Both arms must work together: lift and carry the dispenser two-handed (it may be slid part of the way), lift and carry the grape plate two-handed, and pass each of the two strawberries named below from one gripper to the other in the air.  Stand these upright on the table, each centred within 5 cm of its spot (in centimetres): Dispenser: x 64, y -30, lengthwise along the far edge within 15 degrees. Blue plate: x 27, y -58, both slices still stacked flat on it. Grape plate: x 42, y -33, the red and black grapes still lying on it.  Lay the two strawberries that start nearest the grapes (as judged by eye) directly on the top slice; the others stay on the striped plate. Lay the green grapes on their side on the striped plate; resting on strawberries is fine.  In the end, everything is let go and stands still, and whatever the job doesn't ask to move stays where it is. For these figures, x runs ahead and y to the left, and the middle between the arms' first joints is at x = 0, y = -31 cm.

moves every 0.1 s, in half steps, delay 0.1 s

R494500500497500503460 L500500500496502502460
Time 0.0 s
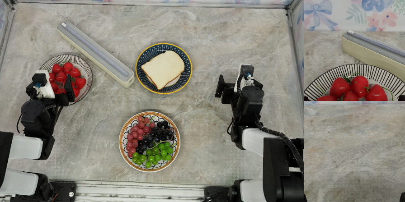C570 R572717348508543590600499491091 L421708347500519598600501500092

R490500502495500506460 L501498499494504503460
R480498501487500515462 L501496499489510506479
R469492504481498521482 L503494497483516509500
R455482508475498531491 L503494497468526517500
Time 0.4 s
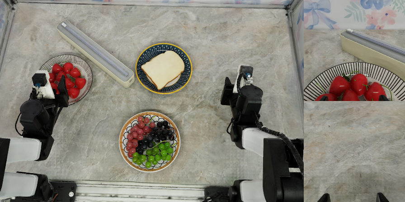C570 R571719347507547588600502491039 L421708346501521598600502498052

R444486506468496538500 L507496495456534522500
R432498498455496546500 L512504490440546527500
R423508490447496552500 L516524477426552530500
R419510485442496555500 L519540464418556531500
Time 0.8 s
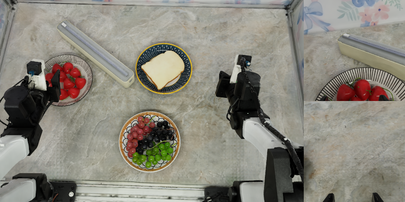C570 R563714350496558582598518492035 L420699349510533594598512485052

R417510481439496558500 L522544452415558531500
R415518477436494558500 L522540447418556528500
R414520473433494558500 L519536444421554528500
R416520470435494557500 L514530440423552528500
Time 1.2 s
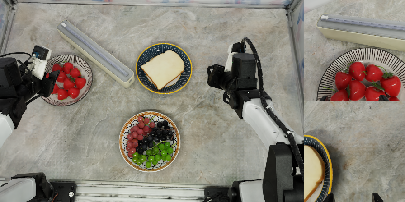C570 R552712352477571566590541488035 L421699349522564573589518457052

R421514471439494555500 L510520439428550526500
R435516473444494549500 L507512442433548523500
R445518474450494546500 L506508440437544521500
R462520476457496539500 L504506442446536518500
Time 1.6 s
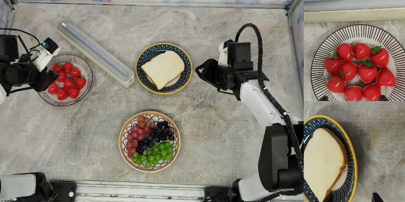C570 R542714351456578546578558477035 L421699347525586545575512435052

R472520477463496534500 L504504445453532516500
R485514484471498525500 L503504449461524513500
R492508490480500519500 L501502457469518510500
R493500493488498513500 L500502465478512507500
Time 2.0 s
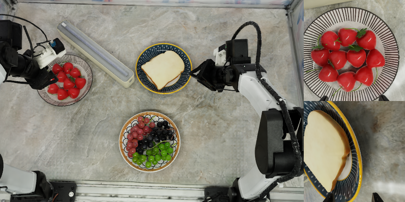C570 R538718349445577532570564468035 L422699343523594526564505423052

R494496495492498509500 L500500473483506504500
R497494497493500507500 L500500479489504501500
R499496499495500506500 L503498484492504500500
R501496499495500506500 L504498487492504500500
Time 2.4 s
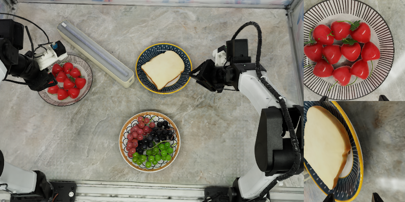C570 R537718349442576530568565467035 L421700341522596520562502421052

R501496499496500504500 L504498490493502499500
L501498493
L500500494
hold
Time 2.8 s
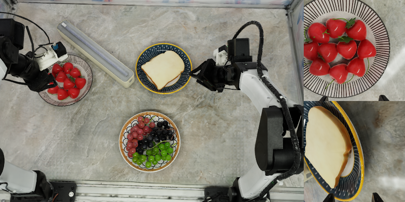C570 R537717349441575530567566466035 L422700339522596516561500420052

hold
hold
hold
hold
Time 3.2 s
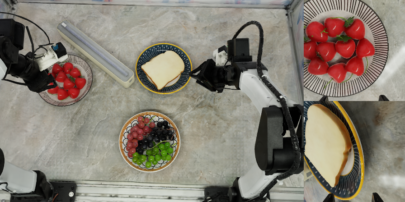C570 R537717348441575529567566466035 L422700339522596516560500420052

R499506504 L501504501499504501500
R496512507 L501510501496508502500
R489524512 L501524499487520505500
R485532516 L500534497482528508500
R478536521 L501548493472540513500
R476538521 L498558487468550517500
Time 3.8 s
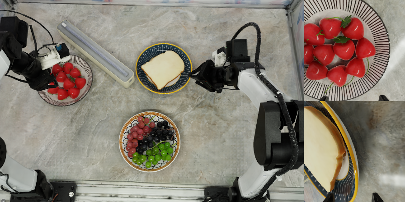C570 R537721349441576528566565464035 L422703341522597509553496415052

R473536518 L495560485467554519500
R472534515 L492558482467554519500
R481526512 L491546481470548518500
R485522511 L491536481472542515500
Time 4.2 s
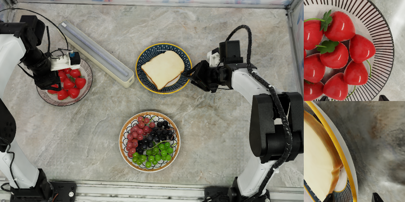C570 R534726352440575528566566465035 L423713341514598489532485406052

R492516506 L490524478478530512500
R494514503 L489516476481522509500
R496512499 L489506476485514508500
R496510499 L492502479489510506500
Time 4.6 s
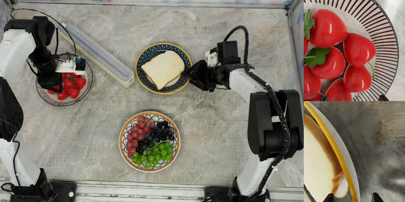C570 R533727353439574529565567465035 L422718341507598479518478404052

R497512497 L493500480490506505500
R496512496 L495500482492504503500
R497512494 L495500482492502503500
R500510494 L496500483493502505500
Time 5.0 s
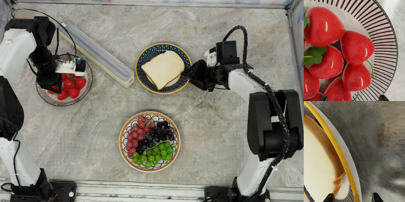C570 R532728353440574530566567466035 L422718341506597478516478404052

R501506496 L496502486493502505500
L498502487
L500502492
L500502494
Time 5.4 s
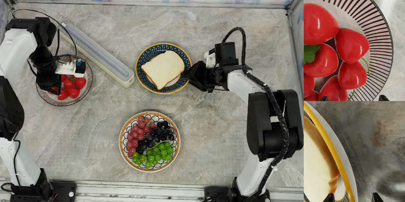C570 R532729353441575530567566466035 L421717339504597476516476404052

L500502497
hold
hold
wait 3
R500500500499500501465
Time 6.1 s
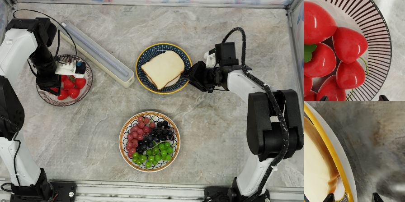C570 R532729353441575530567566466035 L421718339504597475516475404052

R500500500499500501465
R500500500499500501486
hold
hold
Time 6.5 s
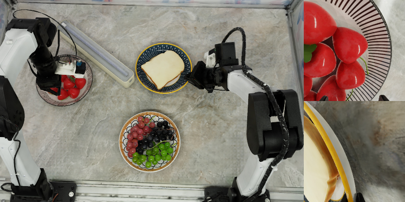C570 R532729353441575530567566466005 L421718339504597475516475404052

hold
R500486500 L500506497
R500474500502500504496 L500510494
R500450497503500508496 L498522493
R503426494503500511496 L498530496
R516418479505498513496 L500538503507500498500
R531416469508498512496 L500540506508500500500
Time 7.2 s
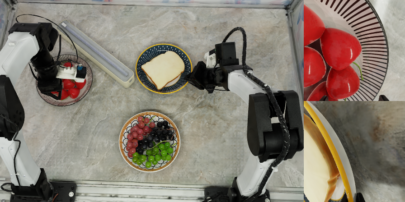C570 R532728351441576528567565464004 L421721336504596471516471406052

R553424454512496514496 L501538511510500498500
R568434440516494512496 L502536513510500498500
R573436431520490513496 L502530513508500500500
R576438428522488515496 L501524514507500498500
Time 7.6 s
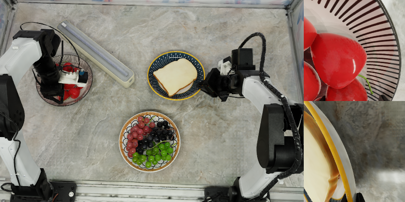C570 R544725342443578527565563457004 L421727335504596472516472405052

R573440426525486514496 L501516514507500498500
R570442426525484514497 L501510511
R566442425526482516497 L500506508
R563442422525482517496 L500506506
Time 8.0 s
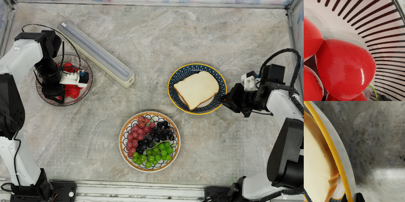C570 R562725328445579528565561455004 L421729336504596474516474405052

R560444422525482517497 L500504506
R556446424525482517497 L502504504
R541450432525484517497
R530454443523484516497
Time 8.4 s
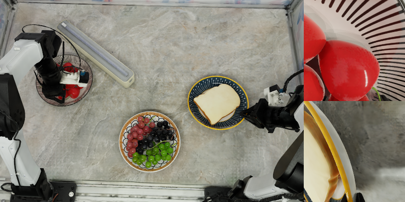C570 R579724315445578529566562457004 L421730336504597475515475404052

R513474465520486513497
R500492479516488512497
R491506492512490511497
R486514498509494508497
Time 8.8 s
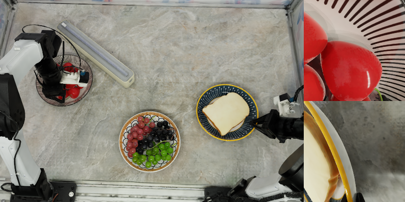C570 R585725309444577529568564464004 L421730337504597476515475404052

R483514501507498507497
R486516501506498505497
R490512499
R494508497
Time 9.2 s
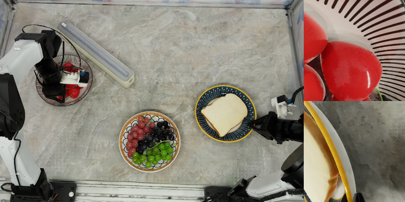C570 R583728309441575531566567466004 L421730337504597476515475404052

R496504496
R496502496
R496502496
R497502494
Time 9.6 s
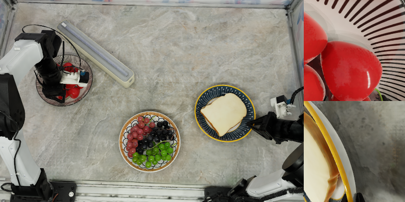C570 R583729309441574532566567467004 L421730337504597476515475404052

R497502494
R498500496
R498500496
R498500496
R498500496
R498500496
R498500496
R498500496
R498500496
R498500496
R498500496
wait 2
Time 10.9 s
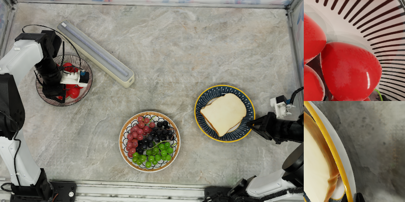C570 R583729309441574532566567467004 L422730337505597476515475404052

hold
hold
hold
R499500499500502500529 L499498499500500500460
R499500499500502500529 L499498499500500500460
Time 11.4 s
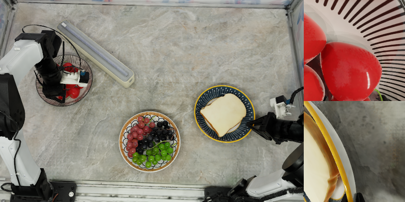C570 R583729308441575530567566467011 L422730336505597475515474405037

R500496503501502501521 L497496503501500501464
R503492511 L499496504501500501466
R505492513506502500500 L499496504501500501466
R505492513506502500500 L499496504501500501466
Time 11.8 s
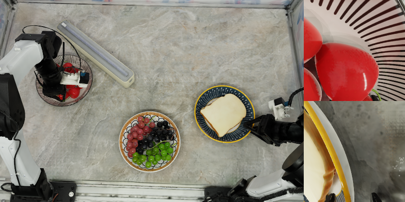C570 R582730307441575529567566466032 L422730336505597475515474405034

R512482511506502500500 L497484503
R519472506506504500500 L497470503
R525452499 L500440503
R529438492 L502410507504500498490
R524426489 L522400509509498490490
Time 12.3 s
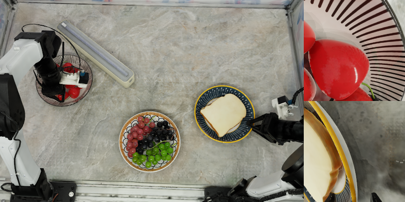C570 R585726307442575531567566466032 L422727335505596473515472405034

R512420487 L540400501510498480490
R484426491498494509500 L576420494511498464490
R466432496499494513500 L606440491513498450490
R431446508500490521500 L640452492517498431490
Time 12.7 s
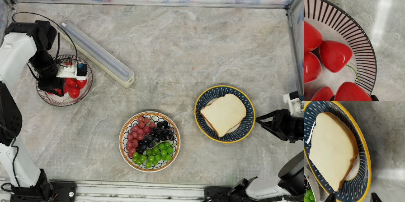C570 R588715307442575532568566468032 L427715335514596476513475404034

R402454522503486530500 L662456491519496420490
R370454539508482539500 L676456500524494411490
R354452548508484545500 L683452512528492407490
R342450551509486549500 L685446519531490404490
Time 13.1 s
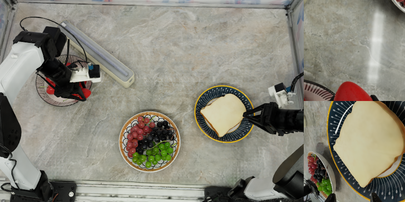C570 R573709311431567525563574477032 L449712329546586479505474403034

R341448553510488552500 L687440526533490401490
R346448560512490552500 L686434531535490399490
R349446565512490552500 L686426534536490398490
R363448565512490549500 L672416537538490402490
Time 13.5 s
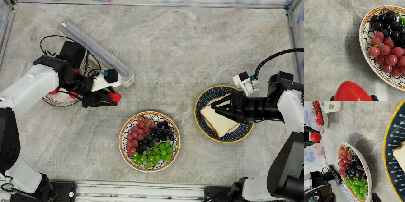C570 R546703316415550516548587487032 L475711326577562488501480402034

R376448565512492546500 L663406540539492403490
R400452560512494540500 L650402537540492409490
R416458554510494536500 L643404527537494412490
R440462545510496528500 L623416520532496423490
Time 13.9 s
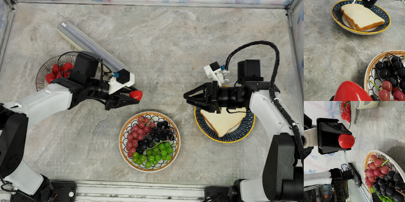C570 R524697323405531510530595493032 L494707328593536497501488401034

R458470537510496522500 L601424511528498434490
R476482527506498517500 L573424509526498445490
R487494518503498511500 L546424512526498456490
R493500510502498507500 L522430517524496468490
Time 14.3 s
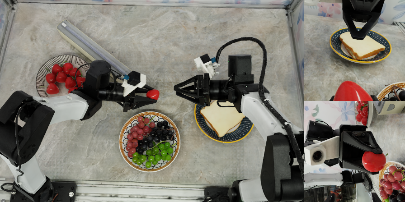C570 R520693327403524510523597496032 L505706327598519497499490400034

R496502507503498506500 L509444517520494478490
R497502506503498506500 L504460514516496485490
R497502506503498506500 L502470513514496488490
R497504503 L502474513515496489490
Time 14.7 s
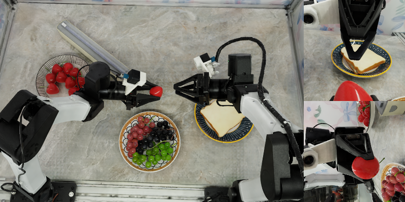C570 R519693328403522509521598495032 L507701328599511498499494400034

R497502503 L502478510514496491490
L502484510511496494490
L502490507507498495490
L502494504506498497490
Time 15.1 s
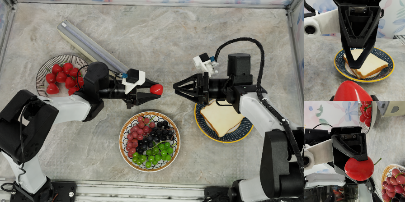C570 R519693328403520509520598497032 L507698329600508500500498400034

hold
hold
hold
hold
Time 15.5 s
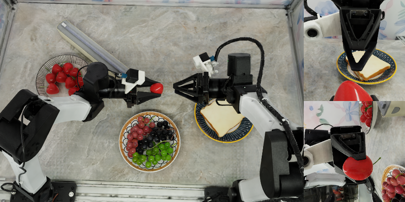C570 R519693328402520509520598497032 L508698330600507501501501400034

hold
R490504499500500500530
R480508501500500500530
R456516504501500499516
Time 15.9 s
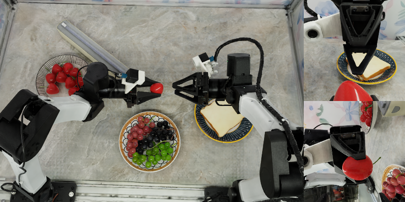C570 R518694328402520508520598497054 L508698330600507501501501400034

R440518513
R436516520504506496500
R441510530506510497500
R456502533507512498500
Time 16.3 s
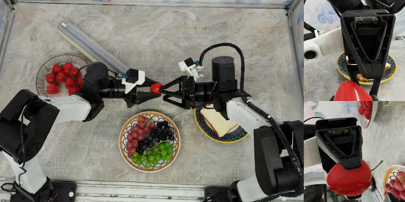C570 R508698325402520503520598495062 L508698330600507501501501400034

R468498533508512500500
R486496528507512498500
R495496523507512498500
R501496520507510498500
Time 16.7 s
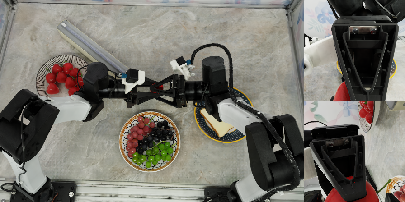C570 R503698327402520505520598495062 L508698330600507501501501400034

R502498518507508498500
R502498515507508498500
R502498515506508497500
R502498513504506498500
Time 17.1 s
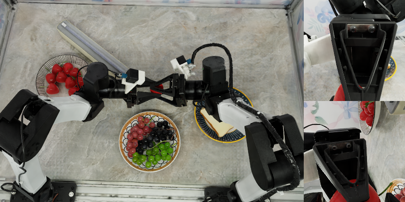C570 R503698328402520507520598496062 L508698330600507501501500400034

R502500510
R500498506
hold
hold
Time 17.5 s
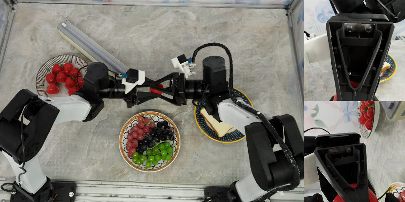C570 R503698329403521509521598497062 L508698330600507501501500400034

hold
R500500500500500500460
R500500500500500500460
R500500500500500500460
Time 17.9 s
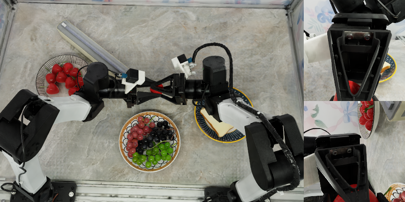C570 R503698329403521509521598497040 L508698330600507501501500400034

R500496500500498500465
R500498500500498500465
R500498500500498500465
hold
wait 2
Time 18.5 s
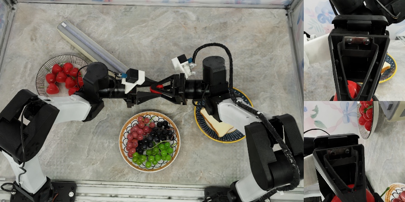C570 R503698329403521510521598497035 L508698330600507501501500400034

hold
hold
hold
hold
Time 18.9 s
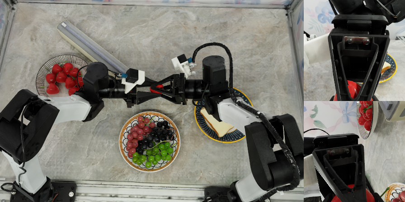C570 R503698330403522509521598497035 L508698330600507501501500400034

hold
R499496499
R499496499
R499496499
R499496499
R500496500
R500496500
R500496500
R499496499
R499496499
R500496500
hold
R500496500
R499496499
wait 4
L500500500500500500519
L500500500500500500519
L500500500500500500517
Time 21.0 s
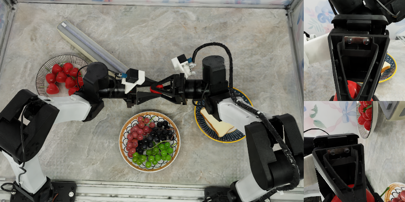C570 R503698329403521508521598496035 L507698330600507501501500400043

R503504503
R503510506500506497490
R503510506500506497490
R514508502500506497490 L486498501
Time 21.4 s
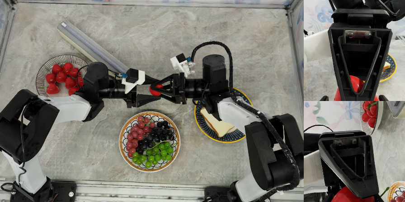C570 R502697329402519506519598498035 L507698330600507501501500400051

R526508502498506496490 L473496500
R548504495498504493490 L449494500499498501500
R570500488498504490490 L427486504499496501500
R581502479496500475490 L415482507489486509500
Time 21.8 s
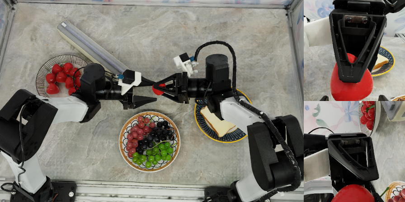C570 R506697330403521509521598497035 L503701329600509502502496400051

R579504469495496461490 L415486507478478515500
R576516458493494442490 L417500505464468524500
R581536444487494428490 L414516511452460532500
R586552432480494417490 L407532516444452538500
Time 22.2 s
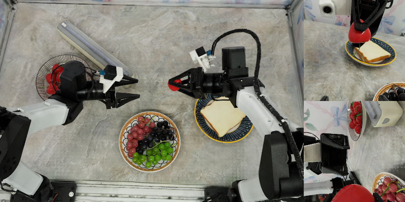C570 R519694331409540513541591500035 L488697331597518514517485403051

R591556429477496412490 L403542517438448541500
R597552429479496408490 L400548515436448544500
R601546430480496406490 L399546513436446544500
R605540436481496407490 L396536516437446543500
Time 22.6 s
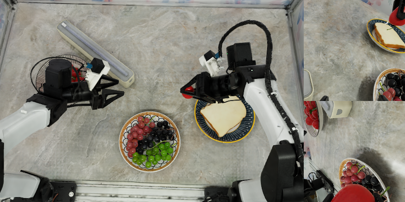C570 R529699326429570511570572496035 L475702333588540528542468415051

R605538438481496407490 L394530512437444543500
R605534438481496407490 L393528511437444543500
R608530441483496406490 L391526507437444543500
R612524445486498406490 L391526504437444543500
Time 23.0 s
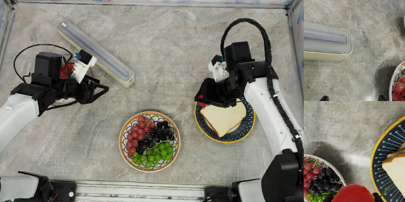C570 R543705321468595507595532494035 L458706337566567534571458444051

R614518449487500407490 L390532500434444543500
R605518452487502416490 L389538497431444543500
R598520454488502421490 L389538491431444543500
R583538456488504435490 L402534489438446541500
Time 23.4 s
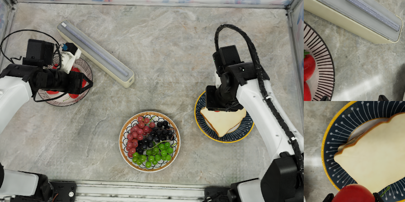C570 R553707318501600506600499495035 L445709340546585527588461473051

R572556457486504447490 L414532484444450538500
R552564466488504462490 L437534480452458532500
R536566478492502473490 L453532484457462529500
R523556486492500482490 L468526485469470523500
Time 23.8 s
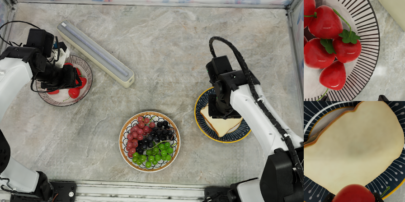C570 R560715314521598503598479494035 L435715341526596512596473501051

R519546488494500486490 L478518488477478520500
R518528486492500488490 L484508491485484513500
R518518484492500488490 L490500493492490509500
R519512479490500488490 L493496496495494506500
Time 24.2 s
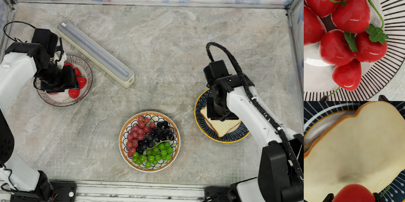C570 R561720316523597504597478494035 L432718339519598504597481514051

R517512475490500488490 L494494497496496504500
R519512474487500488490 L494494497496496504500
R518512471487500488490 L496494496496496504500
R516510474488500489490 L497496497496498504500
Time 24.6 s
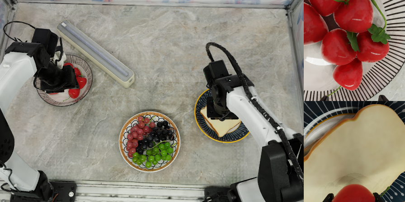C570 R561721316524597504597476494035 L431718339518598504597482515051

R513506477491500492490 L497498497
R508502485493500496490
R504500493
R501498496
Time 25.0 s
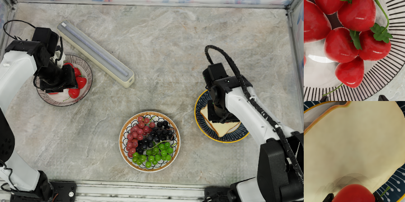C570 R563722313528596500596472495035 L431718339517599503597483516051

hold
hold
hold
R499498504
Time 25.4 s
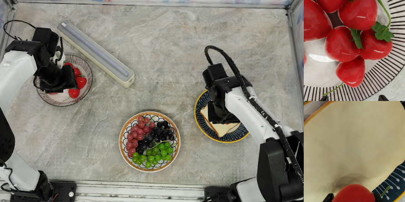C570 R563722312528596499596472495035 L431718339516599502597483516051

R499498504
R497498503
R497498503
R497498503
R499498504
R497498503
R497498503
R497498503
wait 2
R497498503501500501518
R497498503501500501518
R497498503501500501516
R499500501
hold
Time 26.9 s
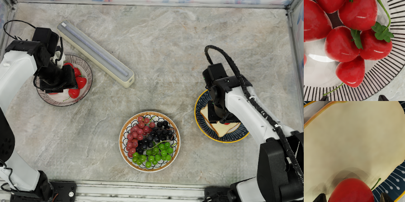C570 R563722312528596499596472495052 L431718339516599502597483516052

hold
R494486500 L503514503
R492472500 L504530504
R486446501 L506552503
R480426495 L508570497
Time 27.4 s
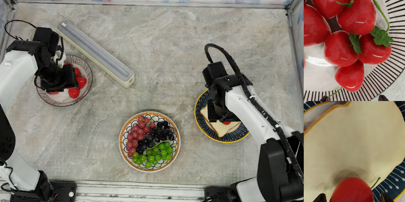C570 R562719314527596501596473495052 L432720340517599504597483515052

R483430490 L507570493
R491444481494504497500 L506558497
R499472475493504496500 L503534500
R503488476493504496500 L501518499
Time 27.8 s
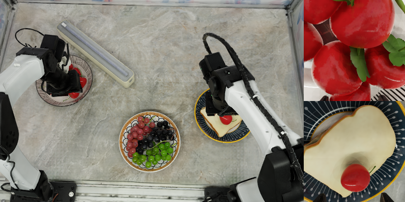C570 R559709315527596502596474495052 L432729340517599503597483515052

R503496481494502497500 L500512494
R502496486 L501510490
R502496489 L499510486
R502496489 L498508487
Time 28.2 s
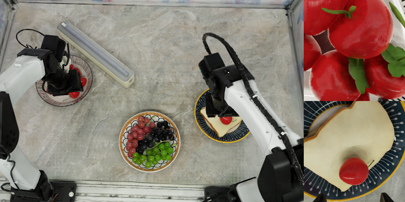C570 R559709314527596501596473495052 L433729341517599504597483515052

R502498491 L498504493
R501498493
R501502496
hold
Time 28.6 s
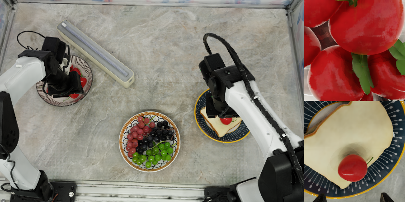C570 R559708313527596500596473494052 L433730339517599503597483515052

hold
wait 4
R501502499499500499511 L500500500500500500460
R500502500499500499511 L500500500500500500460
R500502500500500500506 L500500500500500500465
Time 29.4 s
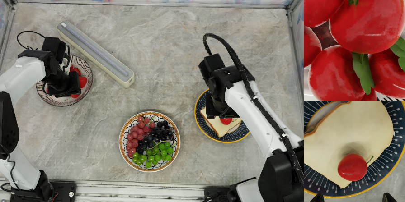C570 R559708313527596500596473494059 L432730339517599503597483516035

L500500500500500500467
L500500500500500500467
L500500500500500500467
R497500503500500503500 L501486499
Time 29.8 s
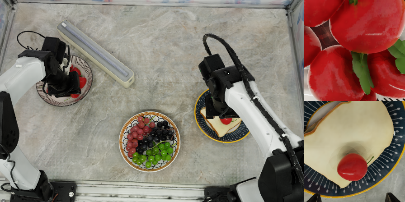C570 R559708312528596500596472495062 L432730339517599503597483516034

R493498505500500508500 L501472499
R486496506501500517500 L501440499
R478494510501500525500 L504410501504500498490
R467488516505500537500 L521394503515508492490
R457482523506500546500 L538396500523518486490
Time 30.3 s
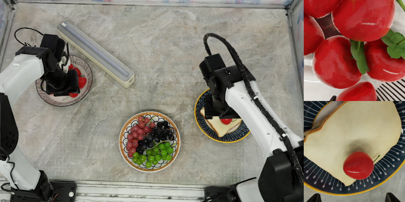C570 R557709312520598497598480494062 L433723340517599503597483515034

R445476531510500560500 L563422490531530477490
R434470537512498567500 L583444489538540470490
R427466539513498574500 L600462488548548462490
R421464542515496576500 L612464499557554458490
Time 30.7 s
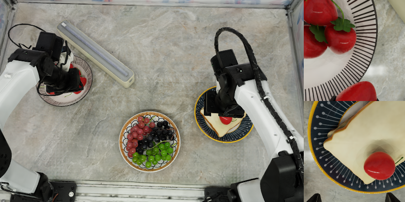C570 R552708313497600497600502491062 L440715336525596513597474501034

R421460542517496580500 L619456511564558453490
R420458543518496578500 L624446521573560450490
R421458542518496578500 L627440524574560448490
R423460538517496580500 L628436519577560448490
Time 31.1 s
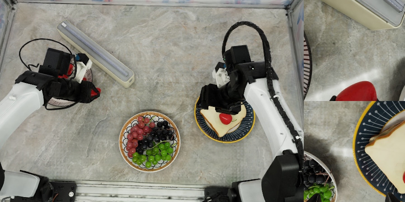C570 R543705317464593501593536490062 L456714332548585524586460469034

R425462535515496581500 L630430518578560447490
R427462536514496580500 L630424518579562445490
R427462539515496581500 L628418517581562444490
R430462539515496581500 L628418514584562444490
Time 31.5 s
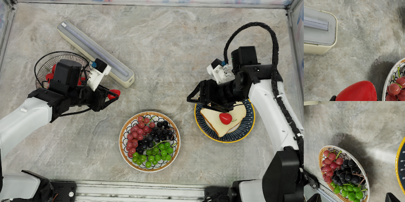C570 R534701320435576504575565490062 L473712331571564529564456437034

R435462538514498577500 L626426504581562444490
R441458538513500574500 L623426498581562444490
R449456538515500567500 L613420497578558447490
R455458535514500562500 L605418495577554448490
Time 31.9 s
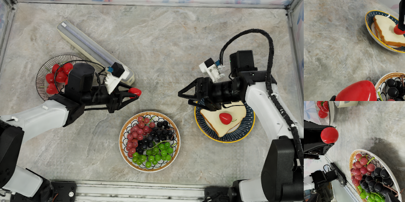C570 R526699323414551506551586491062 L490709331590539521535466412034

R462460530514498553500 L588416496570548453490
R469462528514498547500 L576414499566542457490
R473464524512496538500 L555422499555532463490
R480468519513494531500 L539434495545526471490
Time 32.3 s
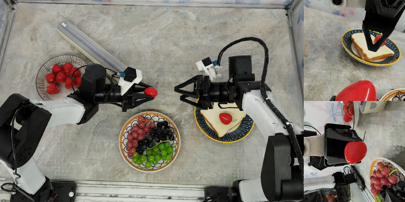C570 R521697326406532510531595491062 L503705330598519508511484402034

R485472516512494522500 L524450495533518479490
R491478510511494515500 L515458498525512485490
R492484506509494511500 L511464499521510489490
R494488503508494510500 L510470501518508489490
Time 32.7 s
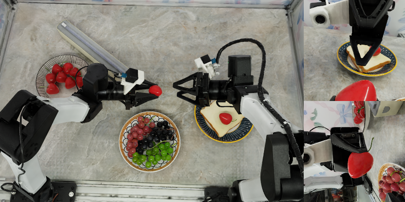C570 R520695328404525511524597493062 L506702330599511504504492400034

R494488503508494510500 L510472501517508491490
R496492502507494507500 L508474500515506492490
R497496500504496504500 L508478500512506492490
L504486498510504495490
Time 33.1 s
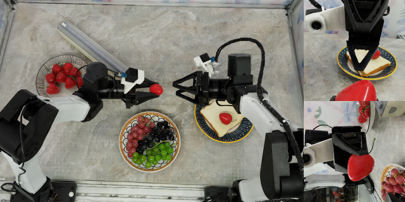C570 R519694328403522510521598495062 L507699330600509502502497400034

L503494500
hold
hold
hold
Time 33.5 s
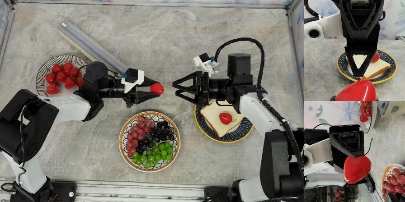C570 R519693328403521509520598496062 L507698330600507500500501400034

hold
hold
R490504502500500500495
R480506504500500500495
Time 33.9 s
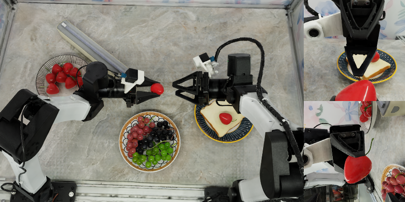C570 R519693328403521509520598497061 L507698330600507500500501400034

R456514506
R442522510
R437522516497506497500
R443516524500510497500
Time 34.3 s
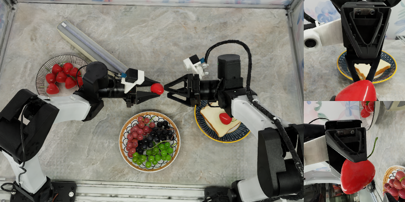C570 R511696326402520504520598498058 L507698330600507500500501400034

R457506529501512499500
R470504527501514499500
R487502523501512499500
R497502519501512499500
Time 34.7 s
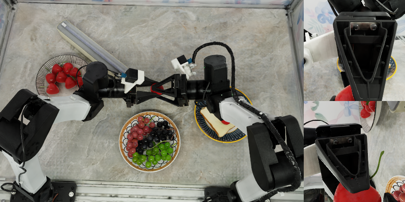C570 R504697327402520504520598498058 L507698330600507500500501400034

R502502515500510497500
R504504514500510497500
R503504511499508499500
R503504511499508499500
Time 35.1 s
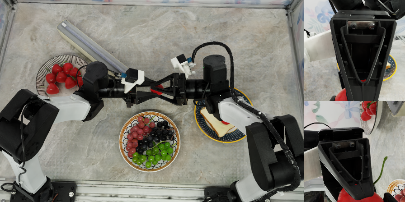C570 R503697328402520506520598498058 L507698330600507500500500400034

R503504508499506499500
R502504507
R502504504
hold
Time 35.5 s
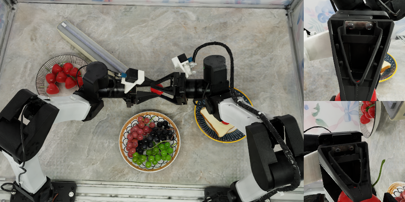C570 R503697329402520508520598497058 L507698330600507501501500400034

hold
hold
hold
R500500500500500500460
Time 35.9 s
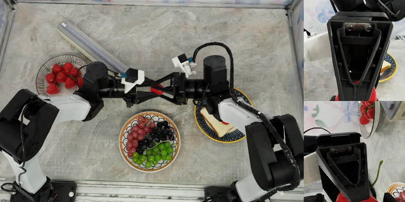C570 R503698329403521509520598497058 L507698330600507501501500400034

R500498500500500500460
R500498500500500500461
R499494499503498500467
R499494499503498500467
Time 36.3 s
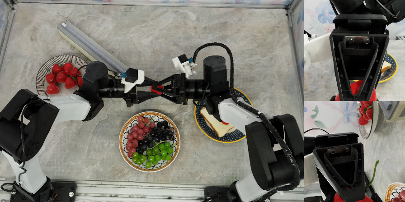C570 R503698330403521509521598496033 L507698330600507501501501400034

R500494500501498501467
R500494500
R499494499
R499494499
R499496499
R500494500
R500494500
R499494499
R499496499
R499494499
R500496500
R499494499
R499494499
R499496499
R500496500
R500496500
R500496500
R499496499
R499496499
R499496499
R500496500
R500496500
R500496500
R499496499
R499496499
hold
L499500499497500500529
L499500499497500500529
L499500499499500501525
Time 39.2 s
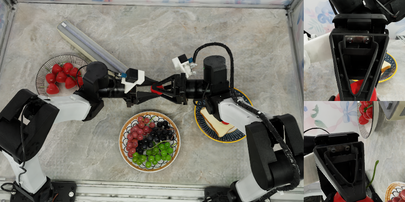C570 R503697329402519506519598499033 L507698330600507501501499400060

R503510506497506494490
R505516507493510493490 L500494500
R505516507493510493490 L500492500
R505516507493510493490 L500492500
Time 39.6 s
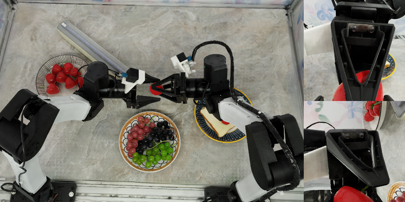C570 R503696329402518506518598501033 L507699330600508501501498400061

R517512502491508495490 L489492501
R530506497493506496490 L477490501
R553500492495502493490 L457490496
R577496489497502489490 L443484494503500500500
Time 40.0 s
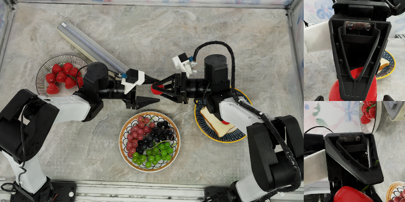C570 R506697330403521510521598498033 L505700330600509501501497400061

R587502485496498472490 L448484483500498508500
R585506480494494456490 L462486471497498516500
R586520468490490437490 L483500447486494530500
R596542454482492422490 L493518437477488546500
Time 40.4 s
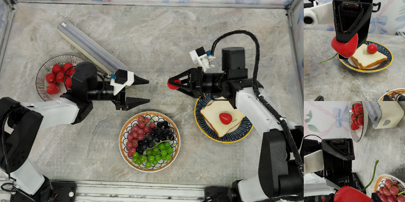C570 R518694333407534514534594500033 L498697328599513504504497400061

R604556445477494412490 L501536422467482560500
R611562444474494406490 L500548416461478570500
R615558448476496405490 L495558420458474576500
R618552453477496403490 L491554427458470578500
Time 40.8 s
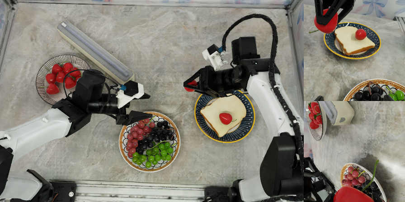C570 R531697331428568512569573498033 L500698314593537505511487401061

R624546459480498403490 L487548428458468578500
R626542463480500403490 L482542427461466578500
R626538466481500402490 L478538426461464578500
R626534468481500402490 L477536425463464580500
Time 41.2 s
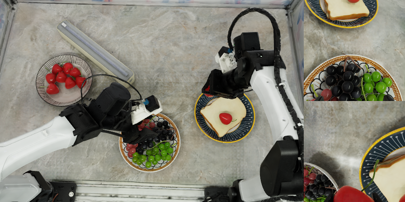C570 R548702328466594509594535495033 L503703300573568504526477406061

R618532472483500409490 L475540429463462580500
R612532475483502414490 L471546431461462581500
R594548480484502429490 L466546439465464574500
R578566479484504440490 L466542451469468567500
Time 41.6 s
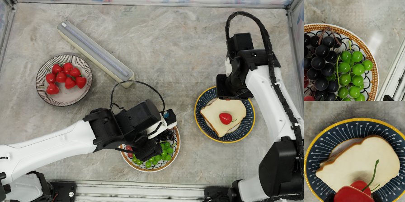C570 R563706327510599506599490495033 L504707287541591497548475416061

R554582479485504460490 L464540468474472558500
R536584487489504474490 L469536480480478549500
R520570496495504485490 L473528489485482538500
R511558499497504489490 L478520491487488529500
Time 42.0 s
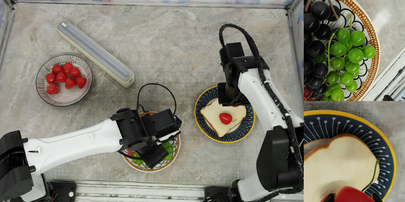C570 R569716324524597501597476496033 L503712283522597490560479423061

R508540497497504492490 L483510492491492519500
R508528494495504493490 L488504495495494512500
R507520490494504495490 L490500496498496509500
R508520485493504493490 L493500496498496509500
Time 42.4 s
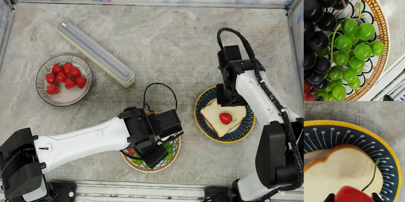C570 R569719326525597504597475495033 L501714282515598487564481426061

R508520483490504493490 L493500496498498509500
R509520481490504493490 L494498497497498506500
R506518481491502495490 L496500499
R505510486493502496490 L496502499
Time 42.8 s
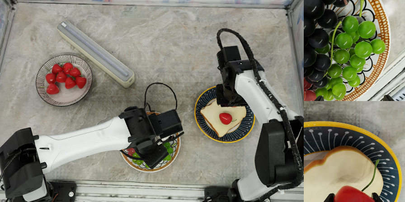C570 R570721325527596501596473495033 L501714282513598487565481427061

R502504491
hold
hold
hold
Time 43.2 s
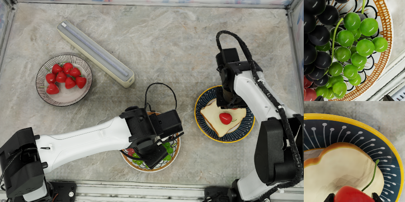C570 R570722324528596500596472494033 L500714282512598486566482427061

hold
hold
hold
hold
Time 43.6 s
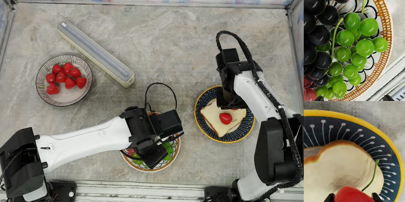C570 R570722324528596499596472494033 L500714282512598486566482427061

R499498504
R499498504501500501520
R499498504501500501520
R499498504501500501518
R499498504
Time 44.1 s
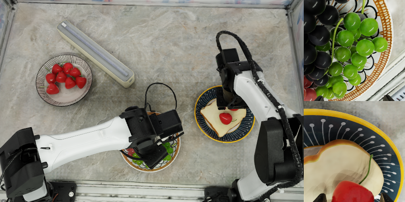C570 R570722324528596499596472494052 L500714282512598486566482427061

R499498504
hold
R494486500 L501512501
R492472500 L501522501
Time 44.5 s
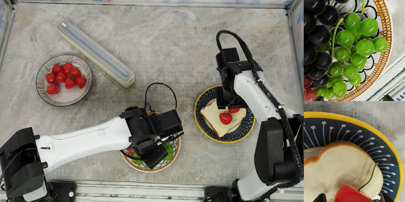C570 R570721324528596500596472494052 L500714282512598486566482427061

R483446498 L501546501
R479426497 L499568499
R480430492 L496578496
R487440485 L500574497
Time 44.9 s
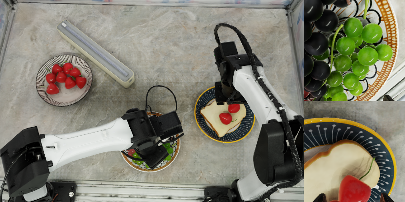C570 R567713327528596501596472495052 L500722282512598486566482427061

R495464479 L504558498
R499476480 L506546500
R499484486 L501530499
R497484492 L497520497
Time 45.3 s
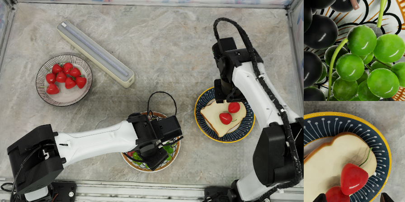C570 R567710325529596498596471496052 L501728282513598486566481427061

R497484494 L496516496
R497484497 L496514496
R497486497 L493514496
R499492499 L494512497
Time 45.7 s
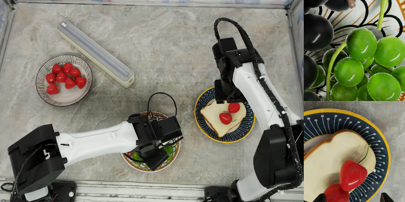C570 R567709324528596499596472495052 L502729282513598487566481427061

L494508497
L496506499
L496504499
L496504499
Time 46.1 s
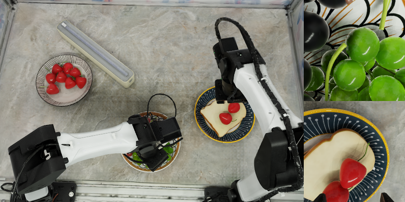C570 R566708324528596500596472494052 L501729282513598487566481427061

L496504499
L496502499
L496502499
L496502499
L496502499
L497502500
L496502499500500503460
L496502499500500503460
L500498500500500500460
L501498499500500500460
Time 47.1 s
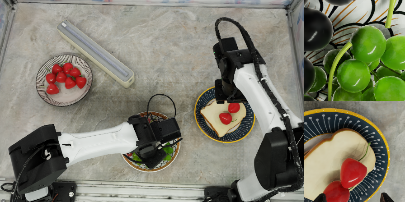C570 R566708324528596500596472494052 L501730282512598487566482427044

L501498499500500500460
L501484499
L501472499
L500440500
L501408499
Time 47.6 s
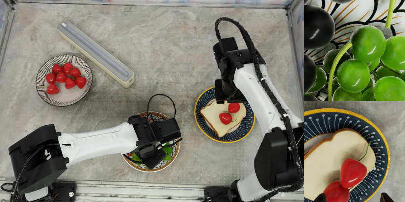C570 R566708324528596500596472494052 L500730282511599487566483427044

L498386509
L490376517501500493490
L462392536502502491490
L439414552501502493490
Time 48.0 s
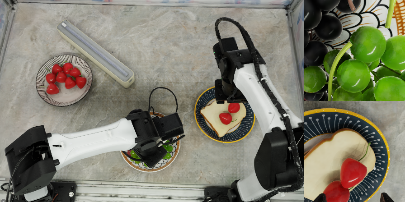C570 R566708324528596500596472494052 L499717283509599487567484427044

L407444578501504493490
L391462590501506493490
L377472596501510493490
L376474601501514493490
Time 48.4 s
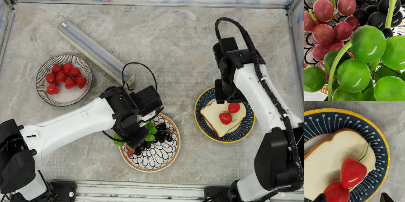C570 R566708324528596500596472494052 L484714296509599487570485430044

L379472601504518490490
L379474601504520490490
L380472599505520491490
L382472603505520491490
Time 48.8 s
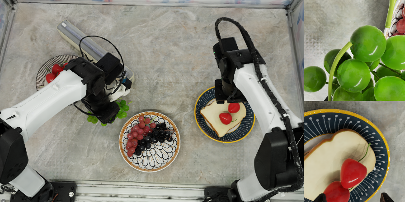C570 R566708324528596500596472494052 L460713316509598485571483431044

L385476609507520493490
L382480612507520493490
L382480606505520494490
L386478602505520494490
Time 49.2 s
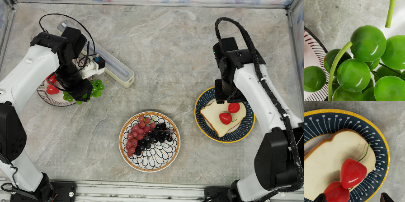C570 R566708324528596500596472494052 L442713332510598486570483430044

L399478587504520496490
L413478572504518496490
L434490551501516496490
L451502536501514496490
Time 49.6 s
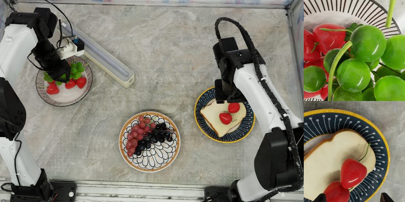C570 R566708324528596500596472494052 L424714350510599487566484427044

L473522518501510496490
L488536510501508496490
L496534510504506496490
L498532511507504495490
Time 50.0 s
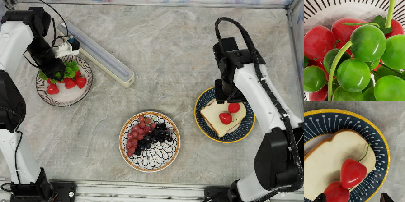C570 R566708324528596500596472494052 L420720350510598484564481425044

L498516514507502495490
L498500514508502497490
L498496514508502497490
L499496513507500495490
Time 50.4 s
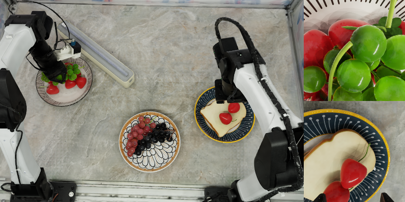C570 R566708324528596500596472494052 L420722350510598484563481425044

L499496513507500495490
L498496511507500495490
L499496510506500497490
L499496510
L500496508
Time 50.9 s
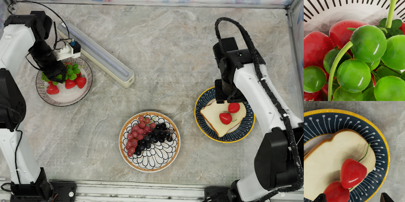C570 R566708324528596500596472494052 L420722351511598485562482424044

L502496507
L500496506
L500496506
L499496504
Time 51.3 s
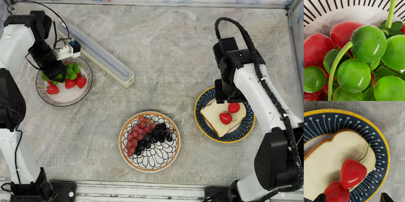C570 R566708324528596500596472494052 L420722352512598486562482424044

L499496501
L499496501
L499496501
L499496501
L497496500
L499496499
L500496500
L500496500
L500496500
L500496500
L500496500
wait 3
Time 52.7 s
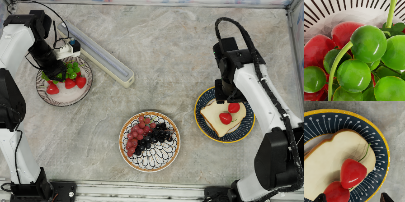C570 R566708324528596500596472494052 L420722352511598487562483424044

hold
hold
R500500500500500500539 L501498499500500500530
R500500500500500500539 L501498499500500500530
R500500500500500500521 L501498499500500500527
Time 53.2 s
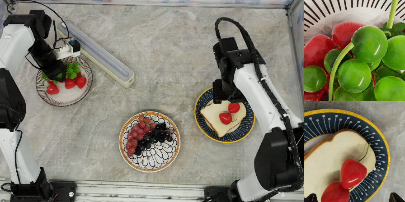C570 R566708324528596500596472494090 L420722352511599487562483424071

hold
hold
hold
hold
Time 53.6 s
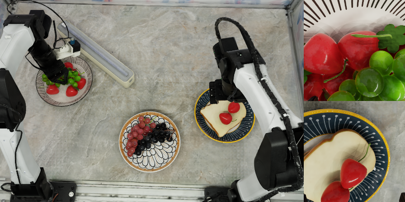C570 R566708324528596500596472494090 L420722352511599487562483424073

R489500503501496501500 L501490499
R476500508503492503500 L501484499
R446500518505486507500 L500466497
R421500528509478511500 L501452496
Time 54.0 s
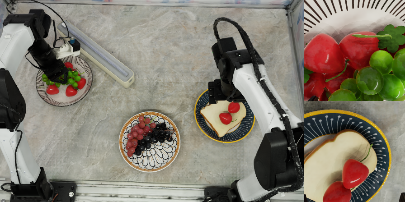C570 R565708324528596501596472496090 L420721353511599488562483424073

R386498542514470518500 L501440493
R364492557518466522500 L501436487
R345488567521460527500 L501444482493500499500
R336490570523458529500 L500454479493500499500
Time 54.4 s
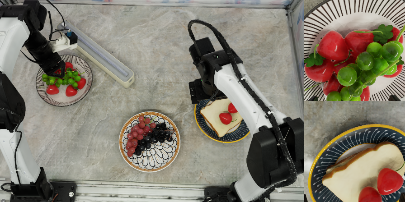C570 R548709329521597509597478511090 L420712355511599491562486423073

R333490567523456529500 L502470480491500498500
R329490569523456529500 L502480480491500498500
R325488571523454531500 L502490486493500499500
R325486571523452531500 L501498487493500499500
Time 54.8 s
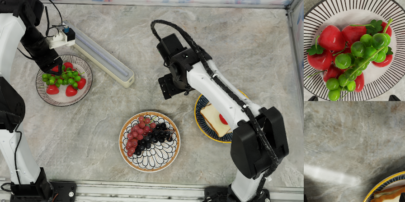C570 R523710337506598520594488532090 L420707353511599490562485423073

R324484569523452531500 L501500490
R322482568524450533500 L502502491
R326480564523452531500 L503502494
R333480559521452530500 L503504494
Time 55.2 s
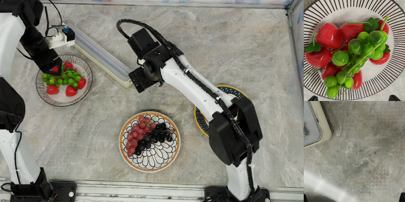C570 R498710347488595528585495553090 L420706353511599488562484424073

R354478551521458527500 L501504496
R372480543518464525500 L503504497
R398480532514470521500 L501504499
R411480530512474519500 L501506499
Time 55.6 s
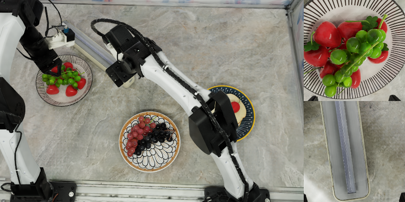C570 R477710354472591532574499568090 L420706352511599488562484424073

R433482520511480515500 L503506500
R448486512508484512500 L501506501
R465486506505488510500 L501506501
R472486504505490507500 L501506501
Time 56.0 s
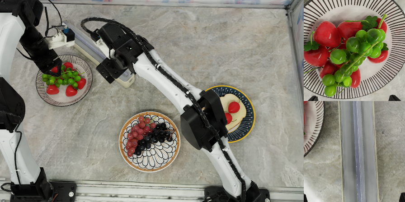C570 R469710357465588532568500573090 L420706352511599487562484424073

R479486502505492507500 L501506501
R482488502503494506500 L501504501
R483490501502494507500 L500506500
R483490501502496507500 L500504500
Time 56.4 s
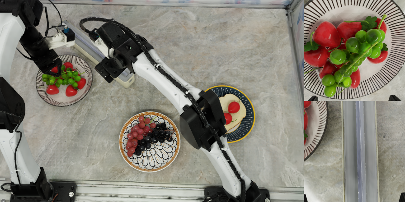C570 R468709358464588532567500575090 L420706352511599487562483424073

R483490501503496506500
R486492504
R489492503
R494496503
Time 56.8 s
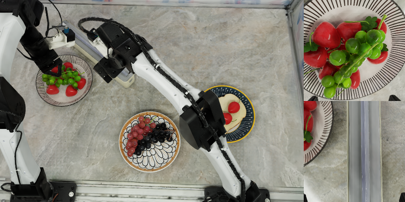C570 R467708357462587532565501576090 L420706352511599487562483424073

R499500504
hold
hold
hold
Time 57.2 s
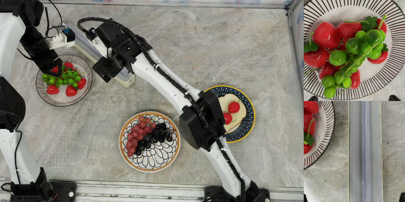C570 R466708358461586533565500576090 L420706352511599487562483424073

R503502500
R503504500
R503504500
R503504500
R503504500
R503504500
R503502500
R503504500
R503502500
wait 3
R503512500
R504524501
R507554507
R509572514
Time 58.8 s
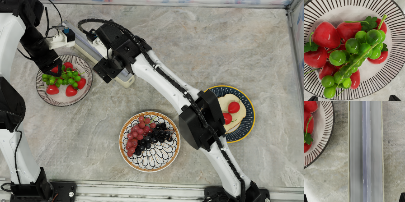C570 R466711357462587532565501576090 L420706352511598487562483424073

R507572520
R506566529506500505500
R504550531506500508500
R501538525505500507500
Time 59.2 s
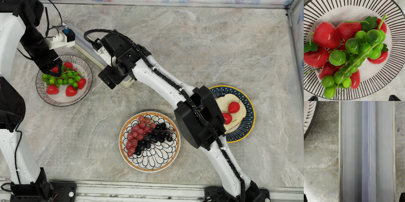C570 R468723358464588530565500576090 L420706352511598487562483424073

R497518519505500507500
R494502513505498507500
R495498509503498506500
R499498504
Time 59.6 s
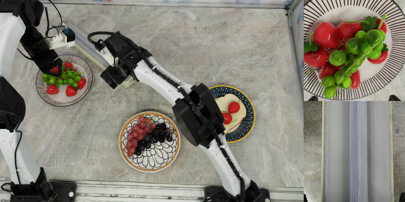C570 R469727360462587532565500576090 L420706352511598487562483424073

hold
hold
hold
R500496503
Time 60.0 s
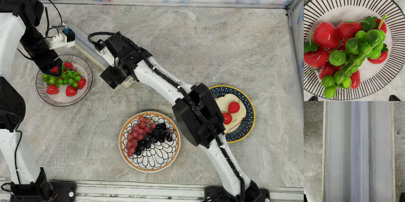C570 R468728360462587532565501576090 L420706352511598487562483424073

R500496503
R499496501
hold
hold
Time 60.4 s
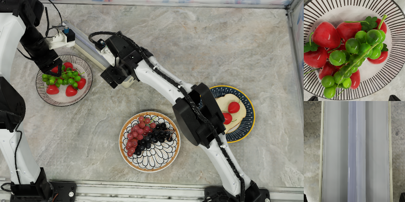C570 R468727361461586532565501576090 L420706352511598487562483424073

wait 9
R500498500500500500495 L500500500500500500518
R500498500500500500495 L500500500500500500518
R500498500500500500490 L500500500500500500510
R500498500500500500490
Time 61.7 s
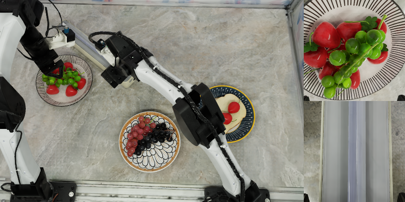C570 R468727361461586532565501576085 L420706352511598487562483424090

R500496500500500500490
R500498500500500500490
R500498500500500500490
R500498500500500500490
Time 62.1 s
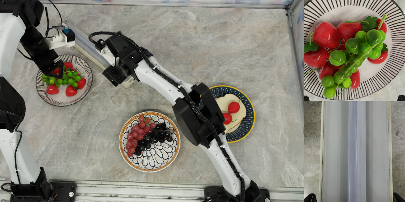C570 R468727361461586532565501576067 L420706352511598487562483424090

R500498500500500500490
R500498500500500500490
R500498500500500500490
R500498500500500500490
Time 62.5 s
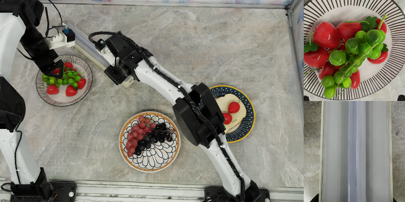C570 R468728361461586532565501576055 L420706352511598487562483424090

R499498499500500500490
R499498499500500500490
R499498499500500500495
R499498499500500500495
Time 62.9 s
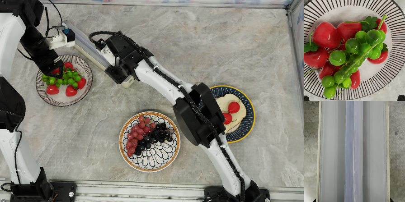C570 R469728361461586532565501576051 L420706352511598487562483424090

R507498498500500500495 L507500504503504497500
R514498499500498500505 L515500508507508495500
R535498497 L534500520514520491500
R555498496500496500500 L550502529519528485500
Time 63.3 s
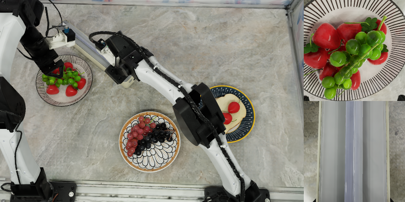C570 R469728361461586532564501577051 L420706353512599488561483423090

R583498495501492499500 L573500542529542477500
R600498497501492499500 L592500551537552471500
R615498499501490499500 L603496562544560467500
R619498500501490499500 L609492567549564464500
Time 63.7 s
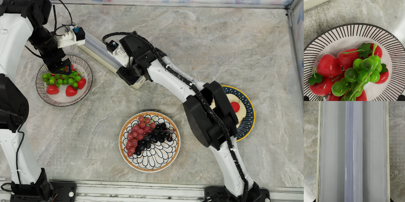C570 R480728359460587530562501579051 L430708358520598496545487412090

R617496499503488500500 L612488572553566462500
R612496496503488500500 L615490575553568462500
R596496493503488500500 L617494574552568461500
R579496493503488503500 L617498574551568462500
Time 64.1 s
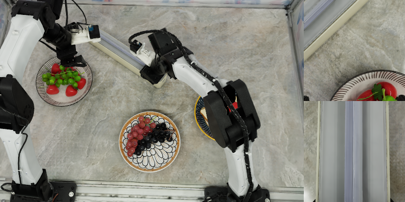C570 R499728360460587528559501581051 L445707367537592509515504401090

R556494492503488503500 L610496573549564464500
R539494490503490503500 L604488567548560465500
R519494491501492501500 L588482555542552468500
R509494490 L576482545536544473500
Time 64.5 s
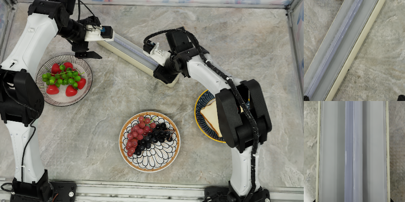C570 R509728360458587527556501583051 L461708378556582513485525404090

R504494490 L559486530527534479500
R504494490 L548490522520526483500
R504494490 L536492511514518488500
R504494490 L526492507511512491500
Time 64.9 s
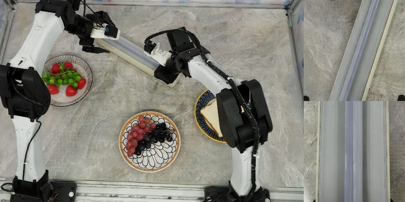C570 R509728360458587527555501583051 L467707382563577513476536410090

R502494491 L520494505507508493500
R501494496 L517496505505506494500
R499494499 L516496503505506494500
R497494500 L516496503505506494500
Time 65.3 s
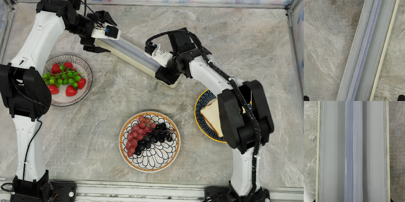C570 R510728359458587526554501584051 L467707382564576513475537411090

R497494500 L514498502504504496500
R497494500 L510500501
R497494500 L506502500
R497494500
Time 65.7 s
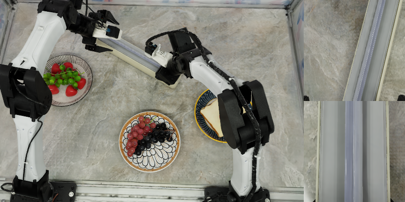C570 R510728359458587526554501584051 L469706382566574514473540412090

R496494502 L497504500
R497496503 L499506499
R497496503 L499504499
R496496504
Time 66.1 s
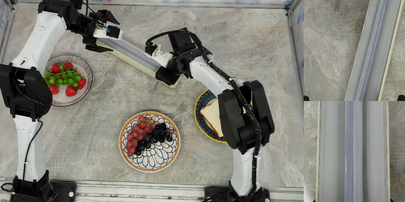C570 R510727359458587526554501584051 L469706382566574514473540412090

R496496504
R496496504
R496496504
R497496503
R497496503
R497496503
R497496503
R497496503
R497496503
R497496503
R497496503
R497496503501500501540
R497496503501500501540
R501502501501502499524
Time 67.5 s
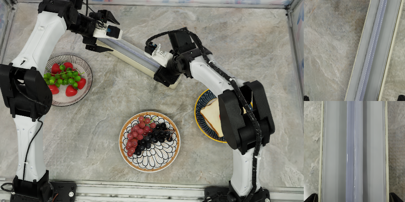C570 R509725359455585527553501585090 L469706382566574514473540412090

R507516498497502494500
R511524494494504492500
R511526494494504492500
R511524494498506493500 L499510501
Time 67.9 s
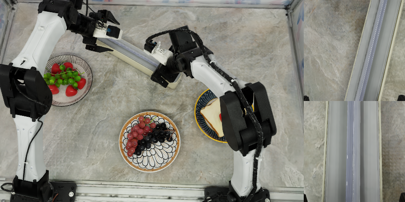C570 R508724360454584529553500585090 L469706382566574514474540412090

R513522495501508493500 L499516501
R511520497512512492500 L500538503500498500500
R508510500524516495500 L502556504
R503494506538522494500 L503564511
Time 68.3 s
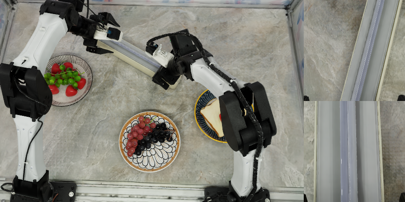C570 R510728359458585531557498582090 L469711381566574512474538411090

R497476519549526496500 L508560521506498500500
R496466531554528497500 L511554529508498500500
R502466537555530499500 L511558526507498498500
R505468537547526499500 L511548521
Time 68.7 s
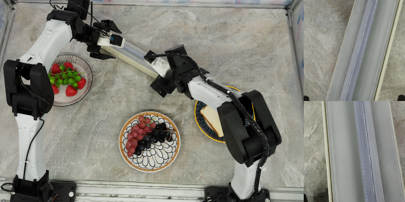C570 R510729356465580548564483575090 L470721383566574512475537411090

R506470532538522500500 L506534517
R503468530528516501500 L506514514
R503470524520510502500 L505502510
R502476515514506502500 L503498506
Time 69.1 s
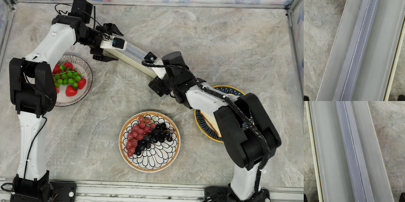C570 R510728359470573561569472567090 L471727385566574513476538411090

R502480510510504501500 L503500503
R502484507507504501500
R502488504506502500500
R501494501
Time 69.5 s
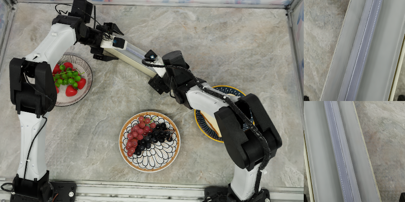C570 R511725361471570565571470564090 L471727385566573514475539411090

hold
R500502497
hold
hold
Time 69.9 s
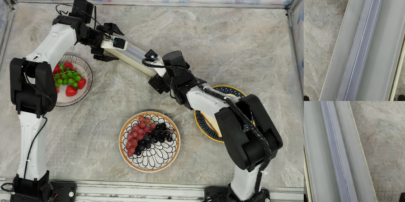C570 R511725361471570566571469564090 L471727385566574514475539411090

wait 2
R500502500500500500493 L500498500500500500493
R499502499500500500493 L500498500500500500493
R500502500500500500486 L500498500500500500486
R500502500500500500486 L500498500500500500486
R500502500500500500486 L500498500500500500486
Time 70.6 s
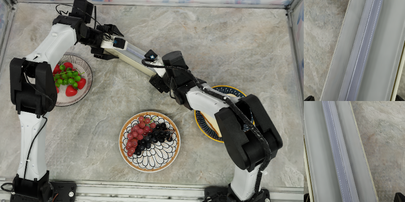C570 R510725361471570566571469564076 L471727385566574515475540412077

R500500500500500500486 L498500496499500501486
R500502497499500501486 L498500496497500500486
R500504497499500501486 L500502497496498502486
R499504499496504504486 L500502497494496500486
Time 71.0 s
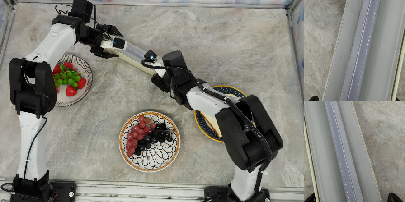C570 R511725361471569566569467564066 L471727386566574515474542413071

R499506499496504504493 L501502499494496500493
R500504500496504504493 L501504499494496500493
R500492500496506504493 L501490499494496500493
R500478500496506504490 L501476499494496500490
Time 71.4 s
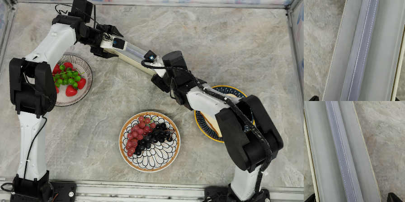C570 R511725361471569566569467565066 L471727386566574515473542413071

R500450500496506504490 L500448497494496500490
R501420501497506506490 L503418500496496496490
R505400521500500506490 L505400510498490493486
R509384541506496505490 L508388521499484489486
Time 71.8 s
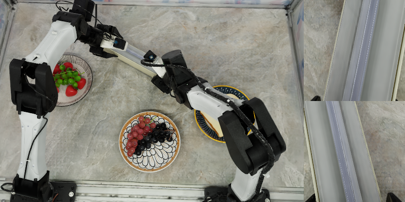C570 R511722358471573562568470567064 L471724384562577512470538412067

R513402572507482507490 L510404536501472487493
R524416595509474508490 L515420546499462486493
R526440608510468509490 L515444552498456487493
R521454617512466511490 L513454557499454489490
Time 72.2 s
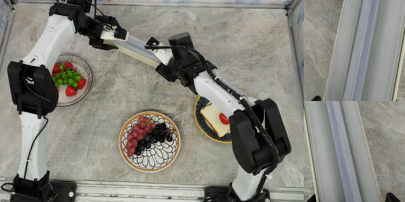C570 R514713365467575557561471573062 L472715387561577517478538410067

R518458614513468512490 L511458559502458489490
R519458607515472511490 L515460557504460487490
R520460597512476511490 L521464551504464487490
R520464588510480509490 L522470547502466486490
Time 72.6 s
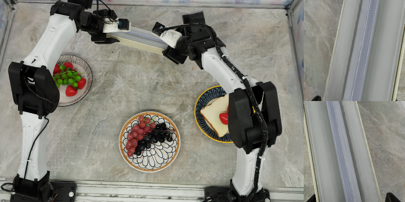C570 R517712381455574550546471584062 L471713394556578529495538408066

R518464581509482511490 L522472544502468486490
R516464574509484511490 L522472541502470486490
R516466569509486511490 L524472538504472487490
R514468564508488512490 L523474537502474489490
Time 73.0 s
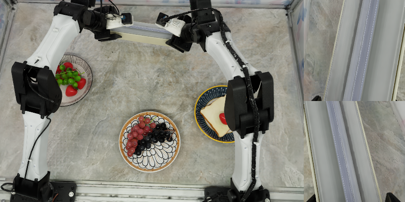C570 R519712389451574546537470588062 L472714398553578535504539408066

R513470557508490512490 L523478534502478489490
R510474552508492512490 L521482533502480489490
R508480542505494513490 L521486527501482487490
R506482541504496514490 L520488526501482487490
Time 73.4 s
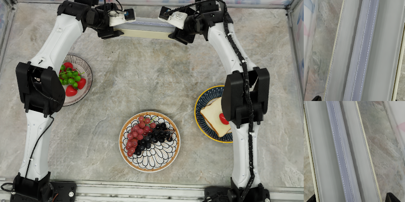C570 R521713396448574543530469590062 L473714401550577539511539409066

R506484541504498514490 L521490527502484489490
R508484539504498514490 L520490529504484487490
R506490538504500514490 L521496530504486487490
R507496536504502514490 L521502530504488487490
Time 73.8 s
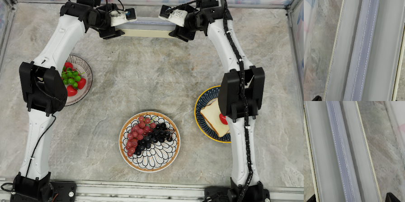C570 R521715400446574541527469591062 L473717403548578540514538409065

R507504534505504515490 L521508533505490488490
R506506532505504515490 L520512532505490488490
R504506534505504515490 L519510533506490487490
R502506537506504517490 L517510537508490488490
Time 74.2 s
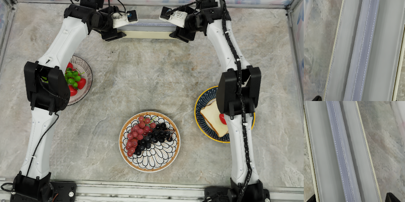C570 R522721401447575539526470592062 L474723404548578539515537408065

R502502540508504515490 L516506539509490487490
R500496538509506517490 L516500536509492487490
R499492531508506515490 L514496532508490488490
R500492524505506515490 L514496526505492488490
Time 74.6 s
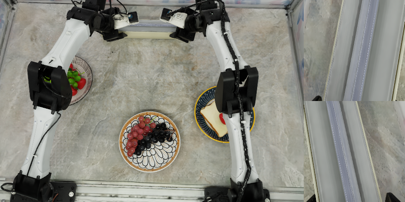C570 R522724404446574540525468591062 L474726406548578541515539409065

R498492523502506515490 L512496522504492487490
R497492519502506515490 L512498519502492489490
R498492517501506517490 L512498516501490487490
R497492516499506516490 L512498516501490487490
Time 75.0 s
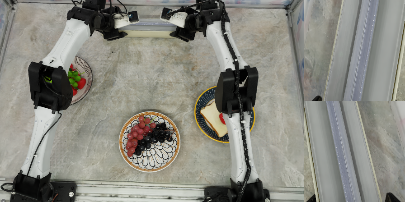C570 R522724405446573542526467591062 L475726408548577542515540410065

R496494513499506516490 L512498514499492489490
R496492510498506514490 L512498511499492489490
R495494506495506514490 L510498507497492489490
R494494503494506513490 L509498502494492489490
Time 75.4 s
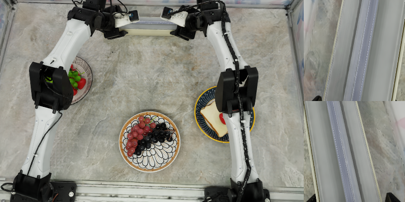C570 R523724407445571544525464590062 L475725409548576544515543411065

R494494500491506513490 L508500500494492489490
R494496497492508512490 L507500498492492490490
R494496495491508510490 L507500495492492490490
R494498492488508510490 L507500495492492490490
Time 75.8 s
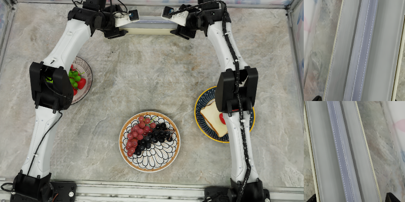C570 R523724408444570544525463590062 L475725410548575545516544411065

R494498492488510508490 L507500495492492490490
R494496492488510508490 L507500493491492492490
R494496492488510508490 L507502493491492492490
R494498492488510508530 L507500493491492492527
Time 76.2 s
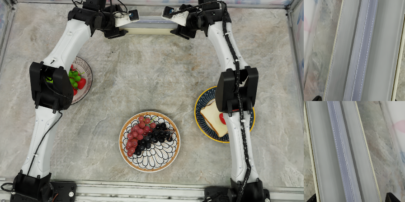C570 R523724408443569544525463589062 L475725410549575546516544412065

R494498492488510508530 L505500494491492492527
R500504492496502496520 L501502493496500499518
R511512494506492481500 L493502493505510510500
R514512494513486477500 L484502497508514515500
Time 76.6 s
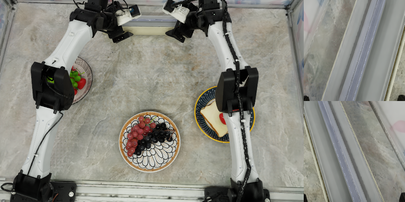C570 R521722408438566543539478589090 L478725410552573545529534411090

R515512495514484475500 L484500497509514517500
R514496496517484475500 L487482499513516515500
R513472501523484478500 L490470499516514515500
R510438501529486480500 L490442499520512513500
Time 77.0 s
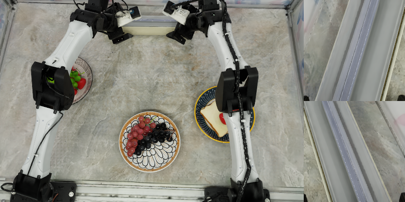C570 R522724407441569542538478590090 L478727409552573544527535410090

R509406502535486483500 L492412500526510510500
R506392500540486485500 L491392495529508510500
R503392500542486487500 L493376496533508508500
R499418486536486487500 L494378492534508507500
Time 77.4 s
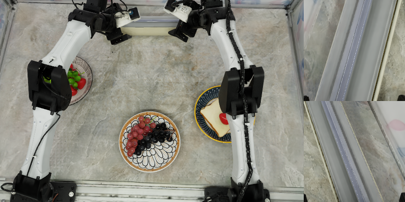C570 R523715404442568545538474588090 L477723407551574544526535410090

R496440480531486487500 L496390486534510507500
R494460471526486486500 L499410475529510507500
R493464466525484487500 L501422469526510507500
R492462458524486489500 L501426460523508507500
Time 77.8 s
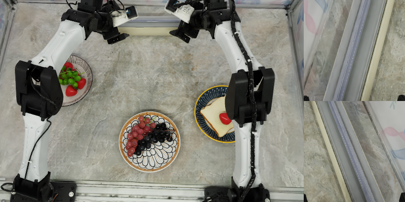C570 R523708398443567548538470587090 L476715402551572547526539412090

R493456451522490490500 L498426455523506507500
R495460434513500495500 L497428435511498502500
R496468421501508499500 L495432420501490499500
R501480404489520503500 L494446394484478494500
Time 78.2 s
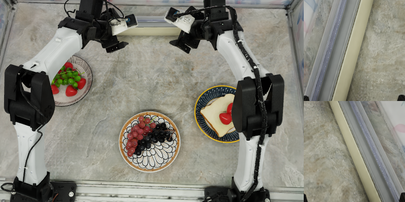C570 R523706386443568547540474588090 L475712390550574545527536411090

R502490394479526508500 L494460376471468490500
R507500376469534513500 L491472362460462488500
R506504368462540515500 L489482355453458487500
R507506358458544516500 L484488351450458487500
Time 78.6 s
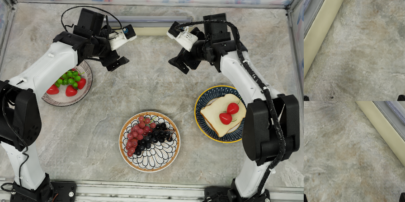C570 R524706364446573542557495582090 L475710369548579537544515411090

R507508355455546516500 L484492348447456487500
R507514350451546518500 L484494345446456486500
R510518347448546518500 L488496343444458484500
R511522342446546518500 L490496342443458483500
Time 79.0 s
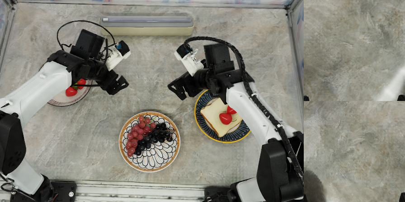C570 R524706338447577535576524561090 L473711344546586524565486425090

R511524339444546517500 L491498340441458482500
R509524338443546518500 L494498340442460480500
R508524337441544520500 L494498343442460480500
R507526350444540520500 L496500361447464481500
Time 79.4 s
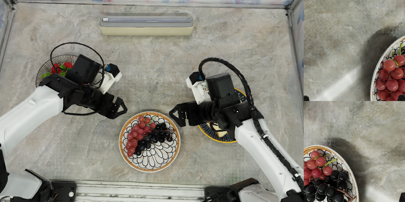C570 R526709308446580525584550521090 L472714316550586505579457456090

R506526362448536518500 L498502380453468484500
R502534399455528513500 L500512416462474485500
R501542428462522512500 L501520442470480486500
R500542462473514508500 L504520474481486488500
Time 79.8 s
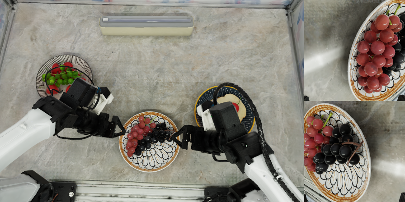C570 R527712292443580518580559491090 L471716300555583494581445482090

R496538480485506505500 L507516493491492489500
R493518499 L509504502501500490500
R490506508509490502500 L504502504505504494500
R492500509511484502500 L502498504508508497500
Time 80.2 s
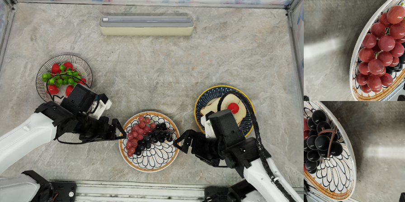C570 R527718287442581513576559473090 L472719297559581491580441494090

R495502506511482499500 L497498503510508498500
R496504504511482499500 L497498500510510498500
R496502504513482498500 L497498500510510498500
R496500504513482498500 L497498500510510498500
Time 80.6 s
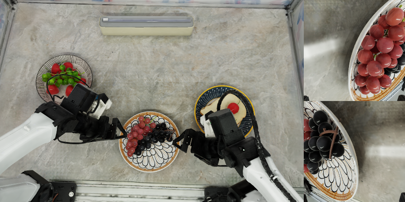C570 R527718287441580512576560473090 L472719297559580491580440494090

R497500503513484498500 L497498500507508498500
R499500501510486498500 L499496501507506498500
R500498503508490500500 L499496501
R500500500506494500500
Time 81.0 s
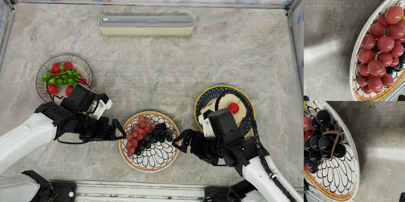C570 R527718288441580512577560479090 L472720298559580491580440490090

hold
hold
hold
hold
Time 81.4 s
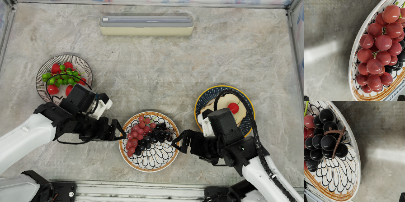C570 R526718288441580512578560482090 L471719298559580492579440489090

R501500499500500500460 L500500500499498501460
R501500499500500500460 L500500500499498501460
R500500500500500500462 L500500500500498500468
R500500500500500500482 L500500500499498501488
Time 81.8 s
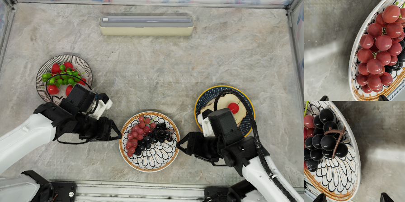C570 R526718288441580512578561482047 L471719298559580492579440489049

R500500500499500499490 L500500500500500500494
hold
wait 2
R494514503 L508510500
R486526506 L517522499
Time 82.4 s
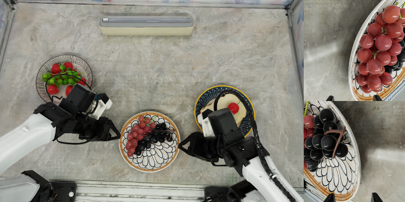C570 R526718288441580512578560482034 L472719298560580492579440489040

R476544511 L528540499
R468554514 L535556497
R471544520504506501500 L531554501
R476530524509508502500 L526542507
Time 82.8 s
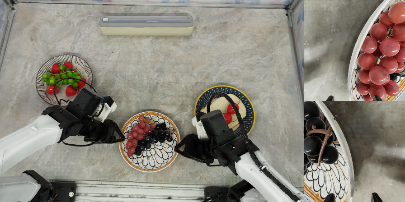C570 R523727286442581507579558481034 L475726296559580490579440489040

R483510528510508504500 L518524513
R490502523509506502500 L512514511
R495500517506506500500 L506510508
R501502511504504498500 L503510503
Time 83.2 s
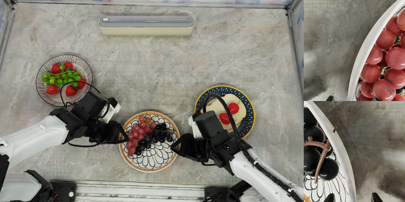C570 R521728289440580510578560482034 L477727297560579492578439489040

R500502508 L501510501
R502502507 L500512500
R502502504 L500510500
L500506500
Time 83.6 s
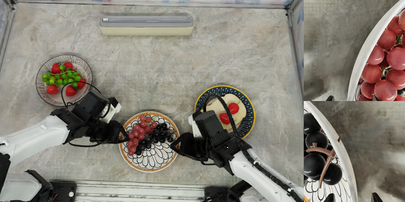C570 R521728290441580512578560482034 L478728297560580492579440489040

hold
hold
hold
R500502500500500500466 L499500499499500499460
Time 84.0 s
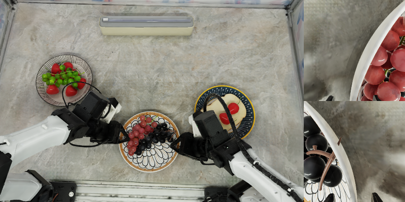C570 R521728290441580513578560482034 L478729297559580493579440489040

R500500500500500500466 L499500499499500499460
R500500500500500500487 L499500499497500500482
hold
hold
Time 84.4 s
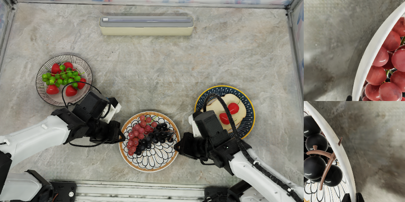C570 R521728290441580513578560482003 L477729298559580493579440488005

hold
R500486500 L503486497
R500474500 L501472496
R500444500 L501442499
R500416503 L501412501
R498408526 L501404525
R501414544 L499414540
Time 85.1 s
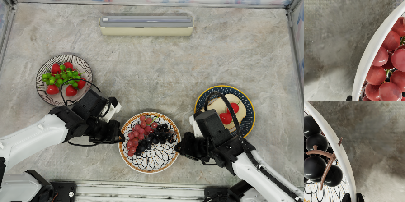C570 R521722288441580510578560480004 L478723296559580490579440489005

R501442574506498500497 L503440571
R502462596506498503497 L506460592
R501476615506498503497 L508476613
R500478627509498502497 L509478624
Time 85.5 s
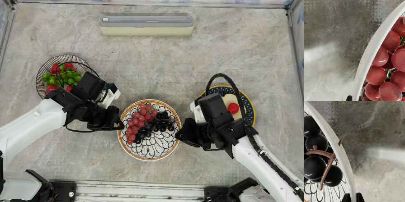C570 R521716299441580509578559479004 L478717307559580489580440490005

R501474636511498502497 L508474631507498498496
R501474636511496502497 L506472630507496498496
R500474627511498502497 L507472620507496498496
R501476617509498502497 L507474612
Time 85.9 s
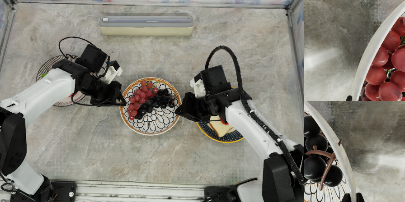C570 R522716322442581511578559480004 L479717330559580491579440488005

R501476606 L506476603
R502476602 L506476597
R500476595 L504476590
R501476588 L504476582
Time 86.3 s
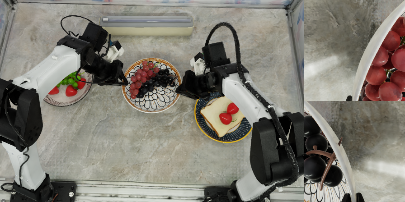C570 R523715339442581513578559481004 L480716347559580493579440487005

R498480574 L502478569
R500482562 L501482558496496499496
R498494547 L501494541494496500496
R497504536 L501502531496496499496
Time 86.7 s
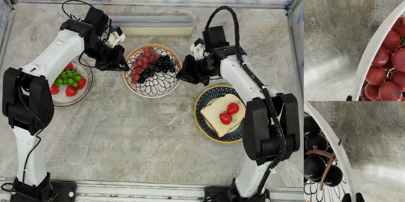C570 R524716349442581514578559482004 L480717357559580493579440486005

R497520521 L501520517496496499496
R497532516 L501532511
R497534516 L502534510
R498536514506500503497 L502538507
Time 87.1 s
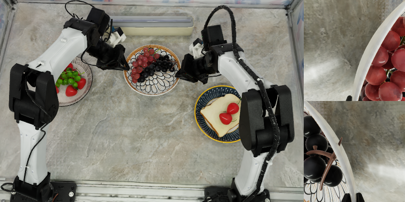C570 R523721351442581511578559480004 L480722359559580491579440488005

R499532513 L503532508
R499526513506500503497 L503526508
R498512514506500503497 L502512510
R498502514506500503497 L502502507
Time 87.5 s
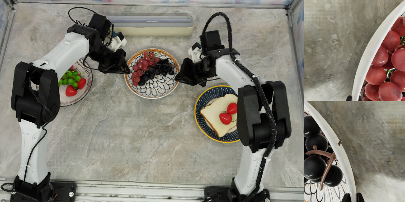C570 R523728351442581511578559481004 L480728359559580491579440488005

R498498511 L502498504
R498498509
R498498509
R499498507
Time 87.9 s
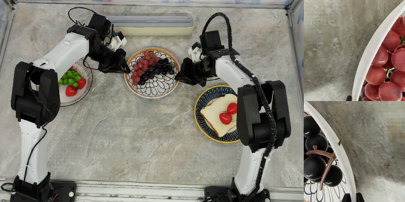C570 R523728352442581512578559481004 L480729360560580492579440487005

R497498506
R499496504
R499496504
R499496504
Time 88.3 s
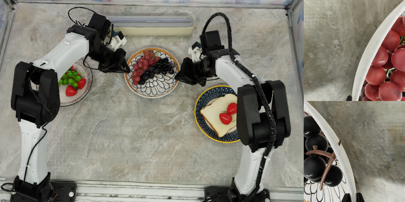C570 R523728352442580513578560482004 L480729360560580493579440488005

R497496503
R497496503
R499498501
R499496501
R499498501
R499498501
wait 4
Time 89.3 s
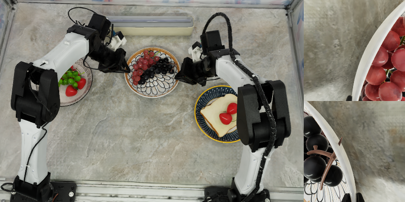C570 R524728353442580513578560482004 L480729360560580493579440488005

hold
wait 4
R497498500500500500531 L500500500500500500536
R497498500500500500531 L500500500500500500536
R499498499500498500521 L500498500503504500524
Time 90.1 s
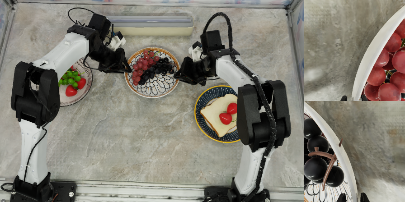C570 R523727353441579514577561480022 L480729360560580492580440493026

R502504491 L497500503508510500500
R507506490 L497498503508510500500
R507508490498496496500 L497500503508510500500
R512496487498496496500 L490488505507508498500
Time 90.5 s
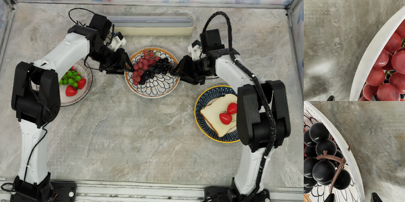C570 R522727354440579515576562481033 L481729360560580492580440494039

R519486488 L485478505506506500500
R528458487 L478452504
R533428487 L466428504
R534404496 L466412504
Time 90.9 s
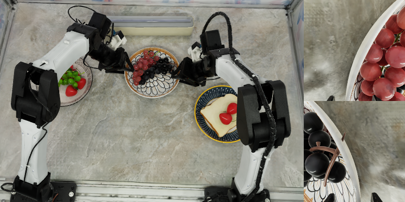C570 R524726351441580511578560481033 L479725360559580491579440489039

R528390496 L472402501
R517410494 L481412494
R512436487 L488426489
R512464484 L490452488
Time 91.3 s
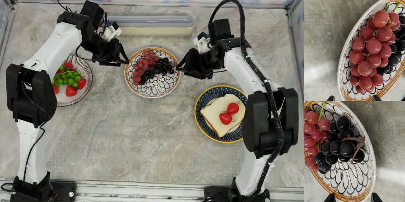C570 R526713353441580514578561483033 L477716362560580492579440489039

R512476487 L491468492
R511478491 L491476495
R510478498 L493476499
R508476500 L493476502
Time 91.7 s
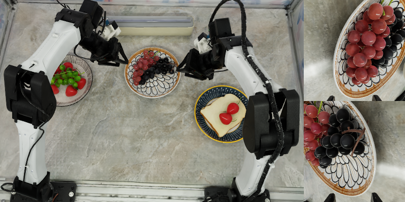C570 R526712351441580511578560481033 L476714360559580490579440490039

R510476501 L493476502
R507478501 L494476503
R504482501 L496480504
R500492500 L499488501
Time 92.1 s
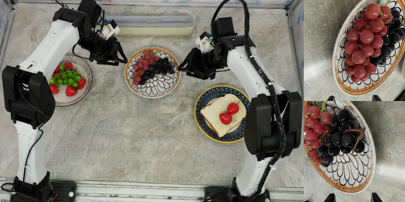C570 R528710351441580513578560482033 L476711361560580492579440489039

hold
L500504500
L500504500
L500504500
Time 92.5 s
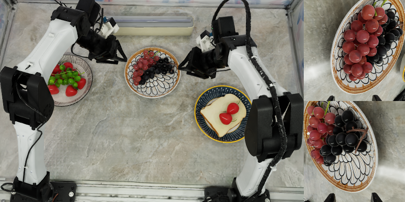C570 R528709351441580513578560482033 L475710361560580492579440489039

L500504500
L500504500
L500504500
L500504500
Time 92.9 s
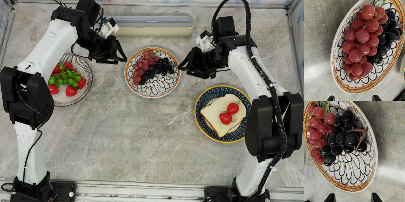C570 R528709351441580513578560482033 L475710361560580492579440489039

L500504500
L500504500
L500504500
L500504500
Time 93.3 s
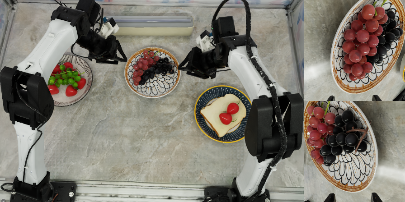C570 R528709351441580513578560482033 L475710361560580492579440489039

hold
hold
hold
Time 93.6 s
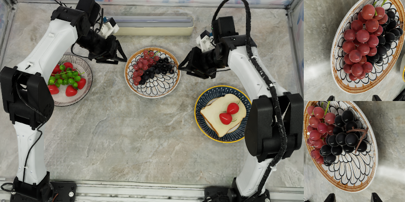C570 R528709351441580513578560482033 L475710361560580492579440489039

hold
hold
hold
hold
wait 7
done
